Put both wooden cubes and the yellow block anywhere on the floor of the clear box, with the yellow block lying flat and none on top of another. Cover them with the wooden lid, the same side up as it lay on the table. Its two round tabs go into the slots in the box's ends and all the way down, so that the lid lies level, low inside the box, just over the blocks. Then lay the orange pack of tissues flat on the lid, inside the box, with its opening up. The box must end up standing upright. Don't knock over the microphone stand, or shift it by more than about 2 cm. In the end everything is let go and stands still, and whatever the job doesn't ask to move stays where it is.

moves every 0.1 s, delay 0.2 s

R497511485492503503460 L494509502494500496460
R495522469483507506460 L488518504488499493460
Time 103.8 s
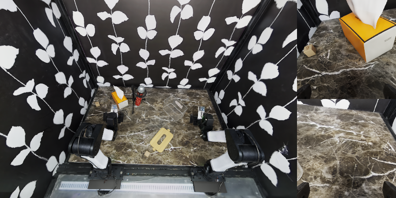C550 R603697377513543589599485493095 L438696382476544586597521516095

R484523448476510510478 L470519514484495487477
R477520433473514512500 L459517524482492482500
R469514429473515512500 L450516529481488481500
R468514429472517512500 L449518529480487480500
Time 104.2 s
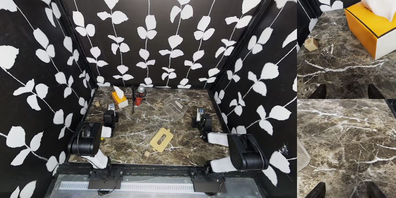C550 R598699370512554583599490492055 L430699385475553581597517519055

R468513434472518511500 L451519527481487481500
R467505441475519511500 L451517526482486482500
R464500445477519510500 L456513523485487485500
R462498447477519510500 L462509522488488488500
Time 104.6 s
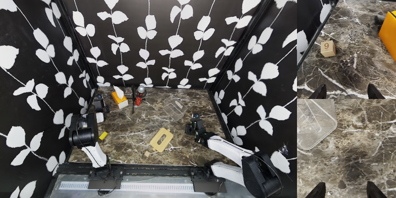C550 R582700352507573568599502487055 L410700398472568568594505534055

R460499449476519509500 L475506516493492491500
R459501450475519508500 L483503513496495494500
R456502450474518507500 L493504506497498496500
R453501450474518507500 L497503503498499497500
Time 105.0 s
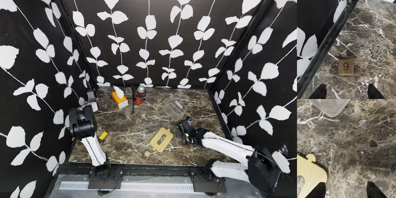C550 R563698338502586551597511478055 L397701406471575559590500544055

R451500452473517506500 L500503501
R450499453473517505500 L500502501
R450499454472516504500 L499501502
R449499455472515502500 L499501503
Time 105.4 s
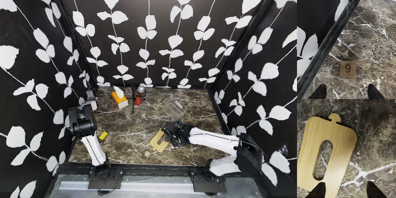C550 R543698326497595530593514465055 L396702407472577558589499545055

R450499458472514501500 L499500503
R449499462473513500500 L499500502
R457499470476511498500
R464499476480509497500
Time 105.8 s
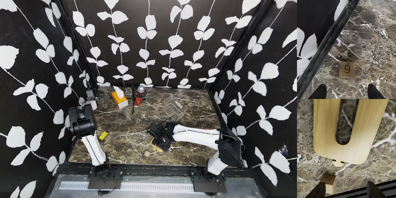C550 R522697316491599507587511453055 L396702407472577557589498546055

R478500483485506496500
R489500488490504496500
R501500490493502495500
R506500492495501494500
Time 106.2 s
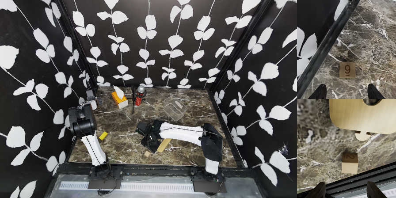C550 R507697312487599492584507446055 L396702407473577557589498546055

R509501492496501494500
R509501493497501494500
R509502493497501494500
R509502493497500494500
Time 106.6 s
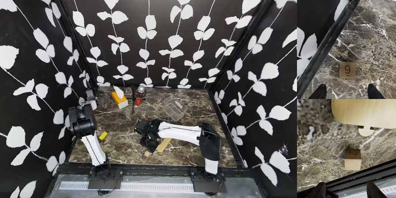C550 R505697312487599490583506445055 L396702407473577557589498546055

R508502494497500494500
R506501496498500496500
R504500498
R502499499
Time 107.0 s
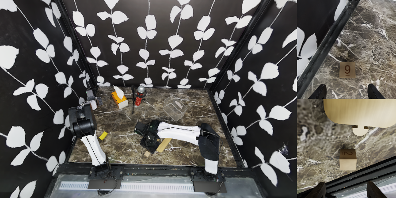C550 R507698311490599488583501444055 L396702407473577557589498546055

hold
hold
hold
hold
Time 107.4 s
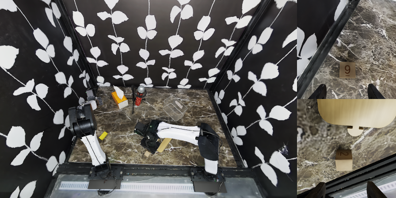C550 R508698310492599487583499444055 L396702407473577557589498546055

hold
R498512500 L498510505
R497521499500499500500 L496519509500501500500
R496528499500498500500 L495524511
R498531498 L495521510501502501500
R499523499 L495509509503502501500
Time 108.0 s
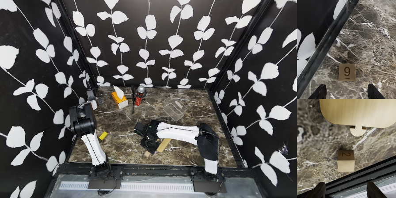C550 R507698310492599488583500444055 L395704408473578557589498546055

R498518499 L495501511504502502500
R498515500 L495499512504502502500
R499516499 L496502511503502502500
R501517499 L498505508502502502500
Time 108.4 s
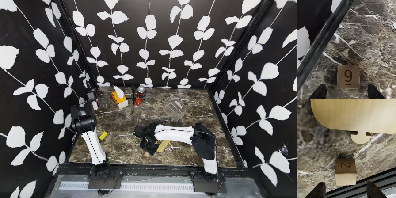C550 R506705310493599487583499445055 L394712410474579556589497546055

R501517499 L498507506
R501516499 L497506506
R501515498 L497504507502502502500
R502512498 L497501506502502502500
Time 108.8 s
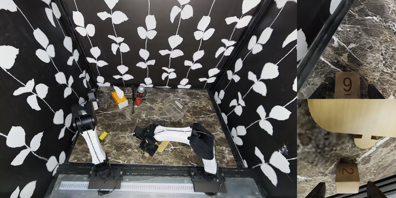C550 R506709310492599487584499445055 L393714412474578556589497545055

R502510499 L498498504
R502508499 L499497504
R503507499 L499497503
R503507499 L499497503
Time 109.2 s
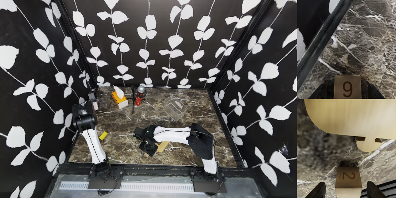C550 R505710310492599487584500445055 L393716413474578557589497545055

R504507499 L499497503
R503506499500499500466 L500498502
R502504500500499500466
R500501500500499500482
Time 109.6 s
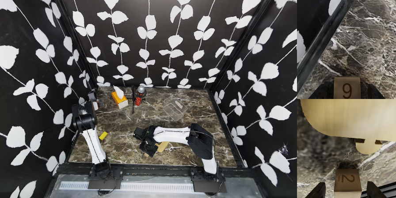C550 R506712309492599487584500445047 L393715413474577558590497544055

R499500500500499500493
R500500500500499500493
R500500501500499500493
L500501499500500499466
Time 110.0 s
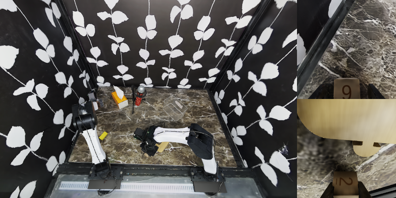C550 R506712309493599487584499445029 L393715414474577558590498544055

L500501499500499499466
L500501499499499499482
L500501499499499500493
L500501499499499500493
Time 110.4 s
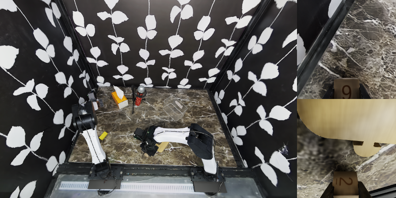C550 R506712309492599487584499446029 L393715414474577559590497543029

L500501499499500500493
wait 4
R503494499500498499490
R507489499500497498490
R511476503500493499490
R513463508501490500490
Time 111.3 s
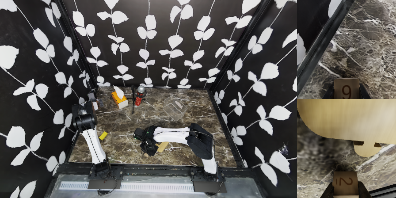C550 R507712309493599487585499447029 L393715414474577558590498543029

R517453519503483503490
R522445529504477507490
R529441539506472509490
R534442545507469510490
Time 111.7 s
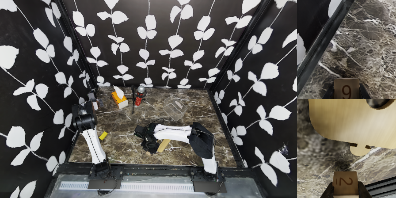C550 R509708311497599485589496454029 L393715414474577558590498543029

R537447548508467509490
R539451548508466509490
R540455548509466508490
R540457549509466509490
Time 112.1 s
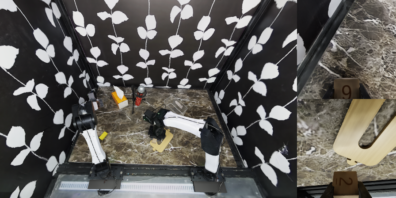C550 R519694329490599489598507479029 L393715414474577558590498543029

R539459549510466509490
R539461549510465509490
R538467549510465508490
R538475549509466506490
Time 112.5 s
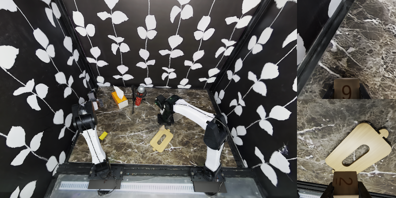C550 R530685345486599492599514503029 L393715414474577558590498543029

R537485549508467505490
R537489548508468505490
R534491546508470505490
R531492545509472505490
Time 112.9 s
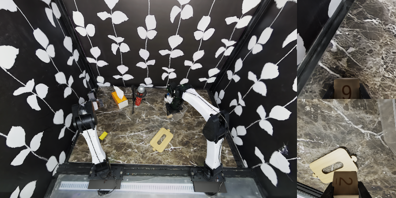C550 R545677368481598499592518535029 L393715414474577558590498543029

R524495539508477505490
R520499532507481505490
R512500520504487504490
R507499513503492503490
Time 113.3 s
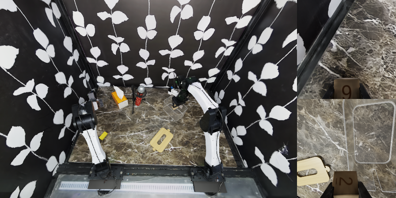C550 R556677383478598503583517554029 L393715414474577558590498543029

R501495505502496503490
R498493501502498503490
R497492499501498503490
R496492499501499503490
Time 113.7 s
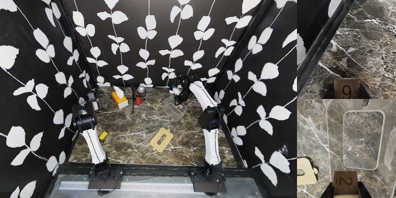C550 R560680390477597503577516562029 L393715414474577558590498543029

R496492499501499503490
R495492499501500503490
R496493499
R498494500
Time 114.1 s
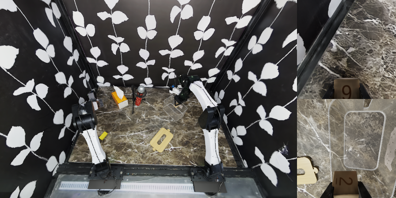C550 R560679389476597503576517563029 L393715414474577558590498543029

R499494500
R500495500
R500495500
R500496500
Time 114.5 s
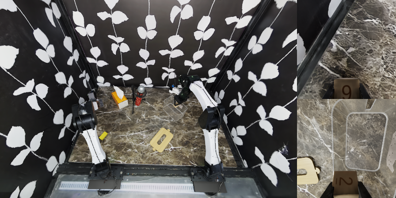C550 R559679389475597503576518563029 L393715414474577558590498543029

R500496500
R500496500
R501497500
R501497500
R500497500
R500497500
R500497500
R501497500
R500497500
R500498500
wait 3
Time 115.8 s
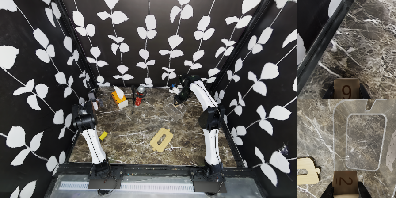C550 R559678389474597504576518563029 L393715414474577558590498543029

hold
R504515501
R507530502
R508535502
R506541508
R502542512504498501490
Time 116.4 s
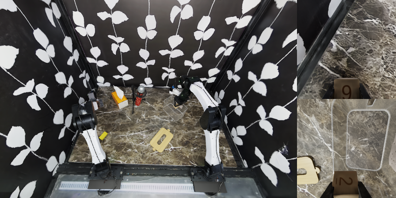C550 R560682388475597502576519562029 L393715414474577558590498543029

R500530511504498501490
R498528511505497501490
R498526511505498501490
R498531507503498500490
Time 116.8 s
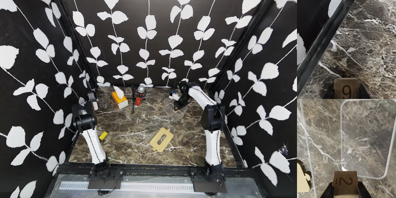C550 R561693388475597501577519561029 L393715414474577558590498543029

R499524505
R498521506
R499522504
R500524502
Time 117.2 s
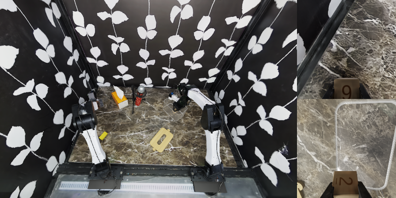C550 R561699390474597504577518562029 L393715414474577558590498543029

R500524501
R500523501
R500524500
R501526499498498499490
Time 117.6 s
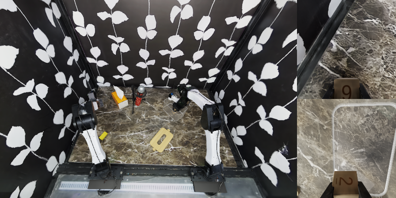C550 R561701391474596506577517562029 L393715414474577558590498543029

R501526499497498499490
R501524499497498499490
R501524498497498499490
R501524497496498499490
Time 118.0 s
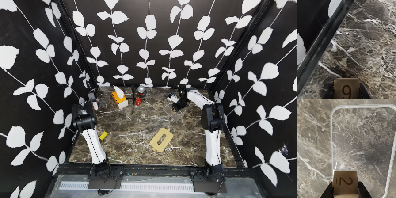C550 R561702391474596507576516562029 L393715414474577558590498543029

R501524496496498499490
R501524496496498499490
R501524495495498499490
R501521495496498499490
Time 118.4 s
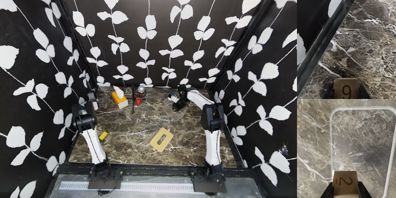C550 R561703392474596508576516563029 L393715414474577558590498543029

R501515496497499499490
R500506498
R499499502
R499498502
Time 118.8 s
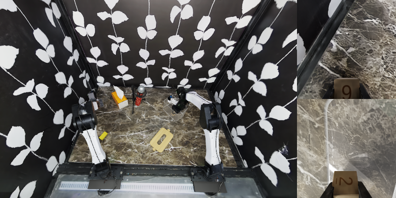C550 R561709390475597503576518563029 L393715414474577558590498543029

R500498501
R500498501
R500498501
hold
hold
R500498501
hold
R500498501
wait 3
R500499500500500500514
R500499500500500500510
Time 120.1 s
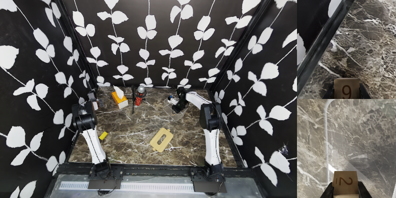C550 R561709391474597504576517563029 L393715414474577558590498543029

R500499500499500500507
R501500499
R500501499
R500503497
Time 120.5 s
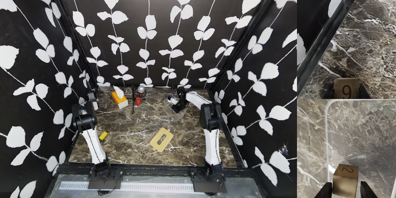C550 R561708391474597505576517563039 L393715414474577558590498543029

R500503497
R501501499500500500500 L502496495
R500499500 L503493491499499499490
R500492500502500501500 L511480481498499499490
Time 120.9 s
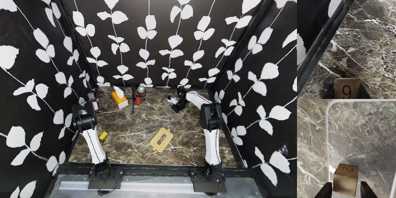C550 R561708391474597504576517563039 L393715414474577558590498543029

R500485500503500501500 L518467472497499499490
R500476498 L527451461497499499490
R500467495 L530436461501498500490
R500454496 L535427464505496502490
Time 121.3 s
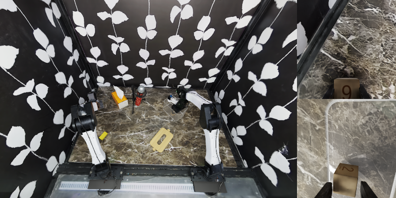C550 R561708391474597504576517563039 L396714407476581553590498543029

R500443499504500501500 L537427466507495502490
R500435505508501502500 L542438466507494502490
R501435504510502502500 L546449464506493502490
R506439500513503503500 L550459465505492502490
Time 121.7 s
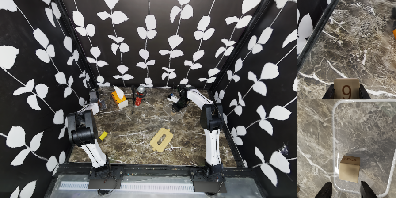C550 R561700391474597504576517563039 L408697394476582553591499542029

R509441499517504504500 L551462468506491502490
R521448485523506505500 L553467471507490501490
R531456473527508506500 L553472473508490501490
R538467461528510507500 L555478476508490501490
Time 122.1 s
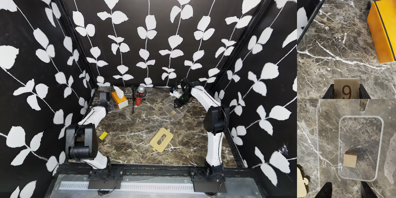C550 R562685390472595514576513564039 L428687384475581553591501542029

R538471463529510507500 L556483479509489500490
R532477471527508507500 L557487484509489500490
R526483475522507506500 L558489489510490499490
R517487485517504505500 L559493497510490498490
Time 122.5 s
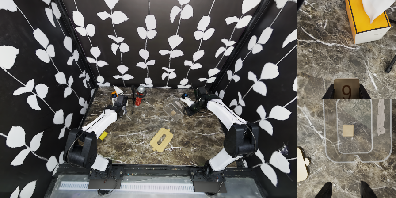C550 R574680372471591530581506559039 L448685377475581553591502541029

R511491490512503503500 L561497502510491498490
R504492498510500502500 L562501505510491497490
R501492502508499502500 L562503508510492497490
R499492505507499501500 L561507511509493497490
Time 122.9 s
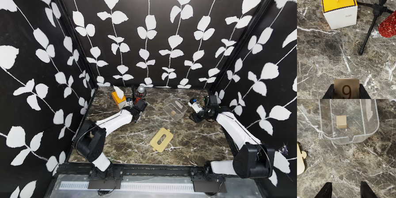C550 R582678362471585544585502552039 L474689373474580554592503540029

R499491505507499501500 L561509515509494497490
R499491505507499501500 L559514519509495498490
R499491504506499501500 L558517522508495498490
R499492504505500501500 L553519526508496498490
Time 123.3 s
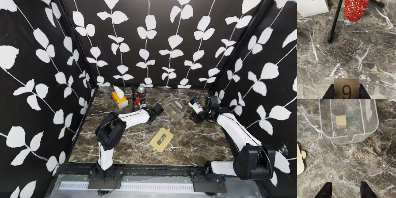C550 R582678362470584545585502552039 L496698375474580554592503540029

R500495503504500500500 L549519529508497498490
R500498501 L533515529508497498490
L520511528508496498490
L508504522508496498490
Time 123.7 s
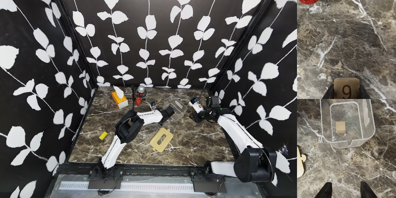C550 R582676363469581549585500553039 L514710382474579555592502540029

L503499519508497497490
L499498514506497498490
L496500511505497499490
L496499508504497500490
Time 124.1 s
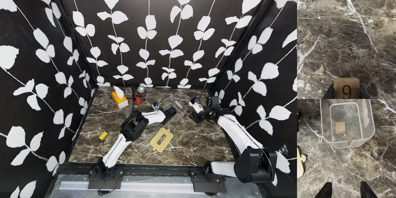C550 R582676363469581550585500553039 L518714386474578556591502541029

L497499506503498500490
L497499505503498500490
L497499505503498500490
L497499505503498500490
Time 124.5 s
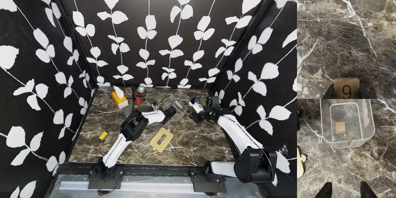C550 R582676363469581550585500553039 L517714387474578557591500541029

L497499505503498500490
L497499505503498500490
L497499503
L498499502
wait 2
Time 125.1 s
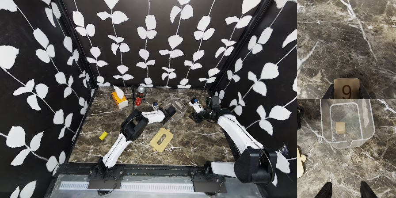C550 R582676363469581550585499553039 L517714388474577558591499542029

hold
hold
hold
hold
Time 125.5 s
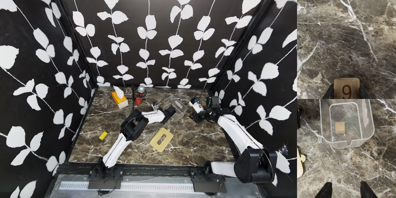C550 R582676363470581550585499553039 L517714389473576559590499543029

hold
L500499499500500500526
L500500499500500500526
L500499499500500500518
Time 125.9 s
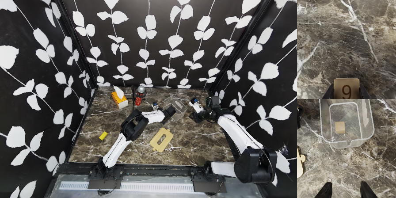C550 R582676363470581550585499553039 L516714389473576559590499543032

hold
L501498500
L501498500
L502493496499501500500
L503488491498501501500
L504478485
L507468480498502500500
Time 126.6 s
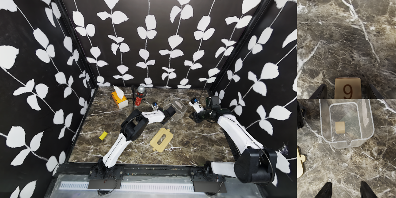C550 R582676363470581550585499553039 L516715388472576558590500543053

L507462474498506497500
L505457472497509495500
R494502500499504500515 L487462467494513495500
R487504500499508500515 L474473464490516495500
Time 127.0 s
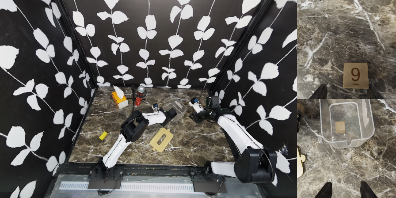C550 R582676363470581550585499553039 L515712382471577556591505541053

R466509499498510500509 L461485460486520497500
R451511501498511499500 L458490461485523497500
R440513507498510499500 L455490465486524497500
R438516513498511499500 L454491467486525496500
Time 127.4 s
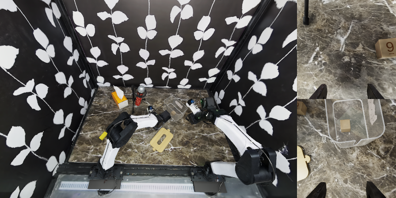C550 R575678361472583548586500551053 L503707368476583550595511529053

R439519522497511499500 L455492468486527496500
R438514529499510499500 L455494469486529495500
R439513537500509499500 L455495469486531495500
R439515539499508499500 L455496469486533495500
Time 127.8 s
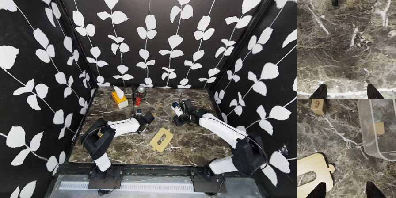C550 R553686360476588541587501550054 L481707356482590540598515510053

R444519541498507499500 L455496471488535494500
R449522541498507498500 L455497471488537493500
R461522536498506498500 L454497473490538493500
R470521532498505497500 L455497477492539492500
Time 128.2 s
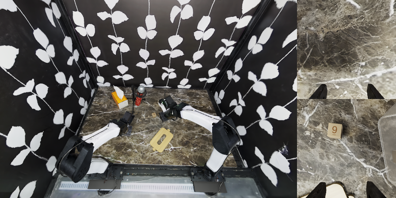C550 R533691371478589540588501547054 L460706346491595529599512489053

R482517523498503498500 L454497482494536492500
R488513518499503498500 L454497487495534492500
R495509510 L460495495497529492500
R497507507 L464491505500524492500
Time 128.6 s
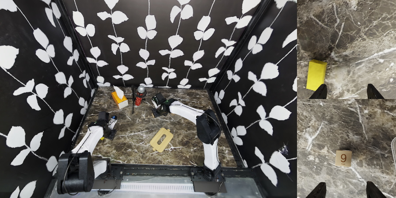C550 R523697380480590539590500544054 L438708338499598518595506470053

R498507505 L476488512504517493500
R498507504 L485488513506511494500
R498507504 L498489511506508495500
R498507505 L504490511506507495500
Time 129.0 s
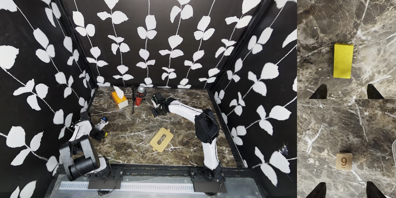C550 R523697381481590539590500543054 L423709336505599510591499459053

R499507504 L507490511506505495500
R499504502 L506490511507504495500
L506490511507504495500
L506489511507503496500
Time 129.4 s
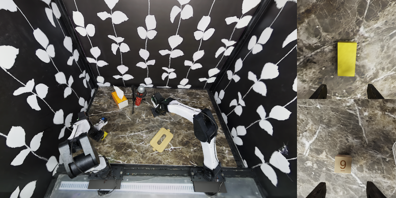C550 R522699382482591539591499542054 L422709336506599509590498455053

L506491510506503496500
L505493508504502497500
L503495504503501498500
L502497502
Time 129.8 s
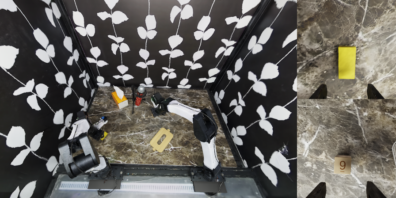C550 R522699382483590539591499542054 L423707338509599512588498453053

hold
hold
hold
hold
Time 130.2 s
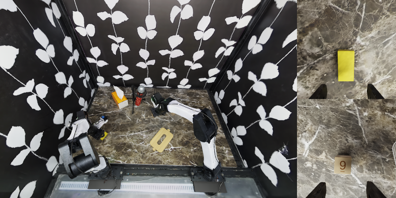C550 R522699382483590539591499542054 L424706339511598514588497453053

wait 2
R497511501500501500500 L501512502
R495519503500503500500 L502520504499501501500
R494525505500504500500 L503526504
R494525505500505501500 L503529503
R496516505501504501500 L501523503
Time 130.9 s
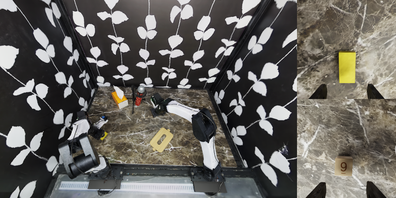C550 R521701383483591539591499541054 L424707340511598515588498452053

R497511507502503501500 L499519503
R498509507502502501500 L499517503
R498511506 L500518501
R498511506 L501519499
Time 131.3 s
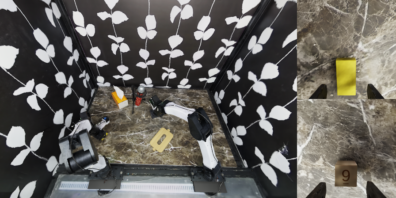C550 R520707383485591538592499539054 L425712341511598515587498451053

R498510506 L501518498
R498509507 L501518498
R498508507502502501500 L500516498
R499505506 L500514498
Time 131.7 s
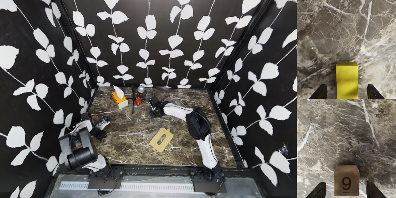C550 R520710384485591538592499538054 L425715342511598516587498451053

R499501506 L500511497
R499499505 L501510496
R500500504 L501510495
R500500503 L502510495497499500500
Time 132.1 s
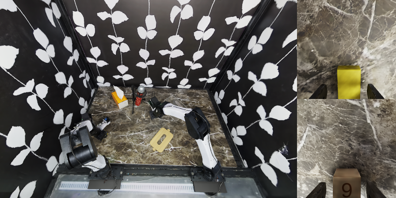C550 R519712385485591539593499537054 L425717343511598516587499451053

R500500503 L501508495
R500500503 L500505497498500500467
L499502499499500500467
L499501500500500500482
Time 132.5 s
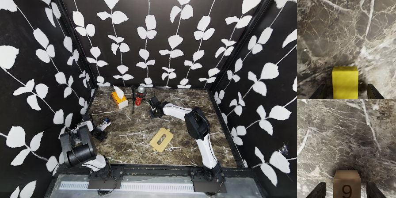C550 R519712385485590540593499537054 L425719342511598514587497451046

L499500500500500500493
R502502500 L499500500500500500493
R502502500 L499500500500500500493
R501502499499500500467
R501502499499500500467
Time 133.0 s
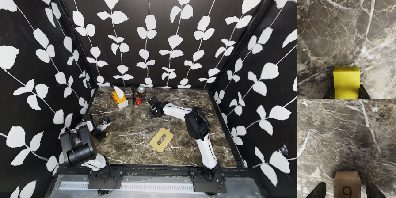C550 R519711386485590541593499537054 L425719342511598514587497452028

R501502499499500500482
R501502498499500499493
R500502497499499500493
R501502498499500500493
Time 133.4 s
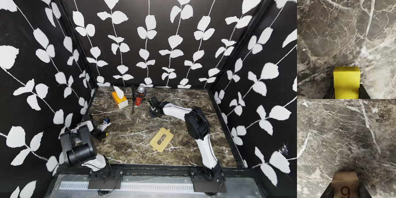C550 R519711386485590541593499537029 L425719342511598514587497452029

R501502498
R501502498
R500502498
R501501498
R500502498
R501502498
R501502498
R501501498
R500501498
R501501498
R501501498
R501501499
R504498496498501498490 L504492496497497499490
R506494493496503497490 L507484492494494498490
R510482490495505497490 L515469497495488499490
R512470489495508497490 L522456505497484500490
R517459487494515497490 L536452517501480502490
R521448487495520498490 L545457524502477502490
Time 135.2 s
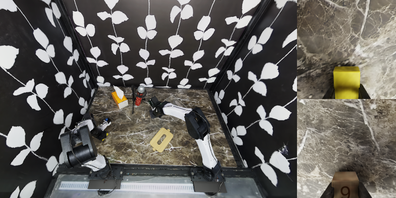C550 R520711385487591538594500534029 L428716341511599510589494456029

R530433489498528498490 L554469524502476501490
R536419491501534499490 L555477524502475501490
R543413495504537499490 L555482525503474500490
R549415499506539499490 L556486528503474500490
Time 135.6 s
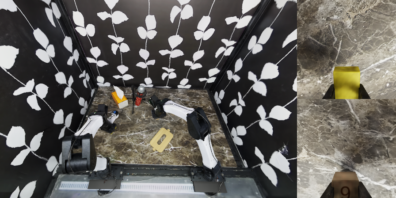C550 R526705378498596528599497516029 L445705348508599512594497465028

R557426503506539498490 L557493529503475500490
R561437505506538497490 L557497531504476500490
R566448511508538497490 L558502532506477499490
R569454515510539497490 L558505533507478499490
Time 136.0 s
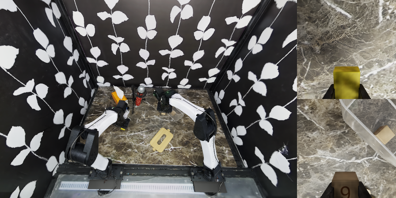C550 R538687379509595528598497479029 L465704355505599512598498479028

R568463524512538496490 L555511532507480499490
R565468531514538496490 L552515531507483498490
R552478533513532495490 L538518525507486498490
R541493532510526495490 L526518519506490499490
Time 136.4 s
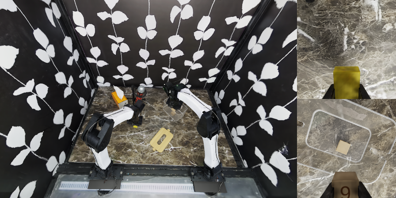C550 R558680384523594525582495443029 L485709362502599513600499493028

R526503523506517494490 L513513513506493499490
R516502516504510495490 L507508511505496500490
R509493510504505496490 L503502509505497500490
R506485508505503497490 L500502506503498501490
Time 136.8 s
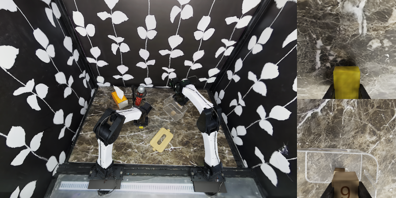C550 R569682392531592523564498423029 L493718365501599514600499500028

R506483505505501497490 L499500504503498501490
R506485504504501496490 L499499503502499501490
R506487503504500496490 L499499502502498501490
R506486503504500496490 L498499502
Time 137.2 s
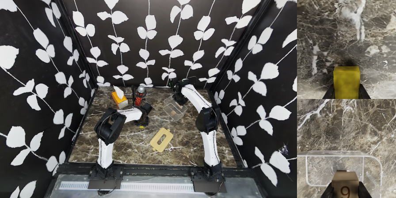C550 R569682393532592523562498422029 L494719366502599515600498501028

R505488503503500497490 L498499502
R503489503503500498490 L498499502
R502492502 L499499501
R501496500
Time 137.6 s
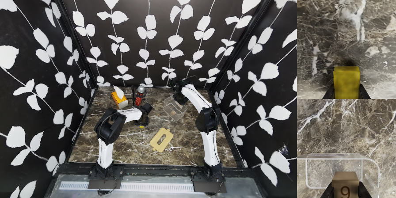C550 R570681394534591524562498421029 L493719366502599516600498501028

R500498499
hold
hold
hold
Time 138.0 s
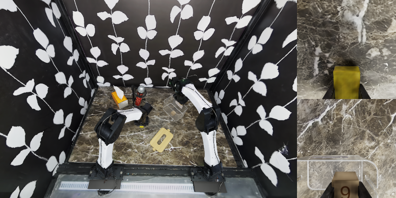C550 R571679394536590526562498421029 L493719367501599517600499502028

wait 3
L500499500500501500526
L500499500500501500526
L500499500500501500519
hold
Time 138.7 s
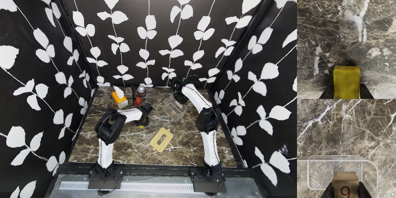C550 R571679394536590526562498421029 L493719367501599517600499503044

hold
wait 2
R500511501 L496485497501499500500
R500524502 L493471495
R500535503 L489457492501498500500
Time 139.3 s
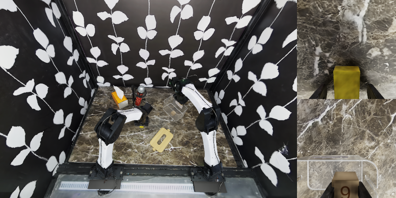C550 R571680394536590526562498421029 L493719367500599517600499503053

R498527506 L491461495
R497524508503500502490 L482464497502495500540
R496522510504500502490 L472468499503492501540
R497528507503500502490 L463467498503490501523
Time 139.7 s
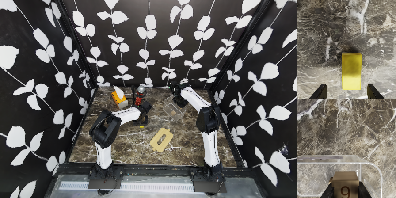C550 R571688393537590523562495421029 L491710364501598517600499503063

R498522506 L469472499503491501500
R498522506 L466477500503491501500
R497522507503500502490 L464481501502491502500
R498527506 L457480503503490502500
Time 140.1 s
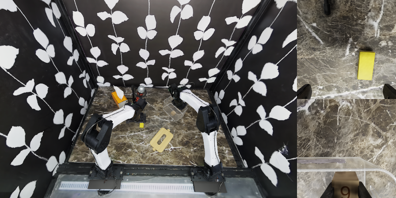C550 R571695393536590524562496421029 L483702365499598521600499510094

R498522505 L463480504503491501500
R498525505 L465480508504492501500
R498529505 L465482511504493501500
R499534504 L461481516504492501500
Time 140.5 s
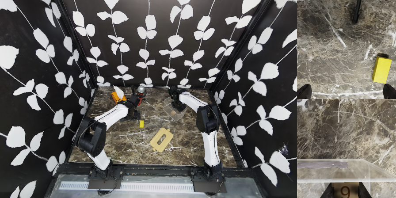C550 R571701394536590526562498421029 L472697366497597523598499520094

R499531503 L468481515504493501500
R499526503 L472479522506494501500
R499522502 L473477529507494500500
R500520501 L470477535508492500500
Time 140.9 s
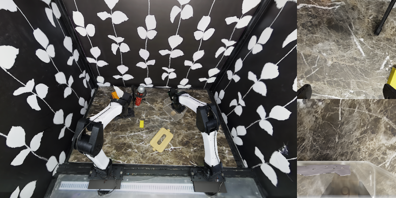C550 R571705394535589528562501421029 L461695369493597524596500529094

R501521499496500499490 L474483530506493500500
R501521498496500499490 L479491531504494500500
R501521498496500499490 L481493536504494500500
R501518498496500499490 L479491544506492500500
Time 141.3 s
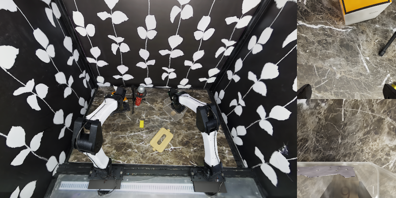C550 R571705395534589529561502421029 L452689378491595529593497537094

R501512498 L481491537505493500500
R500505500 L486492539506492500500
L490493543507492500500
L490494548507490500500
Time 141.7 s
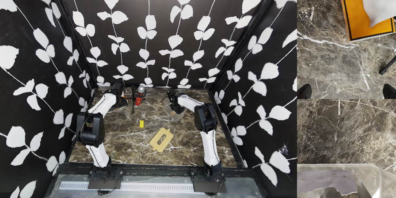C550 R571710394536590526561498421029 L447688388489594531591496542094

L490496539506491500500
L493496534506491499500
L496496529505492499500
L499495530505492499500
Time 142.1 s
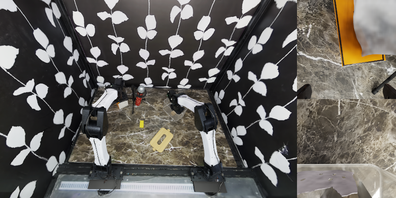C550 R571710394536590526561498421029 L446688400487593535588495547094

L499498526504493499500
L499499520503493500500
L499500515502494500500
L500499514502495500500
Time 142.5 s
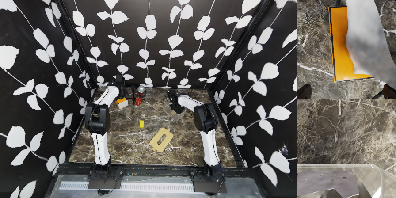C550 R571710395535590526561499421029 L446687408486591538586492551094

L501499513502496500500
L501499513502496499500
L501499513502496499500
L501499512502496500500
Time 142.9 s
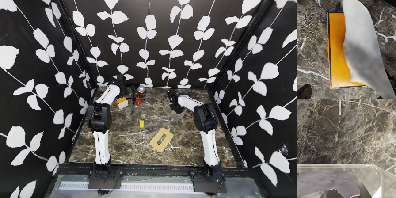C550 R571710395535590526561499421029 L446688411485591539584491554094

L501499509501497500500
L500500506
L500500505
L499500504
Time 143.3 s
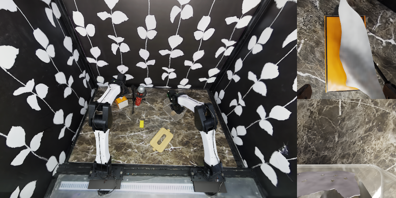C550 R571710395535590526561499421029 L446688413485591539583491555094

L499500505
L499500504
L499500503
L499500501
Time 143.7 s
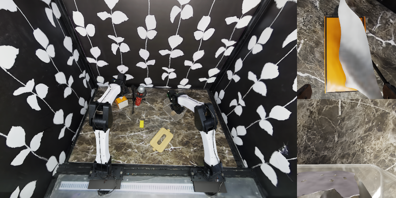C550 R571710395535590526561499421029 L446688414484591539583490556094

L500499500
hold
hold
R500499500500500500514
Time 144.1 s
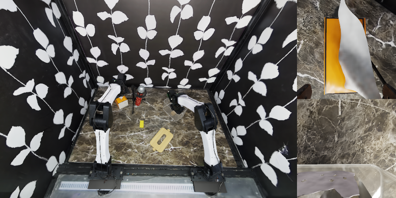C550 R571710395535590526561499421029 L446688414484591539582490556094

R500499500500500500510
R500499500500500500506
hold
hold
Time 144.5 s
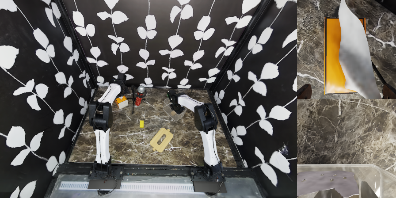C550 R571710395535590526561498421039 L446688414484591539582490556094

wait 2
R500498501501500501500
R500496502502500501500
R500489502503500501500
R499482502504500502500
R499473499504500501500
R499464497503500501500
R498451494
R497441494503500501500
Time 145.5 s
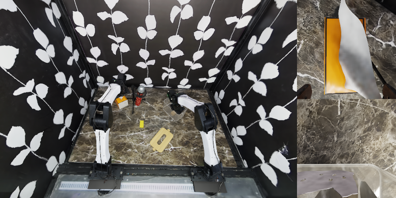C550 R571710394536590525562498421038 L446688414484591539582490556094

R493436493503499501500
R489435491503498501500
R480440488504494501500
R474445486505492502500
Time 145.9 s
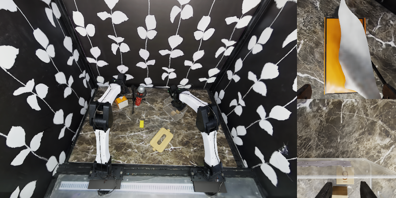C550 R570697394535590527562499422038 L446688414484591539582490556094

R459456481507487502516
R446464478508483502516
R437476474509479501509
R435486472509478500500
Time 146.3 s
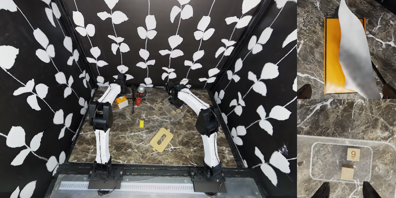C550 R559685391530589533570503428049 L446688414484591539582490556094

R438496474510478499500
R440500477511479499500
R441501479513479499500
R441501480514479500500
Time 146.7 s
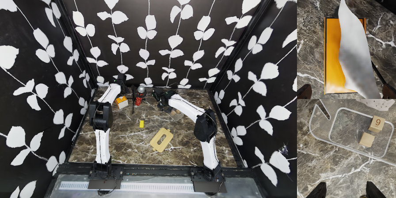C550 R537685380522588542586504449053 L446688414484591539582490556094

R441503480514479499500
R441505481514479499500
R442510481514480498500
R444521481513481496500
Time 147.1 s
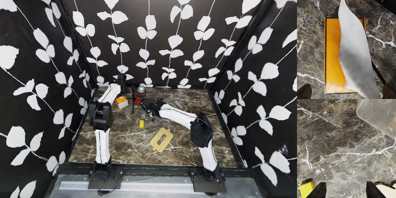C550 R519690370513584552596503472053 L446688414484591539582490556094

R453528482510484494500
R461530484508486494500
R475521490506491496500
R484512495505495498500
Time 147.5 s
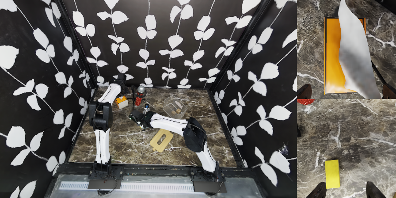C550 R501696362503579561600501493053 L446688414484591539582490556094

R492504500505498500500
R496501503504500500500
R498500503504500500500
R498500502503500500500
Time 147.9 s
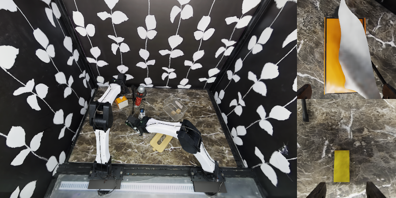C550 R496701359502578563600498500053 L446688414484591539582490556094

R498500502503500500500
R498500502503500501500
R498501502
R499502500
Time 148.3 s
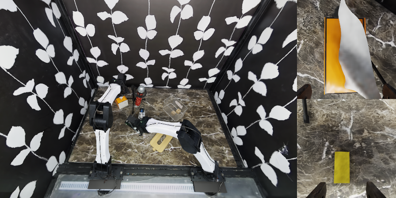C550 R496700359502577564600498500053 L446688414484591539582490556094

R501502499
R501502499
hold
hold
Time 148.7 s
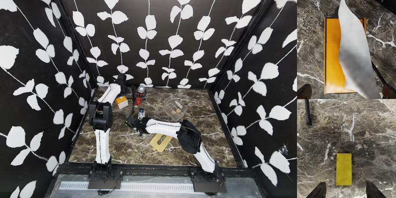C550 R495701359501576565600498500053 L446688414484591539582490556094

hold
R500513505 L496513507502499498500
R498524511 L492525513504497496500
R497531514 L489534517504497494500
R498532514 L489541515502497494500
R499524514 L490542514501497494500
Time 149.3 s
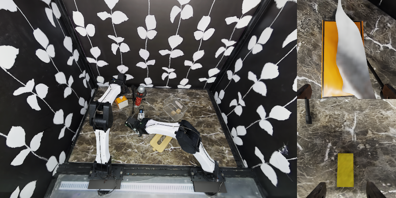C550 R494704360501576565600498501053 L446688416484589542582488556094

R499516513 L493539511501498495500
R497511511 L497534509501499495500
R498507507 L497529507500499496500
R499505504 L496527506500499497500
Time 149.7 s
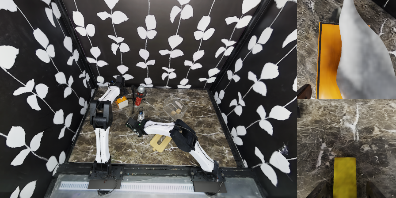C550 R495712363502575566600497501053 L444696420486589544580484558094

R499503503 L495527504499499497500
R500502502 L495527503498499497500
R500502502 L496528502498500498500
R500502502 L496528501498500498500
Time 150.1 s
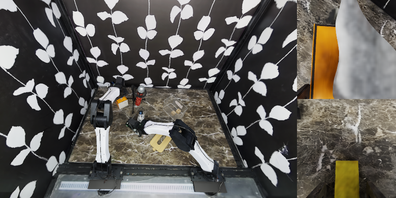C550 R494713364501575566600497501053 L443699422487588545580482557094

R500502501 L496525500498500498500
R499502500 L497522500498500498500
R498500499 L497521499497500498500
L498521498497500498500
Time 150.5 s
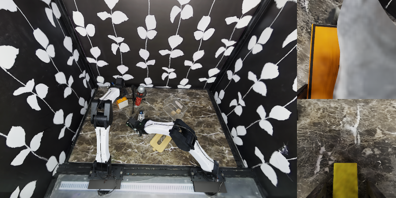C550 R495714365501576566600498500053 L443701423487588546580481558094

L498520498497500498500
L498519498498500498500
L498517498498500498500
R499499500500500500467 L499512498
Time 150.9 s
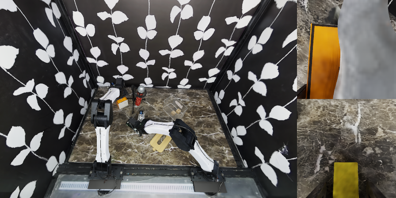C550 R494714365501576565600498501053 L442703423488588545579481558094

R499499500500500500467 L499505499
R499499500500500500483
R499499500500500500493
R500499501500501500493 L499497500
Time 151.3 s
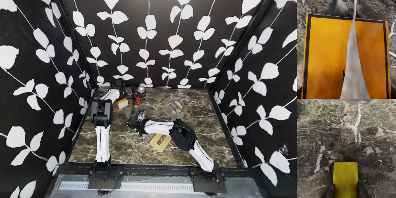C550 R494714365501576565600498501028 L442707423489589544579481558094

R500499501500501500493 L499497500
L499497500500500500475
L500497500500500500475
L500497500500500500485
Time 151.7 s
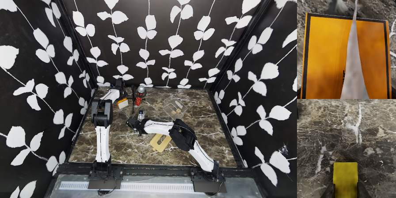C550 R494714365501576565600498501028 L442707423489589544579481558094

L500497500500500501490
L499497500500500501490
L499497500500500500490
L500497500
L500497500
L500498500
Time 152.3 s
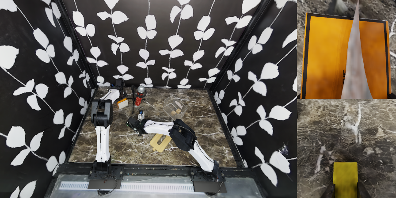C550 R494714365501576565600498501028 L442707423489589544579481558080

L500497500
L500497500
L499498500
L499497500
L500497500
L500498500
L500498501
L500498501
L500498501
L500498501
L500498501
L500498501
L500498501
L500498501
L500498501
L500498501
L500498501
L500498501
L500498501
L500498501
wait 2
R502491499499497499490
R503484499498495497490
R508466502498490498490
R513449506497486499490
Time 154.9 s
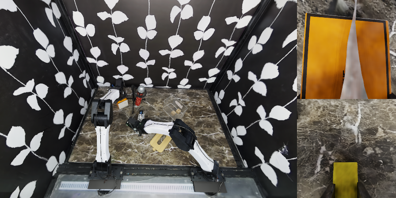C550 R494714365502576565600498501028 L442708422489590543579481558079

R525437514497482501504
R533431519498479503500
R542439520498477503490
R543449519498476503490
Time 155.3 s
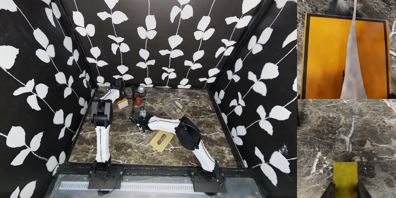C550 R500704368498578563599494510029 L442708422489590543579481558079

R542459517498474502490
R541464516498473503490
R541466516500472504490
R541466517501472505490
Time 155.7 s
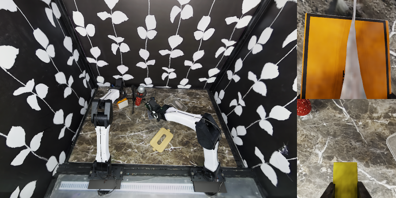C550 R518690378488580559597495525029 L442708422489590543579481558079

R542469518503472506490
R541471518504472506490
R542478518505473506490
R541481518506474506490
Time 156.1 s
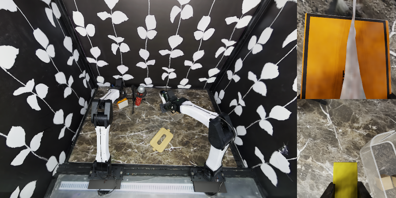C550 R538684387478581555591497541029 L442707422489590543579481558079

R535487515506477506490
R529491513506481506490
R516494507505485505490
R506497504503489505490
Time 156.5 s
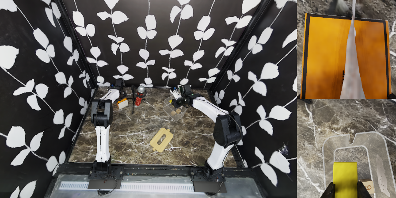C550 R557682396470579553585498552029 L442707422489590543579481558079

R495498501502491505490
R491498500502492505490
R490495500502493505504
R491493500503494504500
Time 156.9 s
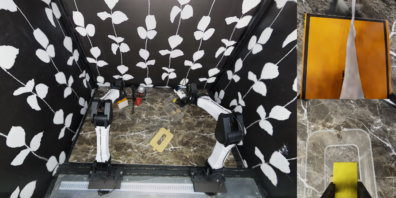C550 R563682398466579552582498557028 L442707422489590543579481558079

R491493500503495504490
R492493500502495504490
R493494500502496504490
R495495500502497503490
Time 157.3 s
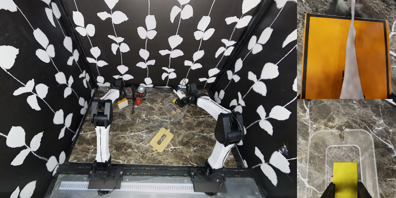C550 R562683398464578551581498559029 L442707422489590543579481558079

R497496500
R499497500
hold
R501499499
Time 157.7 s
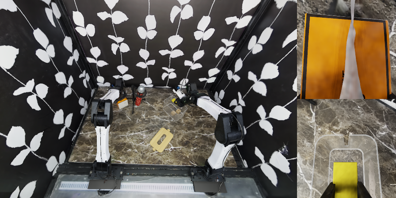C550 R560682398460576551579500562029 L442707422489590543579481558079

R501499499
R501499499
hold
hold
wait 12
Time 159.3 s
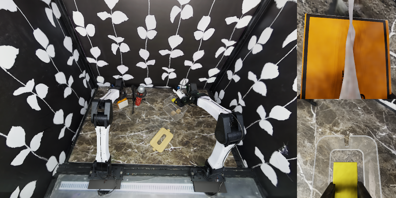C550 R560681398460576551579500562029 L442707423489589543579481558079

hold
R496515504496500498490
R492528509493500496490
R490534512492500495490
R489546514493500495490
R488552511494500497490
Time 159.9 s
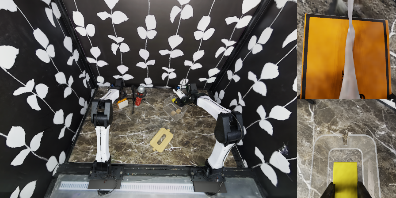C550 R560683399462577550579499561029 L442707423489589543579481558079

R491539509497501498490
R492538510
R492538509
R491540510
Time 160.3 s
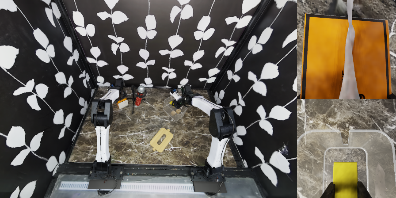C550 R558694401465581546579499561029 L442707423489589543579481558079

R492536507
R493532506
R493528505
R493528505
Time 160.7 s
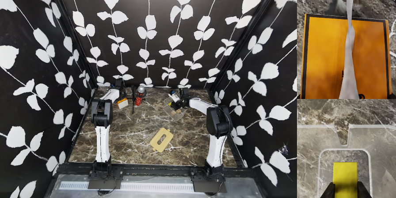C550 R557701403465581547579499561029 L442707423489589543579481558079

R493530503
R493530502
R494528502
R494527502
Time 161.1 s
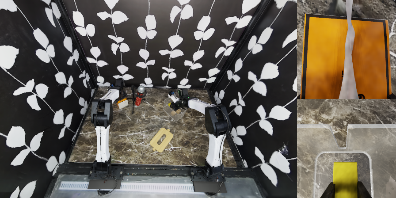C550 R557704404465581548579498561029 L442707423489589543579481558079

R494527501
R494526500497500500490
R495524499497500500490
R495521499497500500490
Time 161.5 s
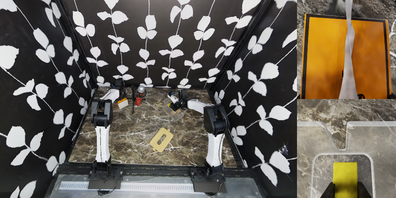C550 R556706405465580548579498561029 L442707423489589543579481558079

R495520499497500500490
R496520499497500500490
R495520499497500500490
R496517498497500500490
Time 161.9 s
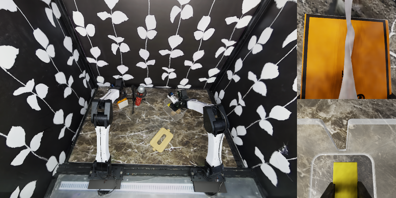C550 R556707406465580548579498561029 L442707423489589543579481558079

R497509499
hold
R500498501
hold
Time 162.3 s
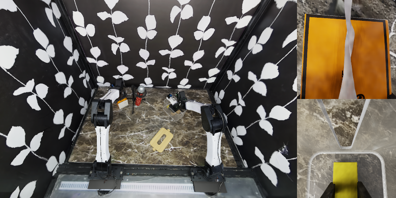C550 R555712405465582546579500561029 L442707423489589543579481558079

hold
R500499501500500500514
R500499501500500500510
R500499501500500500507
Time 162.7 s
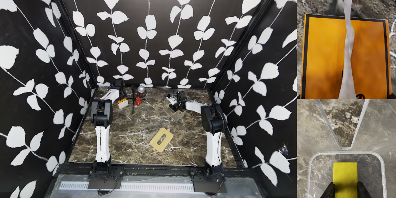C550 R555712405465582546579500561030 L442707423489589543579481558079

hold
hold
hold
hold
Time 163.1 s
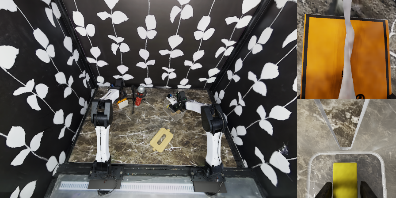C550 R555712405465582546579500561038 L442707423489589543579481558079

R500497502
R500495503501500501500
R500489502502500501500
R500485500502499501500
R501477498
R502469496
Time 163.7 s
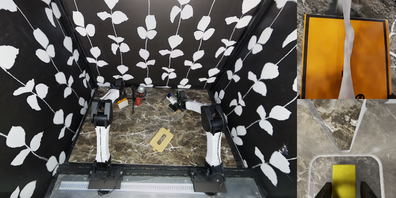C550 R555711406465581547579499561038 L442707423489589543579481558078

R505456493
R506444492502499501500
R506438492503499501500
R507439491
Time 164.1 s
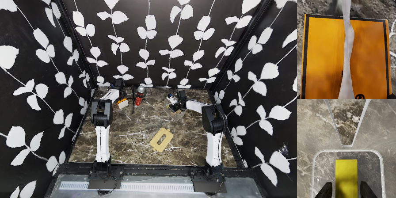C550 R555709404465582545579500561038 L442707423489589543579481558078

R508447487501499499500
R509453483499499498500
R507456476496498496500
R505457470495497494500
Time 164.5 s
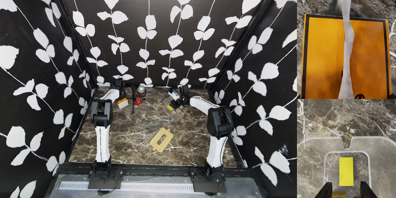C550 R556694402465581547580499561038 L442707423489589543579481558078

R502461460494497492540
R499464451494496490540
R492473438492495488523
R490479431490494487500
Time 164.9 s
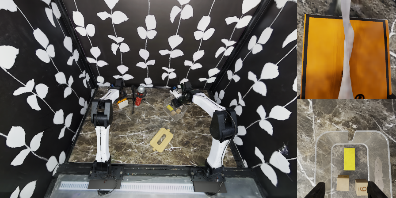C550 R557684396468585542579499561067 L442707423489589543579481558078

R490493428489494487500
R493507427488495487500
R495522431487496487500
R495530437488496488500
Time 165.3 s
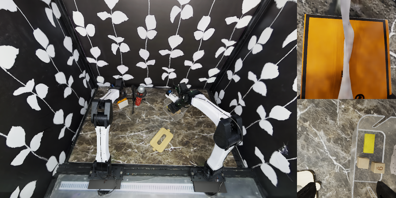C550 R550678378474591533573496568079 L442707423489589543579481558078

R496537446488496489500
R497541452489495490500
R499538462490496491500
R500538471491496492500
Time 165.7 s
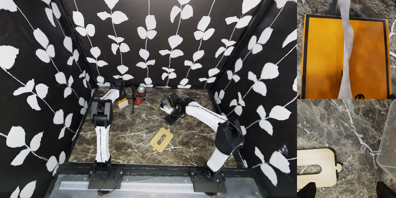C550 R545689359483597518567498574079 L442707423489589543579481558078

R502532480493497493500
R505527485494498494500
R506515489496499496500
R506508492498500497500
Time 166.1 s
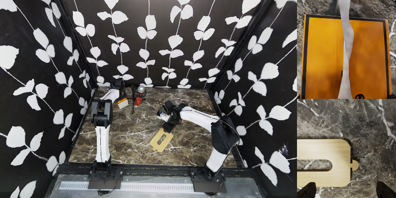C550 R543699351489599509563500578079 L442707423489589543579481558078

R506505493498500497500
R506505493498500497500
R506505492498500497500
R506504492498499497500
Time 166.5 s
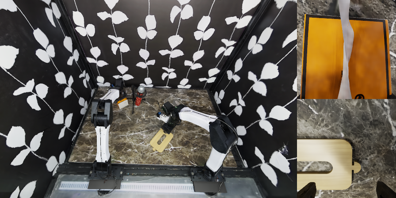C550 R543701351489599508563500578079 L442707423489589543579481558078

R506504493498500498500
R504502495
R503500497
R502499499
R502498499
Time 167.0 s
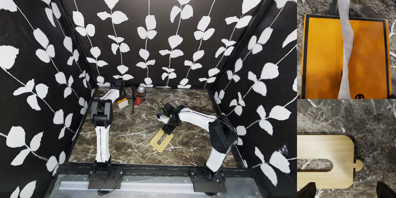C550 R544703349491599507563500578079 L442707423489589543579481558078

R501498499
R501498499
hold
hold
hold
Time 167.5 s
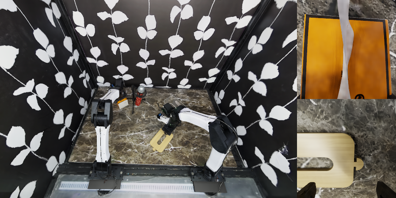C550 R544703349492599506563501578079 L442707423489589543579481558078

hold
hold
hold
R500498501
R500498501
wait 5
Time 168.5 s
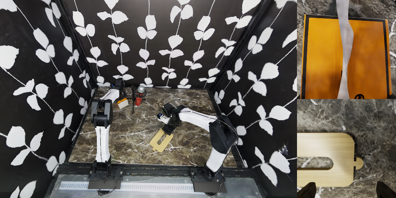C550 R544702349491599506563500578079 L442707423489589543579481558078

R500511501
R500519502
R500525504
R498525507
R498521508
R498521506
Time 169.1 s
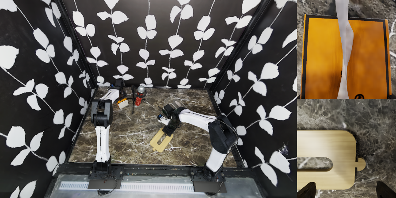C550 R545705348492599506563501578079 L442707423489589543579481558078

R499520505
R499521504
R499522503
R500521503
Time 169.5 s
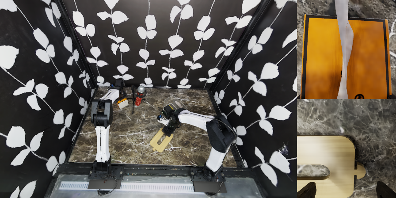C550 R544709349491599508563500577079 L442707423489589543579481558078

R499520503
R499518503
R500516503
R500514502
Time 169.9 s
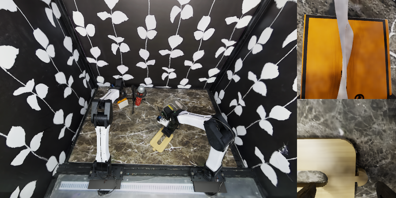C550 R544712349491599508563500577079 L442707423489589543579481558078

R501512502
R501512502
R501512501
R501512501
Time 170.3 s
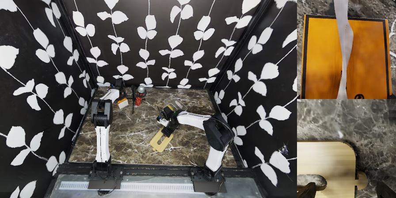C550 R544712350490599508563500577079 L442707423489589543579481558078

R501510501499500499465
R500505501499500499465
R500501501500500500481
R499501500500500500493
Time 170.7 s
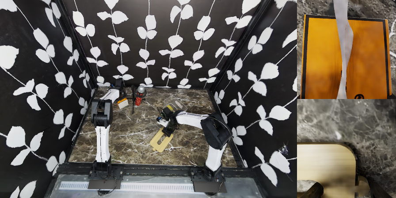C550 R544715350492599507563500577058 L442707423489589543579481558078

R499501500500500500493
R499501500500500500493
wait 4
R503493496498503498490
R507486493497506496490
R511472493497514495490
R514458494499521494490
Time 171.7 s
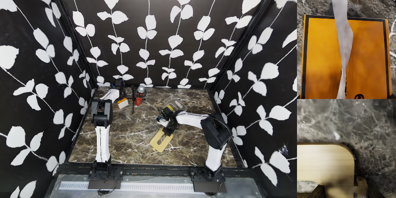C550 R545715350492599507564500577052 L442707423489589543579481558078

R516450498503530494490
R517444501507536494490
R520443502509540495490
R522445502509541495490
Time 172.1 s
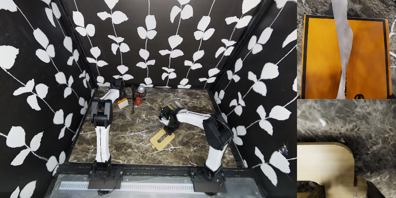C550 R548709349500600505577497564052 L442707423489589543579481558078

R524448503510541495490
R525450505511540495490
R525451508512539496490
R527452511513539496490
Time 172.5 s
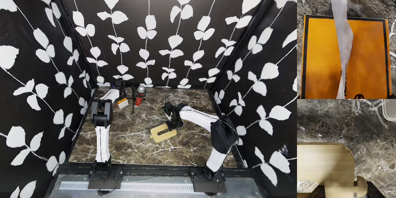C550 R552697350509599510594489532052 L442707423489589543579481558078

R527453514515539497490
R528455516516539497490
R528458521518539498490
R527460525519540498490
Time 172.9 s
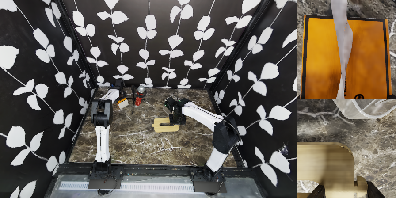C550 R558688354517597514598483496052 L442707423489589543579481558078

R525466530519540498490
R523472533519540498490
R518481534518539497490
R514485534518538497490
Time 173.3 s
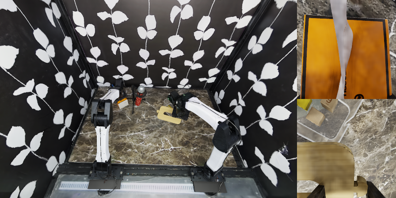C550 R563680362524595522590487459052 L442707423489589543579481558078

R508486530517532498490
R505485526516527498490
R504485518512519498490
R503485513509512498490
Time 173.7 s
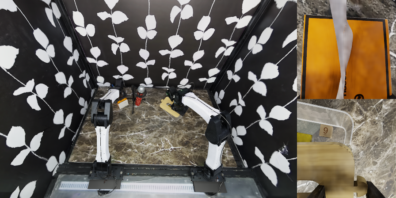C550 R564680373532591524572493431052 L442707423489589543579481558078

R505485506507507498490
R507485502505505497490
R507485501505504497490
R507485501505503497490
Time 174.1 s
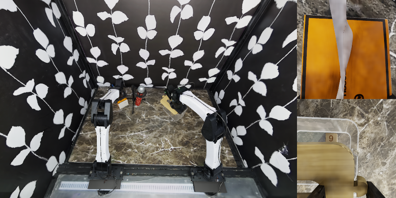C550 R563680377534590525564497423052 L442707423489589543579481558078

R507485501505503497490
R507485501504503497490
R506486501504502498490
R504488501503501499490
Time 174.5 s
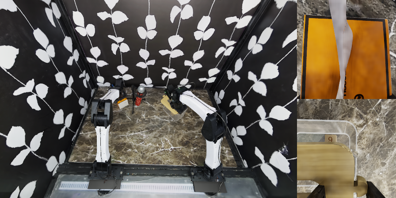C550 R563680377536590526563497422052 L442707423489589543579481558078

R503493500
R501494499
R500494499
R500494499
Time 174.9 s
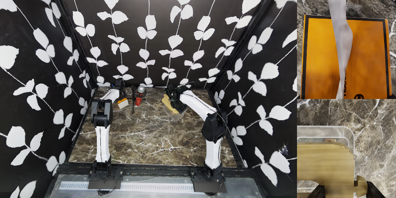C550 R565678377538588527562497421052 L442707423489589543579481558078

R500495500
R500496500
R499498500
hold
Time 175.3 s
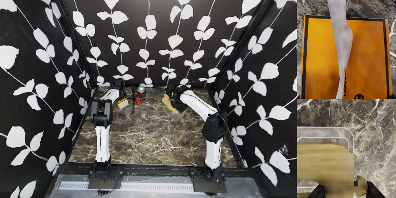C550 R565677377538588528562498421052 L442707423489589543579481558077

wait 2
R504496507508501498490
R508491514516502495490
R513488516522503493490
R515486517525504491490
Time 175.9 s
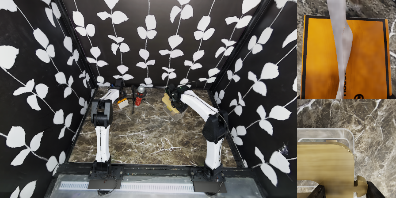C550 R565676377538587530561500421052 L442707423489589543579481558077

R514488514523503492490
R513491512521502492490
R509503509512502494490
R506514507503501494490
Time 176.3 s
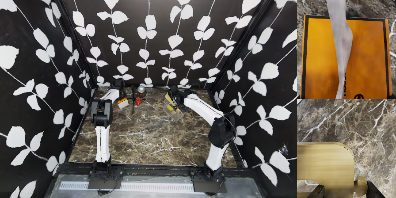C550 R570673379545578543560509421052 L442707423489589543579481558077

R501521507499500495490
R500528505495500495490
R500529504495500495490
R500531504494500494490
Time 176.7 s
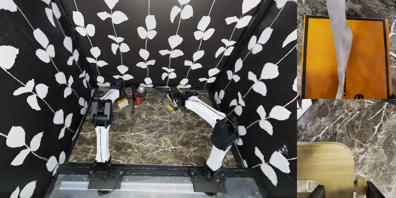C550 R572672380548573549559514421052 L442707423489589544579481558077

R500528503494500495490
R501527503494499495490
R501524503495499495490
R500523502496499496490
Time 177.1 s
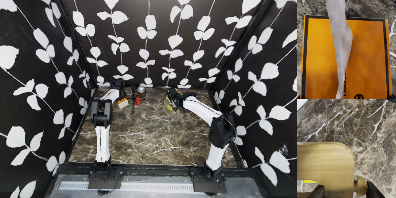C550 R572677380550573546559509420052 L442707423489589544579481558077

R499524501496499496490
R498526500495499495490
R498528500494500495490
R499526500494500495490
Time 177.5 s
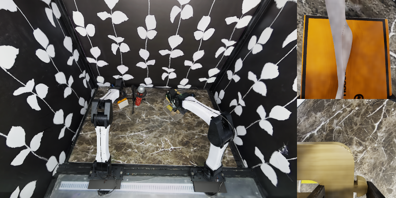C550 R572678380551573545560508420052 L442707423489589544579481558077

R499521500496499496490
R499516500497499497490
R499514500498500497490
R499514500498500497490
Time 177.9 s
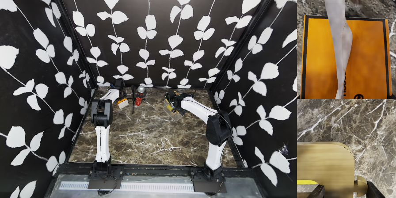C550 R572682381552574543560505420052 L442707423489589544579481558077

R499514500498500497490
R499513500498500497490
R500511500
R500507500
hold
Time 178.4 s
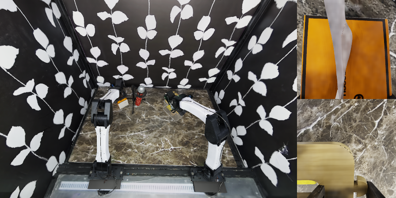C550 R571684381553573542560502420052 L442707423489589544579481558077

hold
hold
hold
hold
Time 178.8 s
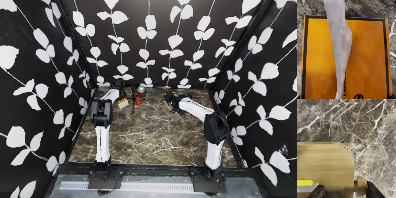C550 R571685381554573542560502420052 L442707423489589544579481558077

R498500498
R495500496
R493500494
R492500492
R495500492
R496500493
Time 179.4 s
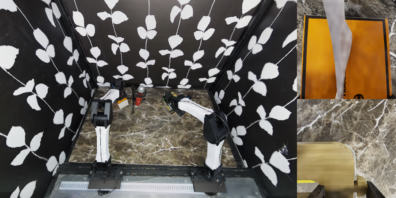C550 R569685380553573543560503420052 L442707423489589544579481558077

R497501495
R498503495
R499505496496499500490
R499508496496499499490
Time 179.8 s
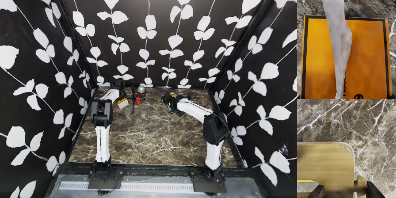C550 R568685379554572543560503420052 L442707423489589544579481558077

R499510496495499499490
R499512496494499498490
R498513493493498499490
R498512491492498500490
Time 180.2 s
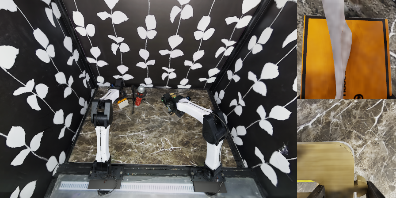C550 R568686379555572542559502420052 L442707423489589544579481558077

R497510490492498501490
R497511488490497501490
R496513486489497501490
R496515485488497502490
R496515484488497502490
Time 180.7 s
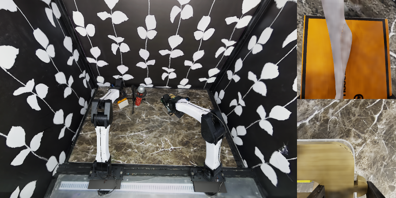C550 R568688379555572541560500420052 L442707423489589544579481558077

R496515484488497502490
R496515485488497502490
R496515485488497502490
R496515485488497501490
R496515485488497501490
R496515485488497501490
R496514485488497501490
R497514486489497501490
R497513486489496501490
R494518482484496506490
R490524478479495511490
R490523478477495514490
R491522478475495516490
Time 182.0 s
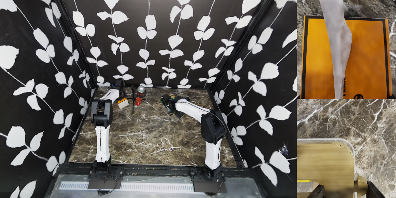C550 R568689378555573540559500419052 L442707423489589544579481558077

R491522477475495517490
R492521477475495517490
R492520477476494517490
R492518478476495517490
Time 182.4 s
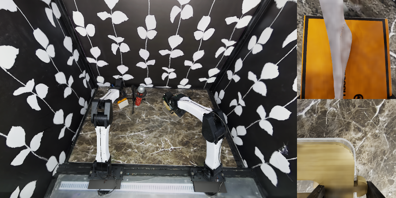C550 R568689379549580535559500419052 L442707423489589544579481558077

R492516479478495516490
R493514481479496516490
R493514483481496515490
R494514485483497515490
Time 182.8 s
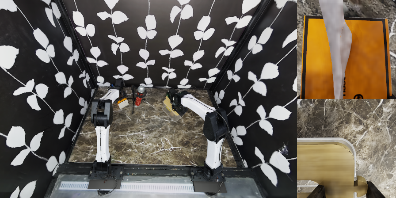C550 R569689379537589527559500420052 L442707423489589544579481558077

R495513487484496513490
R497507493488497512490
R498509496489498512490
R499509498491498511490
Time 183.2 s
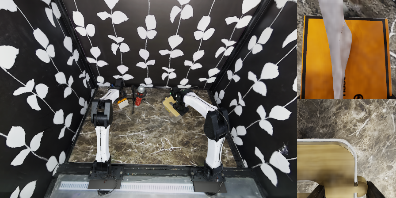C550 R568691378524596517560499420052 L442707423489589544579481558077

R502503505496500509490
R504493514502502508490
R508489519506504506490
R507488520507504504490
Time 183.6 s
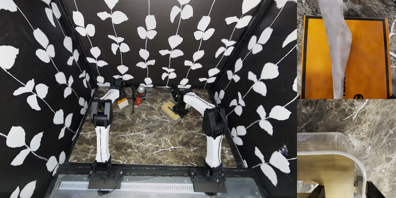C550 R566697373514599502563493423052 L442707423489589544579481558077

R507487519508504502490
R506486519509504500490
R506486519509504500490
R507486520510504500490
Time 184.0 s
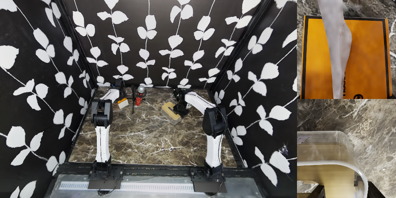C550 R567698373509600499563493423052 L442707423489589544579481558077

R507486520510504500490
R506487519509503500490
R505488517509503500490
R503490514508502499490
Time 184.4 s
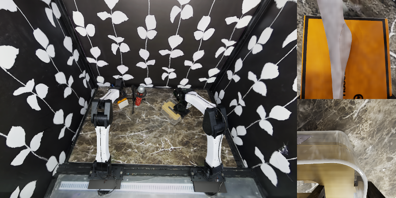C550 R567697374509600500563494422052 L442707423489589544579481558077

R501493509506502499490
R500493506505501500490
R499493504504501500490
R499494503
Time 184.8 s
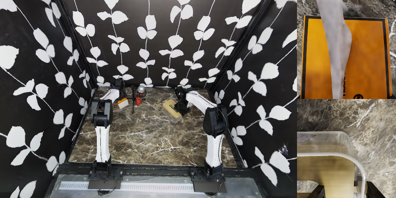C550 R569696377510599504561497421052 L442707423489589544579481558077

R499495501
R499496499
R499499498
R499501498
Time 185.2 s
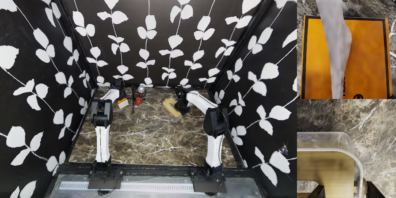C550 R569695379510599507560500420052 L442707423489589544579481558077

R499502498
R500502498
R500502498
R500502498
R500502498
R500502498
R500502498
R500502498
R502507500
R504513502
R506518503
R507522505
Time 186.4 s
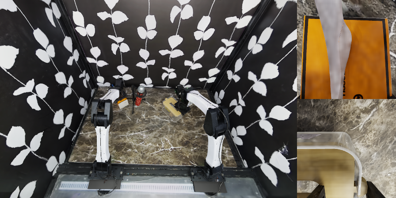C550 R569694379510599508560500420052 L442707423489589544579481558077

R508523506
R507523506
R506524505
R504525503497500499490
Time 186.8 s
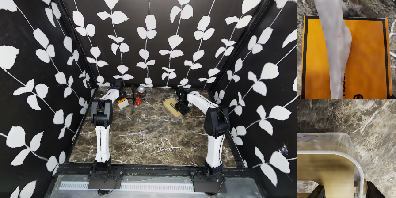C550 R570697380509599509560502420052 L442707423489589544579481558077

R504526502496500499490
R503527501496500499490
R503526501496500499490
R503524500497499499490
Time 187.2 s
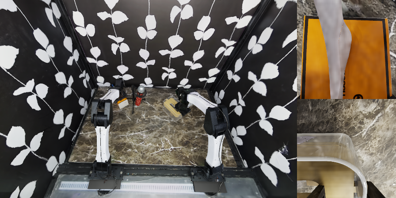C550 R570699381509599509560502420052 L442707423489589544579481558077

R503520500497500499490
R503518499497500499490
R503516499497500499490
R503516499497500499490
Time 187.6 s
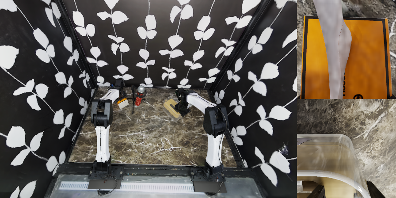C550 R571702381509599509560502420052 L442707423489589544579481558077

R503516499497500499490
R502514499497500499490
R502509499
R501503499
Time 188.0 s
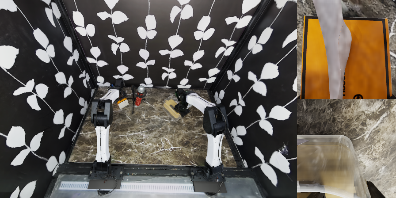C550 R571704381510599508560501420052 L442707423489589544579481558077

hold
hold
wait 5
R500499499500499500519
R500499499500499500519
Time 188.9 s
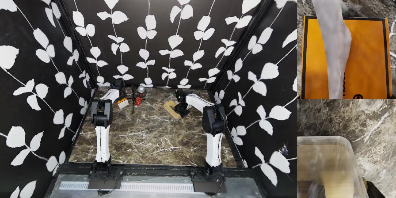C550 R571706381510599507560499420052 L442707423489589544579481558077

R500499499500500500514
hold
hold
hold
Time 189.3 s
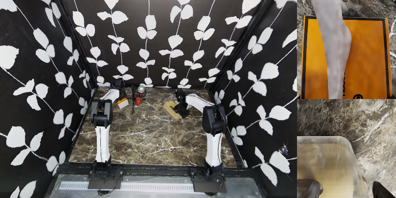C550 R571706381510599507561499420069 L442707423489589544579481558077

R500497500 L501496497
R500495501501500501500 L501492494499500501490
R500489501503500501500 L502483487
R500482501504500501500 L502474480499501501490
R500472498503500501500 L500470472500502500490
R501464495 L499470467501502500490
R501454495502499501500 L499477459501503500490
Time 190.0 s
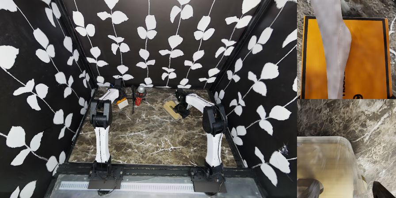C550 R571705381510599507560500420070 L442703420489590543579481558076

R500447498 L498483453500504501490
R499448501504496501500 L503487446499504501490
R499453501504493501500 L507486443500505501490
R500462498505488501500 L513485440501504500490
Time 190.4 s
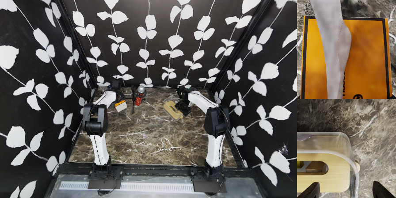C550 R571696380510599508561501421070 L442696407490590543580481557076

R499467498506485501500 L519486437501504500504
R500472492508477500500 L528489439
R500476488510471500500 L532493440500501501490
R502482480511466499500 L538499444
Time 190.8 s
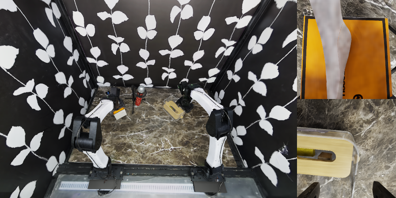C550 R571684381508599514569505428070 L446690385493590544583481553076

R501486481513464499500 L540502448498497502490
R500489482514463498500 L545506457498497502504
R499491484515463498500 L548509464499497502500
R498493484515463498500 L552513475499497502490
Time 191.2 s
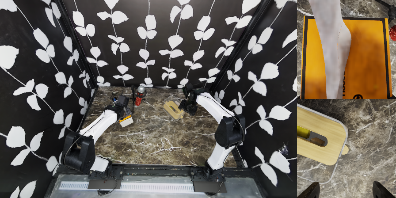C550 R574681371505598521588506452070 L462687368497589546586478547076

R497494484515463497500 L555516482499497503490
R497494484515465497500 L557520494499498504490
R497495483514466496500 L560518504500499504504
R497495485513471497500 L559517515502500503500
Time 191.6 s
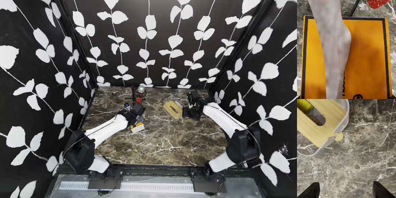C550 R577681361501595531599504485070 L484689359501589545588478541076

R497496488512475498500 L559517522502501503490
R495496494509483500500 L555520528502501503490
R495496498507489501500 L553521532503501503504
R493495503506494502500 L540523527503500503500
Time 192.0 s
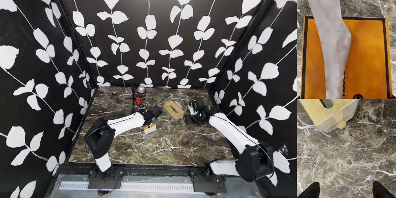C550 R579682354498593537600499509070 L503694361502590544590479538076

R493496504505496503500 L528524522503500503490
R493495505504497504500 L512524512502499504490
R493495506504497504500 L503522507502499504504
R493495505504498504500 L498518504501499504500
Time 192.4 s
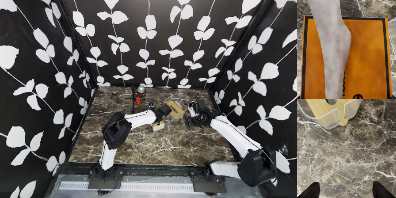C550 R579682352497592539599497517070 L519701370504589545591478535076

R493495506504498504500 L496516502501499505490
R494496505503499504500 L494517500500499506490
R495497503502499503500 L493518499499498506504
R497498502 L492518499499498507500
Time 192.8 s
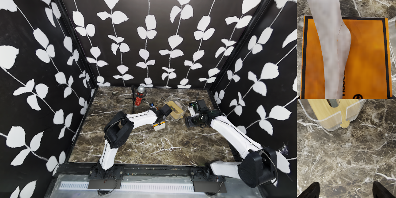C550 R578681353495591541598498518070 L521702371506589546591476534076

L492518499499499507490
L492517499499499507490
L492516499500499506504
L493514499500499506500
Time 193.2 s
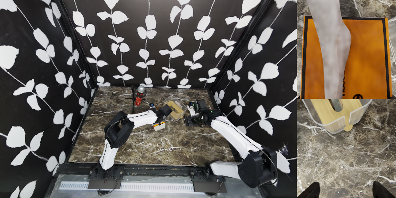C550 R577681354492590542598500519070 L521703371505589546591477534076

L495509498500499504490
L498503499
L498501499500500501504
L498501499
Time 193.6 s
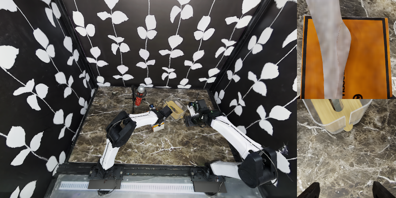C550 R577681354492590542598500519070 L519706371501589546592481535076

L498501499499500501490
L499501499
L499501499499500500504
hold
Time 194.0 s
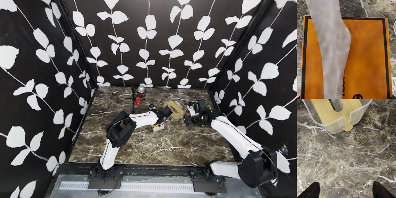C550 R577681354492590542598500519070 L519706371500589546592481535076

hold
L499501499499500500490
hold
L499501499499500500519
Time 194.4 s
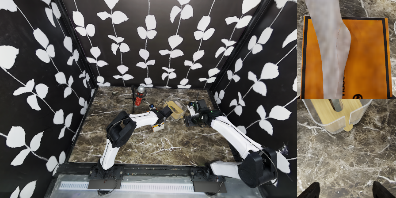C550 R577681354492590542598500519070 L519706371500589546592481535076

L499501499499500500520
L500501500500500500514
hold
hold
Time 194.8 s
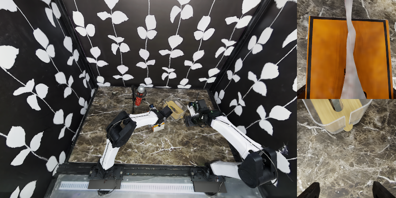C550 R577681354492590542598500519070 L519706371500589546592482535094

hold
L499498495499499501500
L499495490499498501500
L501488481498498502500
L503480474
L506472470
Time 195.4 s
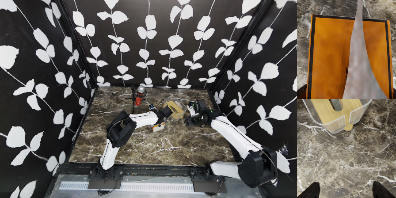C550 R577681353492590542598500519070 L519707370499589545591482536094

L508463472
L510455475503498498500
L511451477504498497500
L506452480504500497500
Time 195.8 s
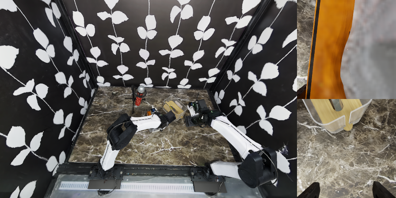C550 R577681353492590542598500519070 L520705360495591541593488536094

L499454481504501497500
L486457489504503498500
L477459495504504499500
R495500495501502500525 L457468499503506501500
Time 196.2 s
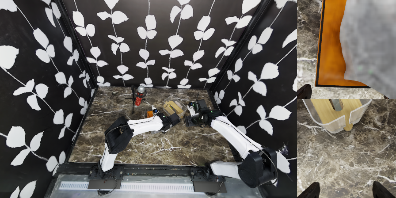C550 R577681353492590542598500519070 L522696353497591542593487535094

R489501490502503500525 L443476501501508504500
R473502482503502501513 L433482503501508505500
R459505476504501501500 L437484504500510504500
R447508479504500501500 L442488502500511503500
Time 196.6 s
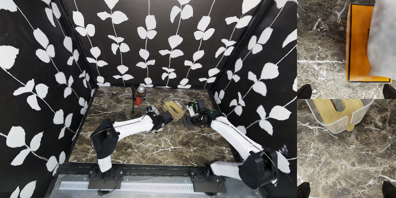C550 R575680352492590543598500519094 L508690352495590543594490532094

R443509486505500502500 L444491502500512502500
R441510496505500502500 L445494502500512502500
R440512503504499501500 L446494502500512502500
R439508513505498501500 L455493503500510501500
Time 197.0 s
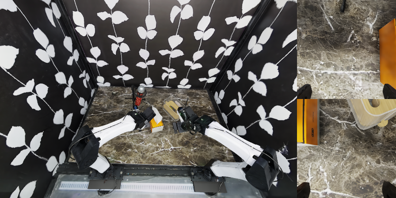C550 R557681344486588545596501527094 L484689352490591541596497529094

R438503520506497502500 L462493503501509500500
R447501525506498502500 L476493503502507498500
R456503525506498501500 L485493503502505497500
R471504520504499500500 L497492503503504497500
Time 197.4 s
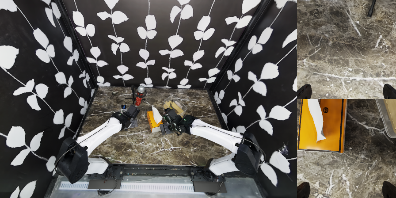C550 R537685345484588544594500534094 L466689352487591539596502527094

R481504515503500500500 L504492504503504496500
R490502510 L506492503504504496500
R494502506 L506492503504503496500
R496502504 L505492503504503496500
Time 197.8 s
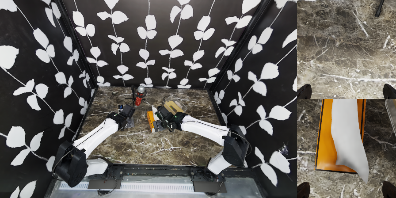C550 R529685351482587546594500535094 L462689352487591538597502526094

R496503504 L505492504504503496500
R496503504 L505492503503502497500
R496503504 L503495503502501498500
R497503503 L502498502
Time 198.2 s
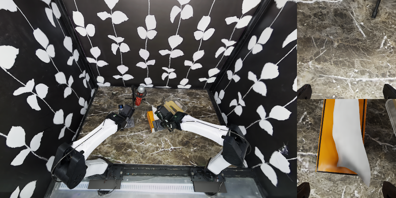C550 R528685351482587546594501535094 L463688352490591540597500524094

R498502501 L501499501
hold
hold
hold
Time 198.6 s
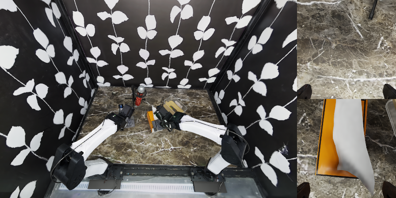C550 R527686352483586547594499535094 L464687352492591541597498523094

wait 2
R495511509500503499500
R490521518500505499500
R486527524500507500500
R488525525500507501500
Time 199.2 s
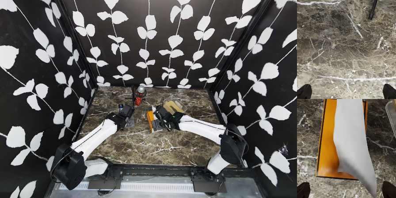C550 R526687353484586548594499535094 L464687352492591541597498523094

R490517524501506503500
R493510523502505503500
R495506519502504503500
R497506516501503502500
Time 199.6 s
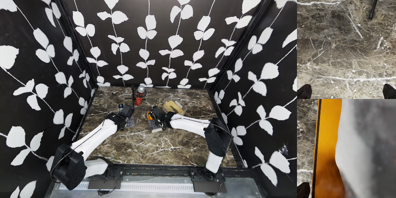C550 R522697359487587547595497531094 L464687352492591542597498523094

R498506513
R499505512
R500505511
R500505510
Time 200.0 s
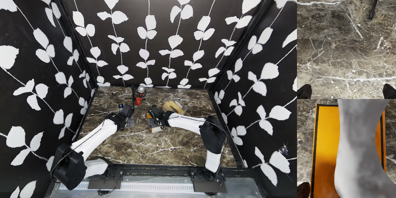C550 R520699363487587548596498529094 L464687352492591542597498523094

R500506510
R500506509
R500504507
R500501505
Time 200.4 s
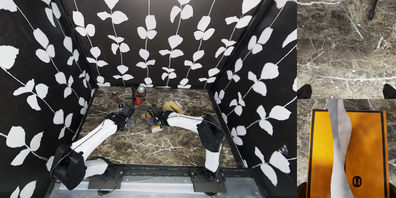C550 R520701365487586549596498528094 L464687352492591542597498523094

R501500504
R501500503
R502500502
R502501502
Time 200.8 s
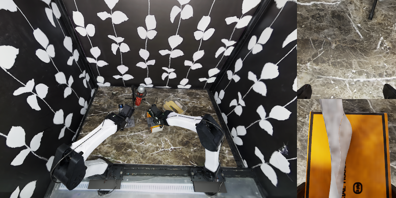C550 R520702366487586549596499527094 L464687352492591542597498523094

R501501502500500500475
R500500501500499500475
R499501499499499500486
R499501499500499500493
R499501499500499501494
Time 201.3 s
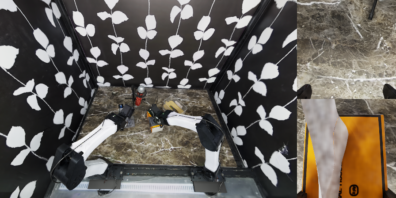C550 R520702367488586549596498527076 L464687352492591542597498523094

R499501499500500501494
R499501499499500500504
hold
hold
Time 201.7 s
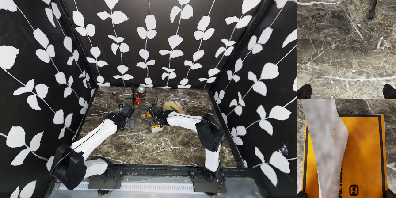C550 R520702367487586549596498528076 L464687352492591542597498523094

hold
R503494496498498499500
R507487492496496497500
R511469490495492496500
R516451489495488496500
R524436489497484498500
R530424492500482500500
R536423493502481502500
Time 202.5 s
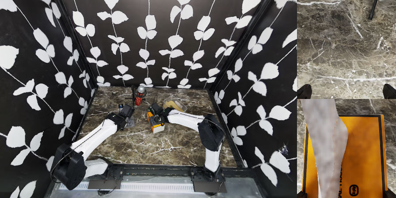C550 R522697365487590543594497535076 L464687352492591542597498523094

R540429493502479502500
R545444492503479502500
R547455492503480502500
R544471492504483502500
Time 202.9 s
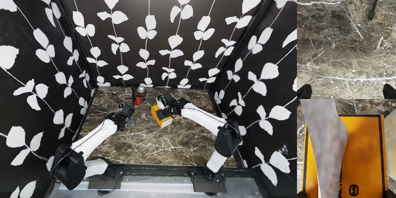C550 R531678366478588541588500547076 L464687352492591542597498523094

R540485490503486501500
R529497488501490500500
R521500489500494500500
R510497491501496501500
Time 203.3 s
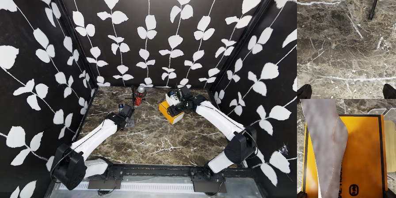C550 R548668368471587541582499558076 L464687352492591542597498523094

R505493492502497501500
R502490493503498502500
R502490493503499502500
R502490493503499502500
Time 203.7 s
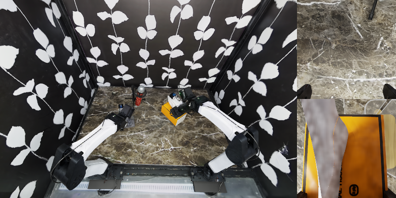C550 R552671367471588539580500560076 L464687352492591542597498523094

R502490494503499502500
R501491496
R500494499
hold
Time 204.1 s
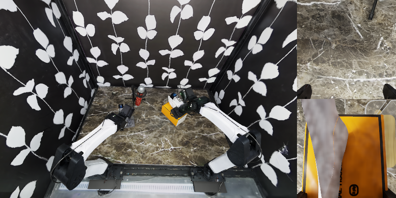C550 R552669366470587540579499561076 L464687352492591542597498523094

R500502501
R500502501
R500502501
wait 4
R504501515
R509501529
R512501542
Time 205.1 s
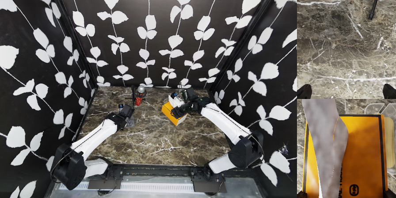C550 R552668365469586541579500561076 L464687352492591542597498523094

R508499534
R506497532
R506496533
R508496541
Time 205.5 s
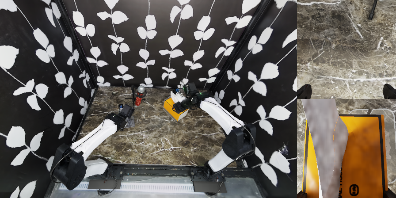C550 R557669376471586541581499559076 L464687352492591542597498523094

R508499531
R507503524
R505504519497498499500
R503504519497498500500
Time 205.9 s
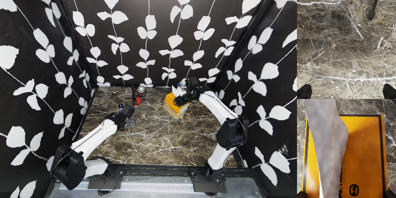C550 R560668389470585543581498559076 L464687352492591542597498523094

R503507516497499500500
R503511508497499500500
R500513502
R497515500
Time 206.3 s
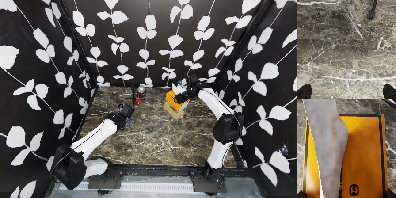C550 R562669395470585542580499560076 L464687352492591542597498523094

R497518500
R498520500
R498519501
R497523502
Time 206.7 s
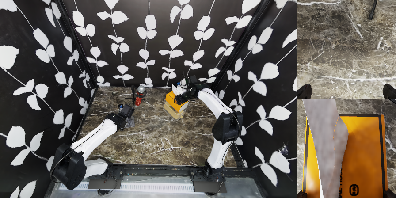C550 R562673395470586541580499560076 L464687352492591542597498523094

R497528502
R498530501
R498527502
R497522504
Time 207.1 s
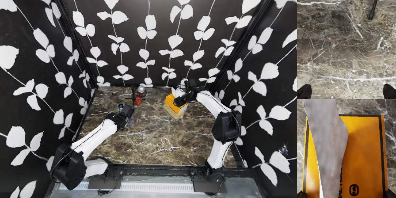C550 R562679394470586540580500560076 L464687352492591542597498523094

R497515505
R497514504
R497515503
R498517501
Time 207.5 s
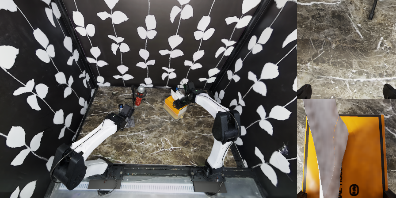C550 R562684395470586541580499560076 L464687352492591542597498523094

R498518500
R498518500
R498518500
R498516500
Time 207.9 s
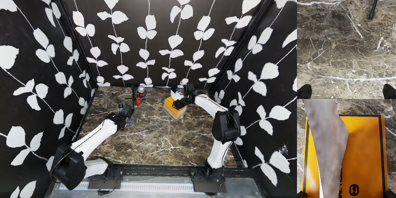C550 R562687395470586542580499560076 L464687352492591542597498523094

R498513500
R498510500
R498509500
R498509499
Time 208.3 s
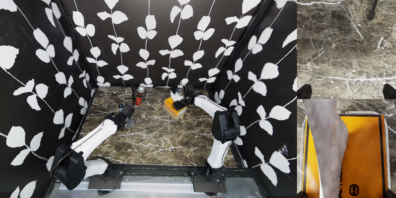C550 R562689395470585542580499560076 L464687352492591542597498523094

R498509499
R499508498
R499505499
R499501499
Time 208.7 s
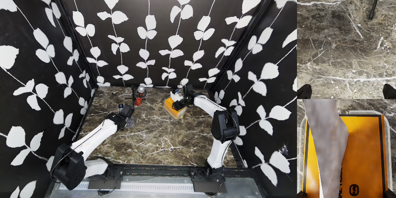C550 R562690395469586542580499561076 L464687352492591542597498523094

R499502499
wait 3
R500501499499500500515
R500501499499500500515
R500500499499500500510
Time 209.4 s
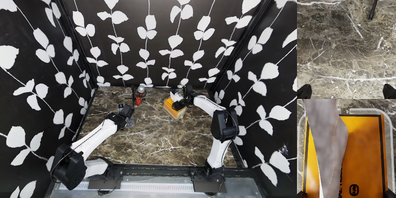C550 R562691395469586541579500561078 L464687352492591542597498523094

hold
hold
hold
R501496500501501499500
R501493501502500500500
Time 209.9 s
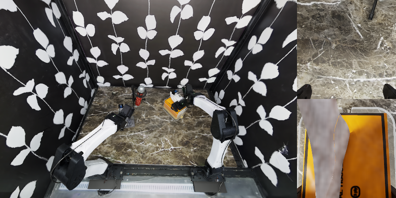C550 R562692395469586540579501561089 L464687352492591542597498523094

R501487501503501500500
R502481500504501500500
R502474497504500500500
R503467496504500500500
R507458490504500500500
R509452487505500501500
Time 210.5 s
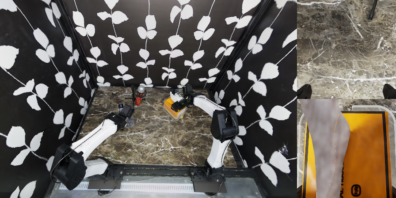C550 R562691394469587539579501561089 L464687352492591542597498523094

R515453480505499501500
R519457476504499501500
R526468466
R530480456500498500500
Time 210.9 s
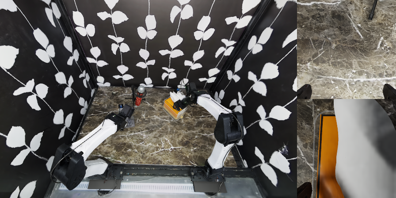C550 R564681391468586541579500561089 L464687352492591542597498523094

R534492447498498499500
R535495446498498499500
R531496451
R527496458499498500500
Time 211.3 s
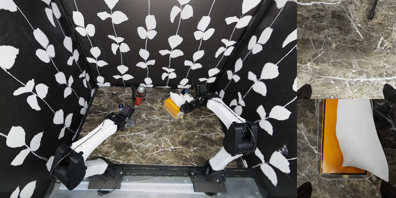C550 R574676379469586541579500561089 L464687352492591542597498523094

R518496471500499500500
R512497479
R505498487
R502497490
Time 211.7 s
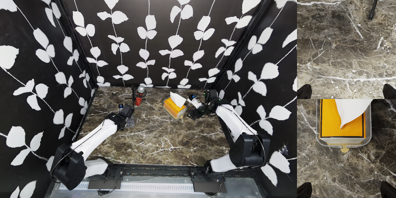C550 R583675368470586540580500560089 L464687352492591542597498523094

R500497493
R500497493
R500497493
R500497493
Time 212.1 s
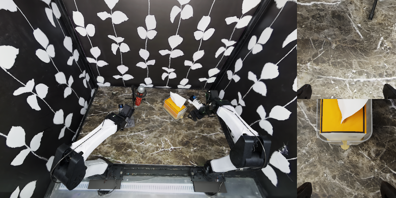C550 R584676367469587539579500561089 L464687352492591542597498523094

R500496495
R500497498
hold
hold
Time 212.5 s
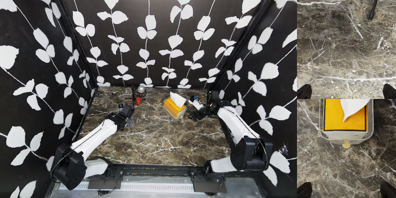C550 R584675366469586540579500561089 L464687352492591542597498523094

hold
hold
hold
hold
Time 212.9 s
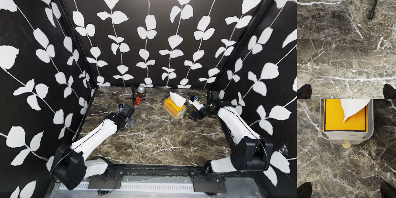C550 R584675366469586540579500561089 L464687352492591542597498523094

hold
hold
hold
hold
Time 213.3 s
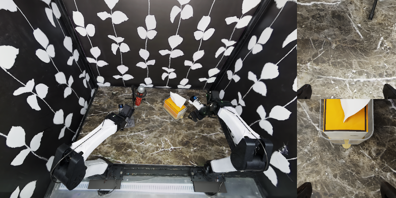C550 R584675365469586540579500561089 L464687352492591542597498523094

hold
hold
hold
hold
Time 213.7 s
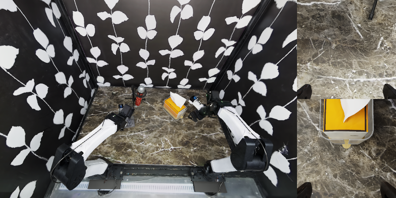C550 R584675365469586540579500561089 L464687352492591542597498523094

done
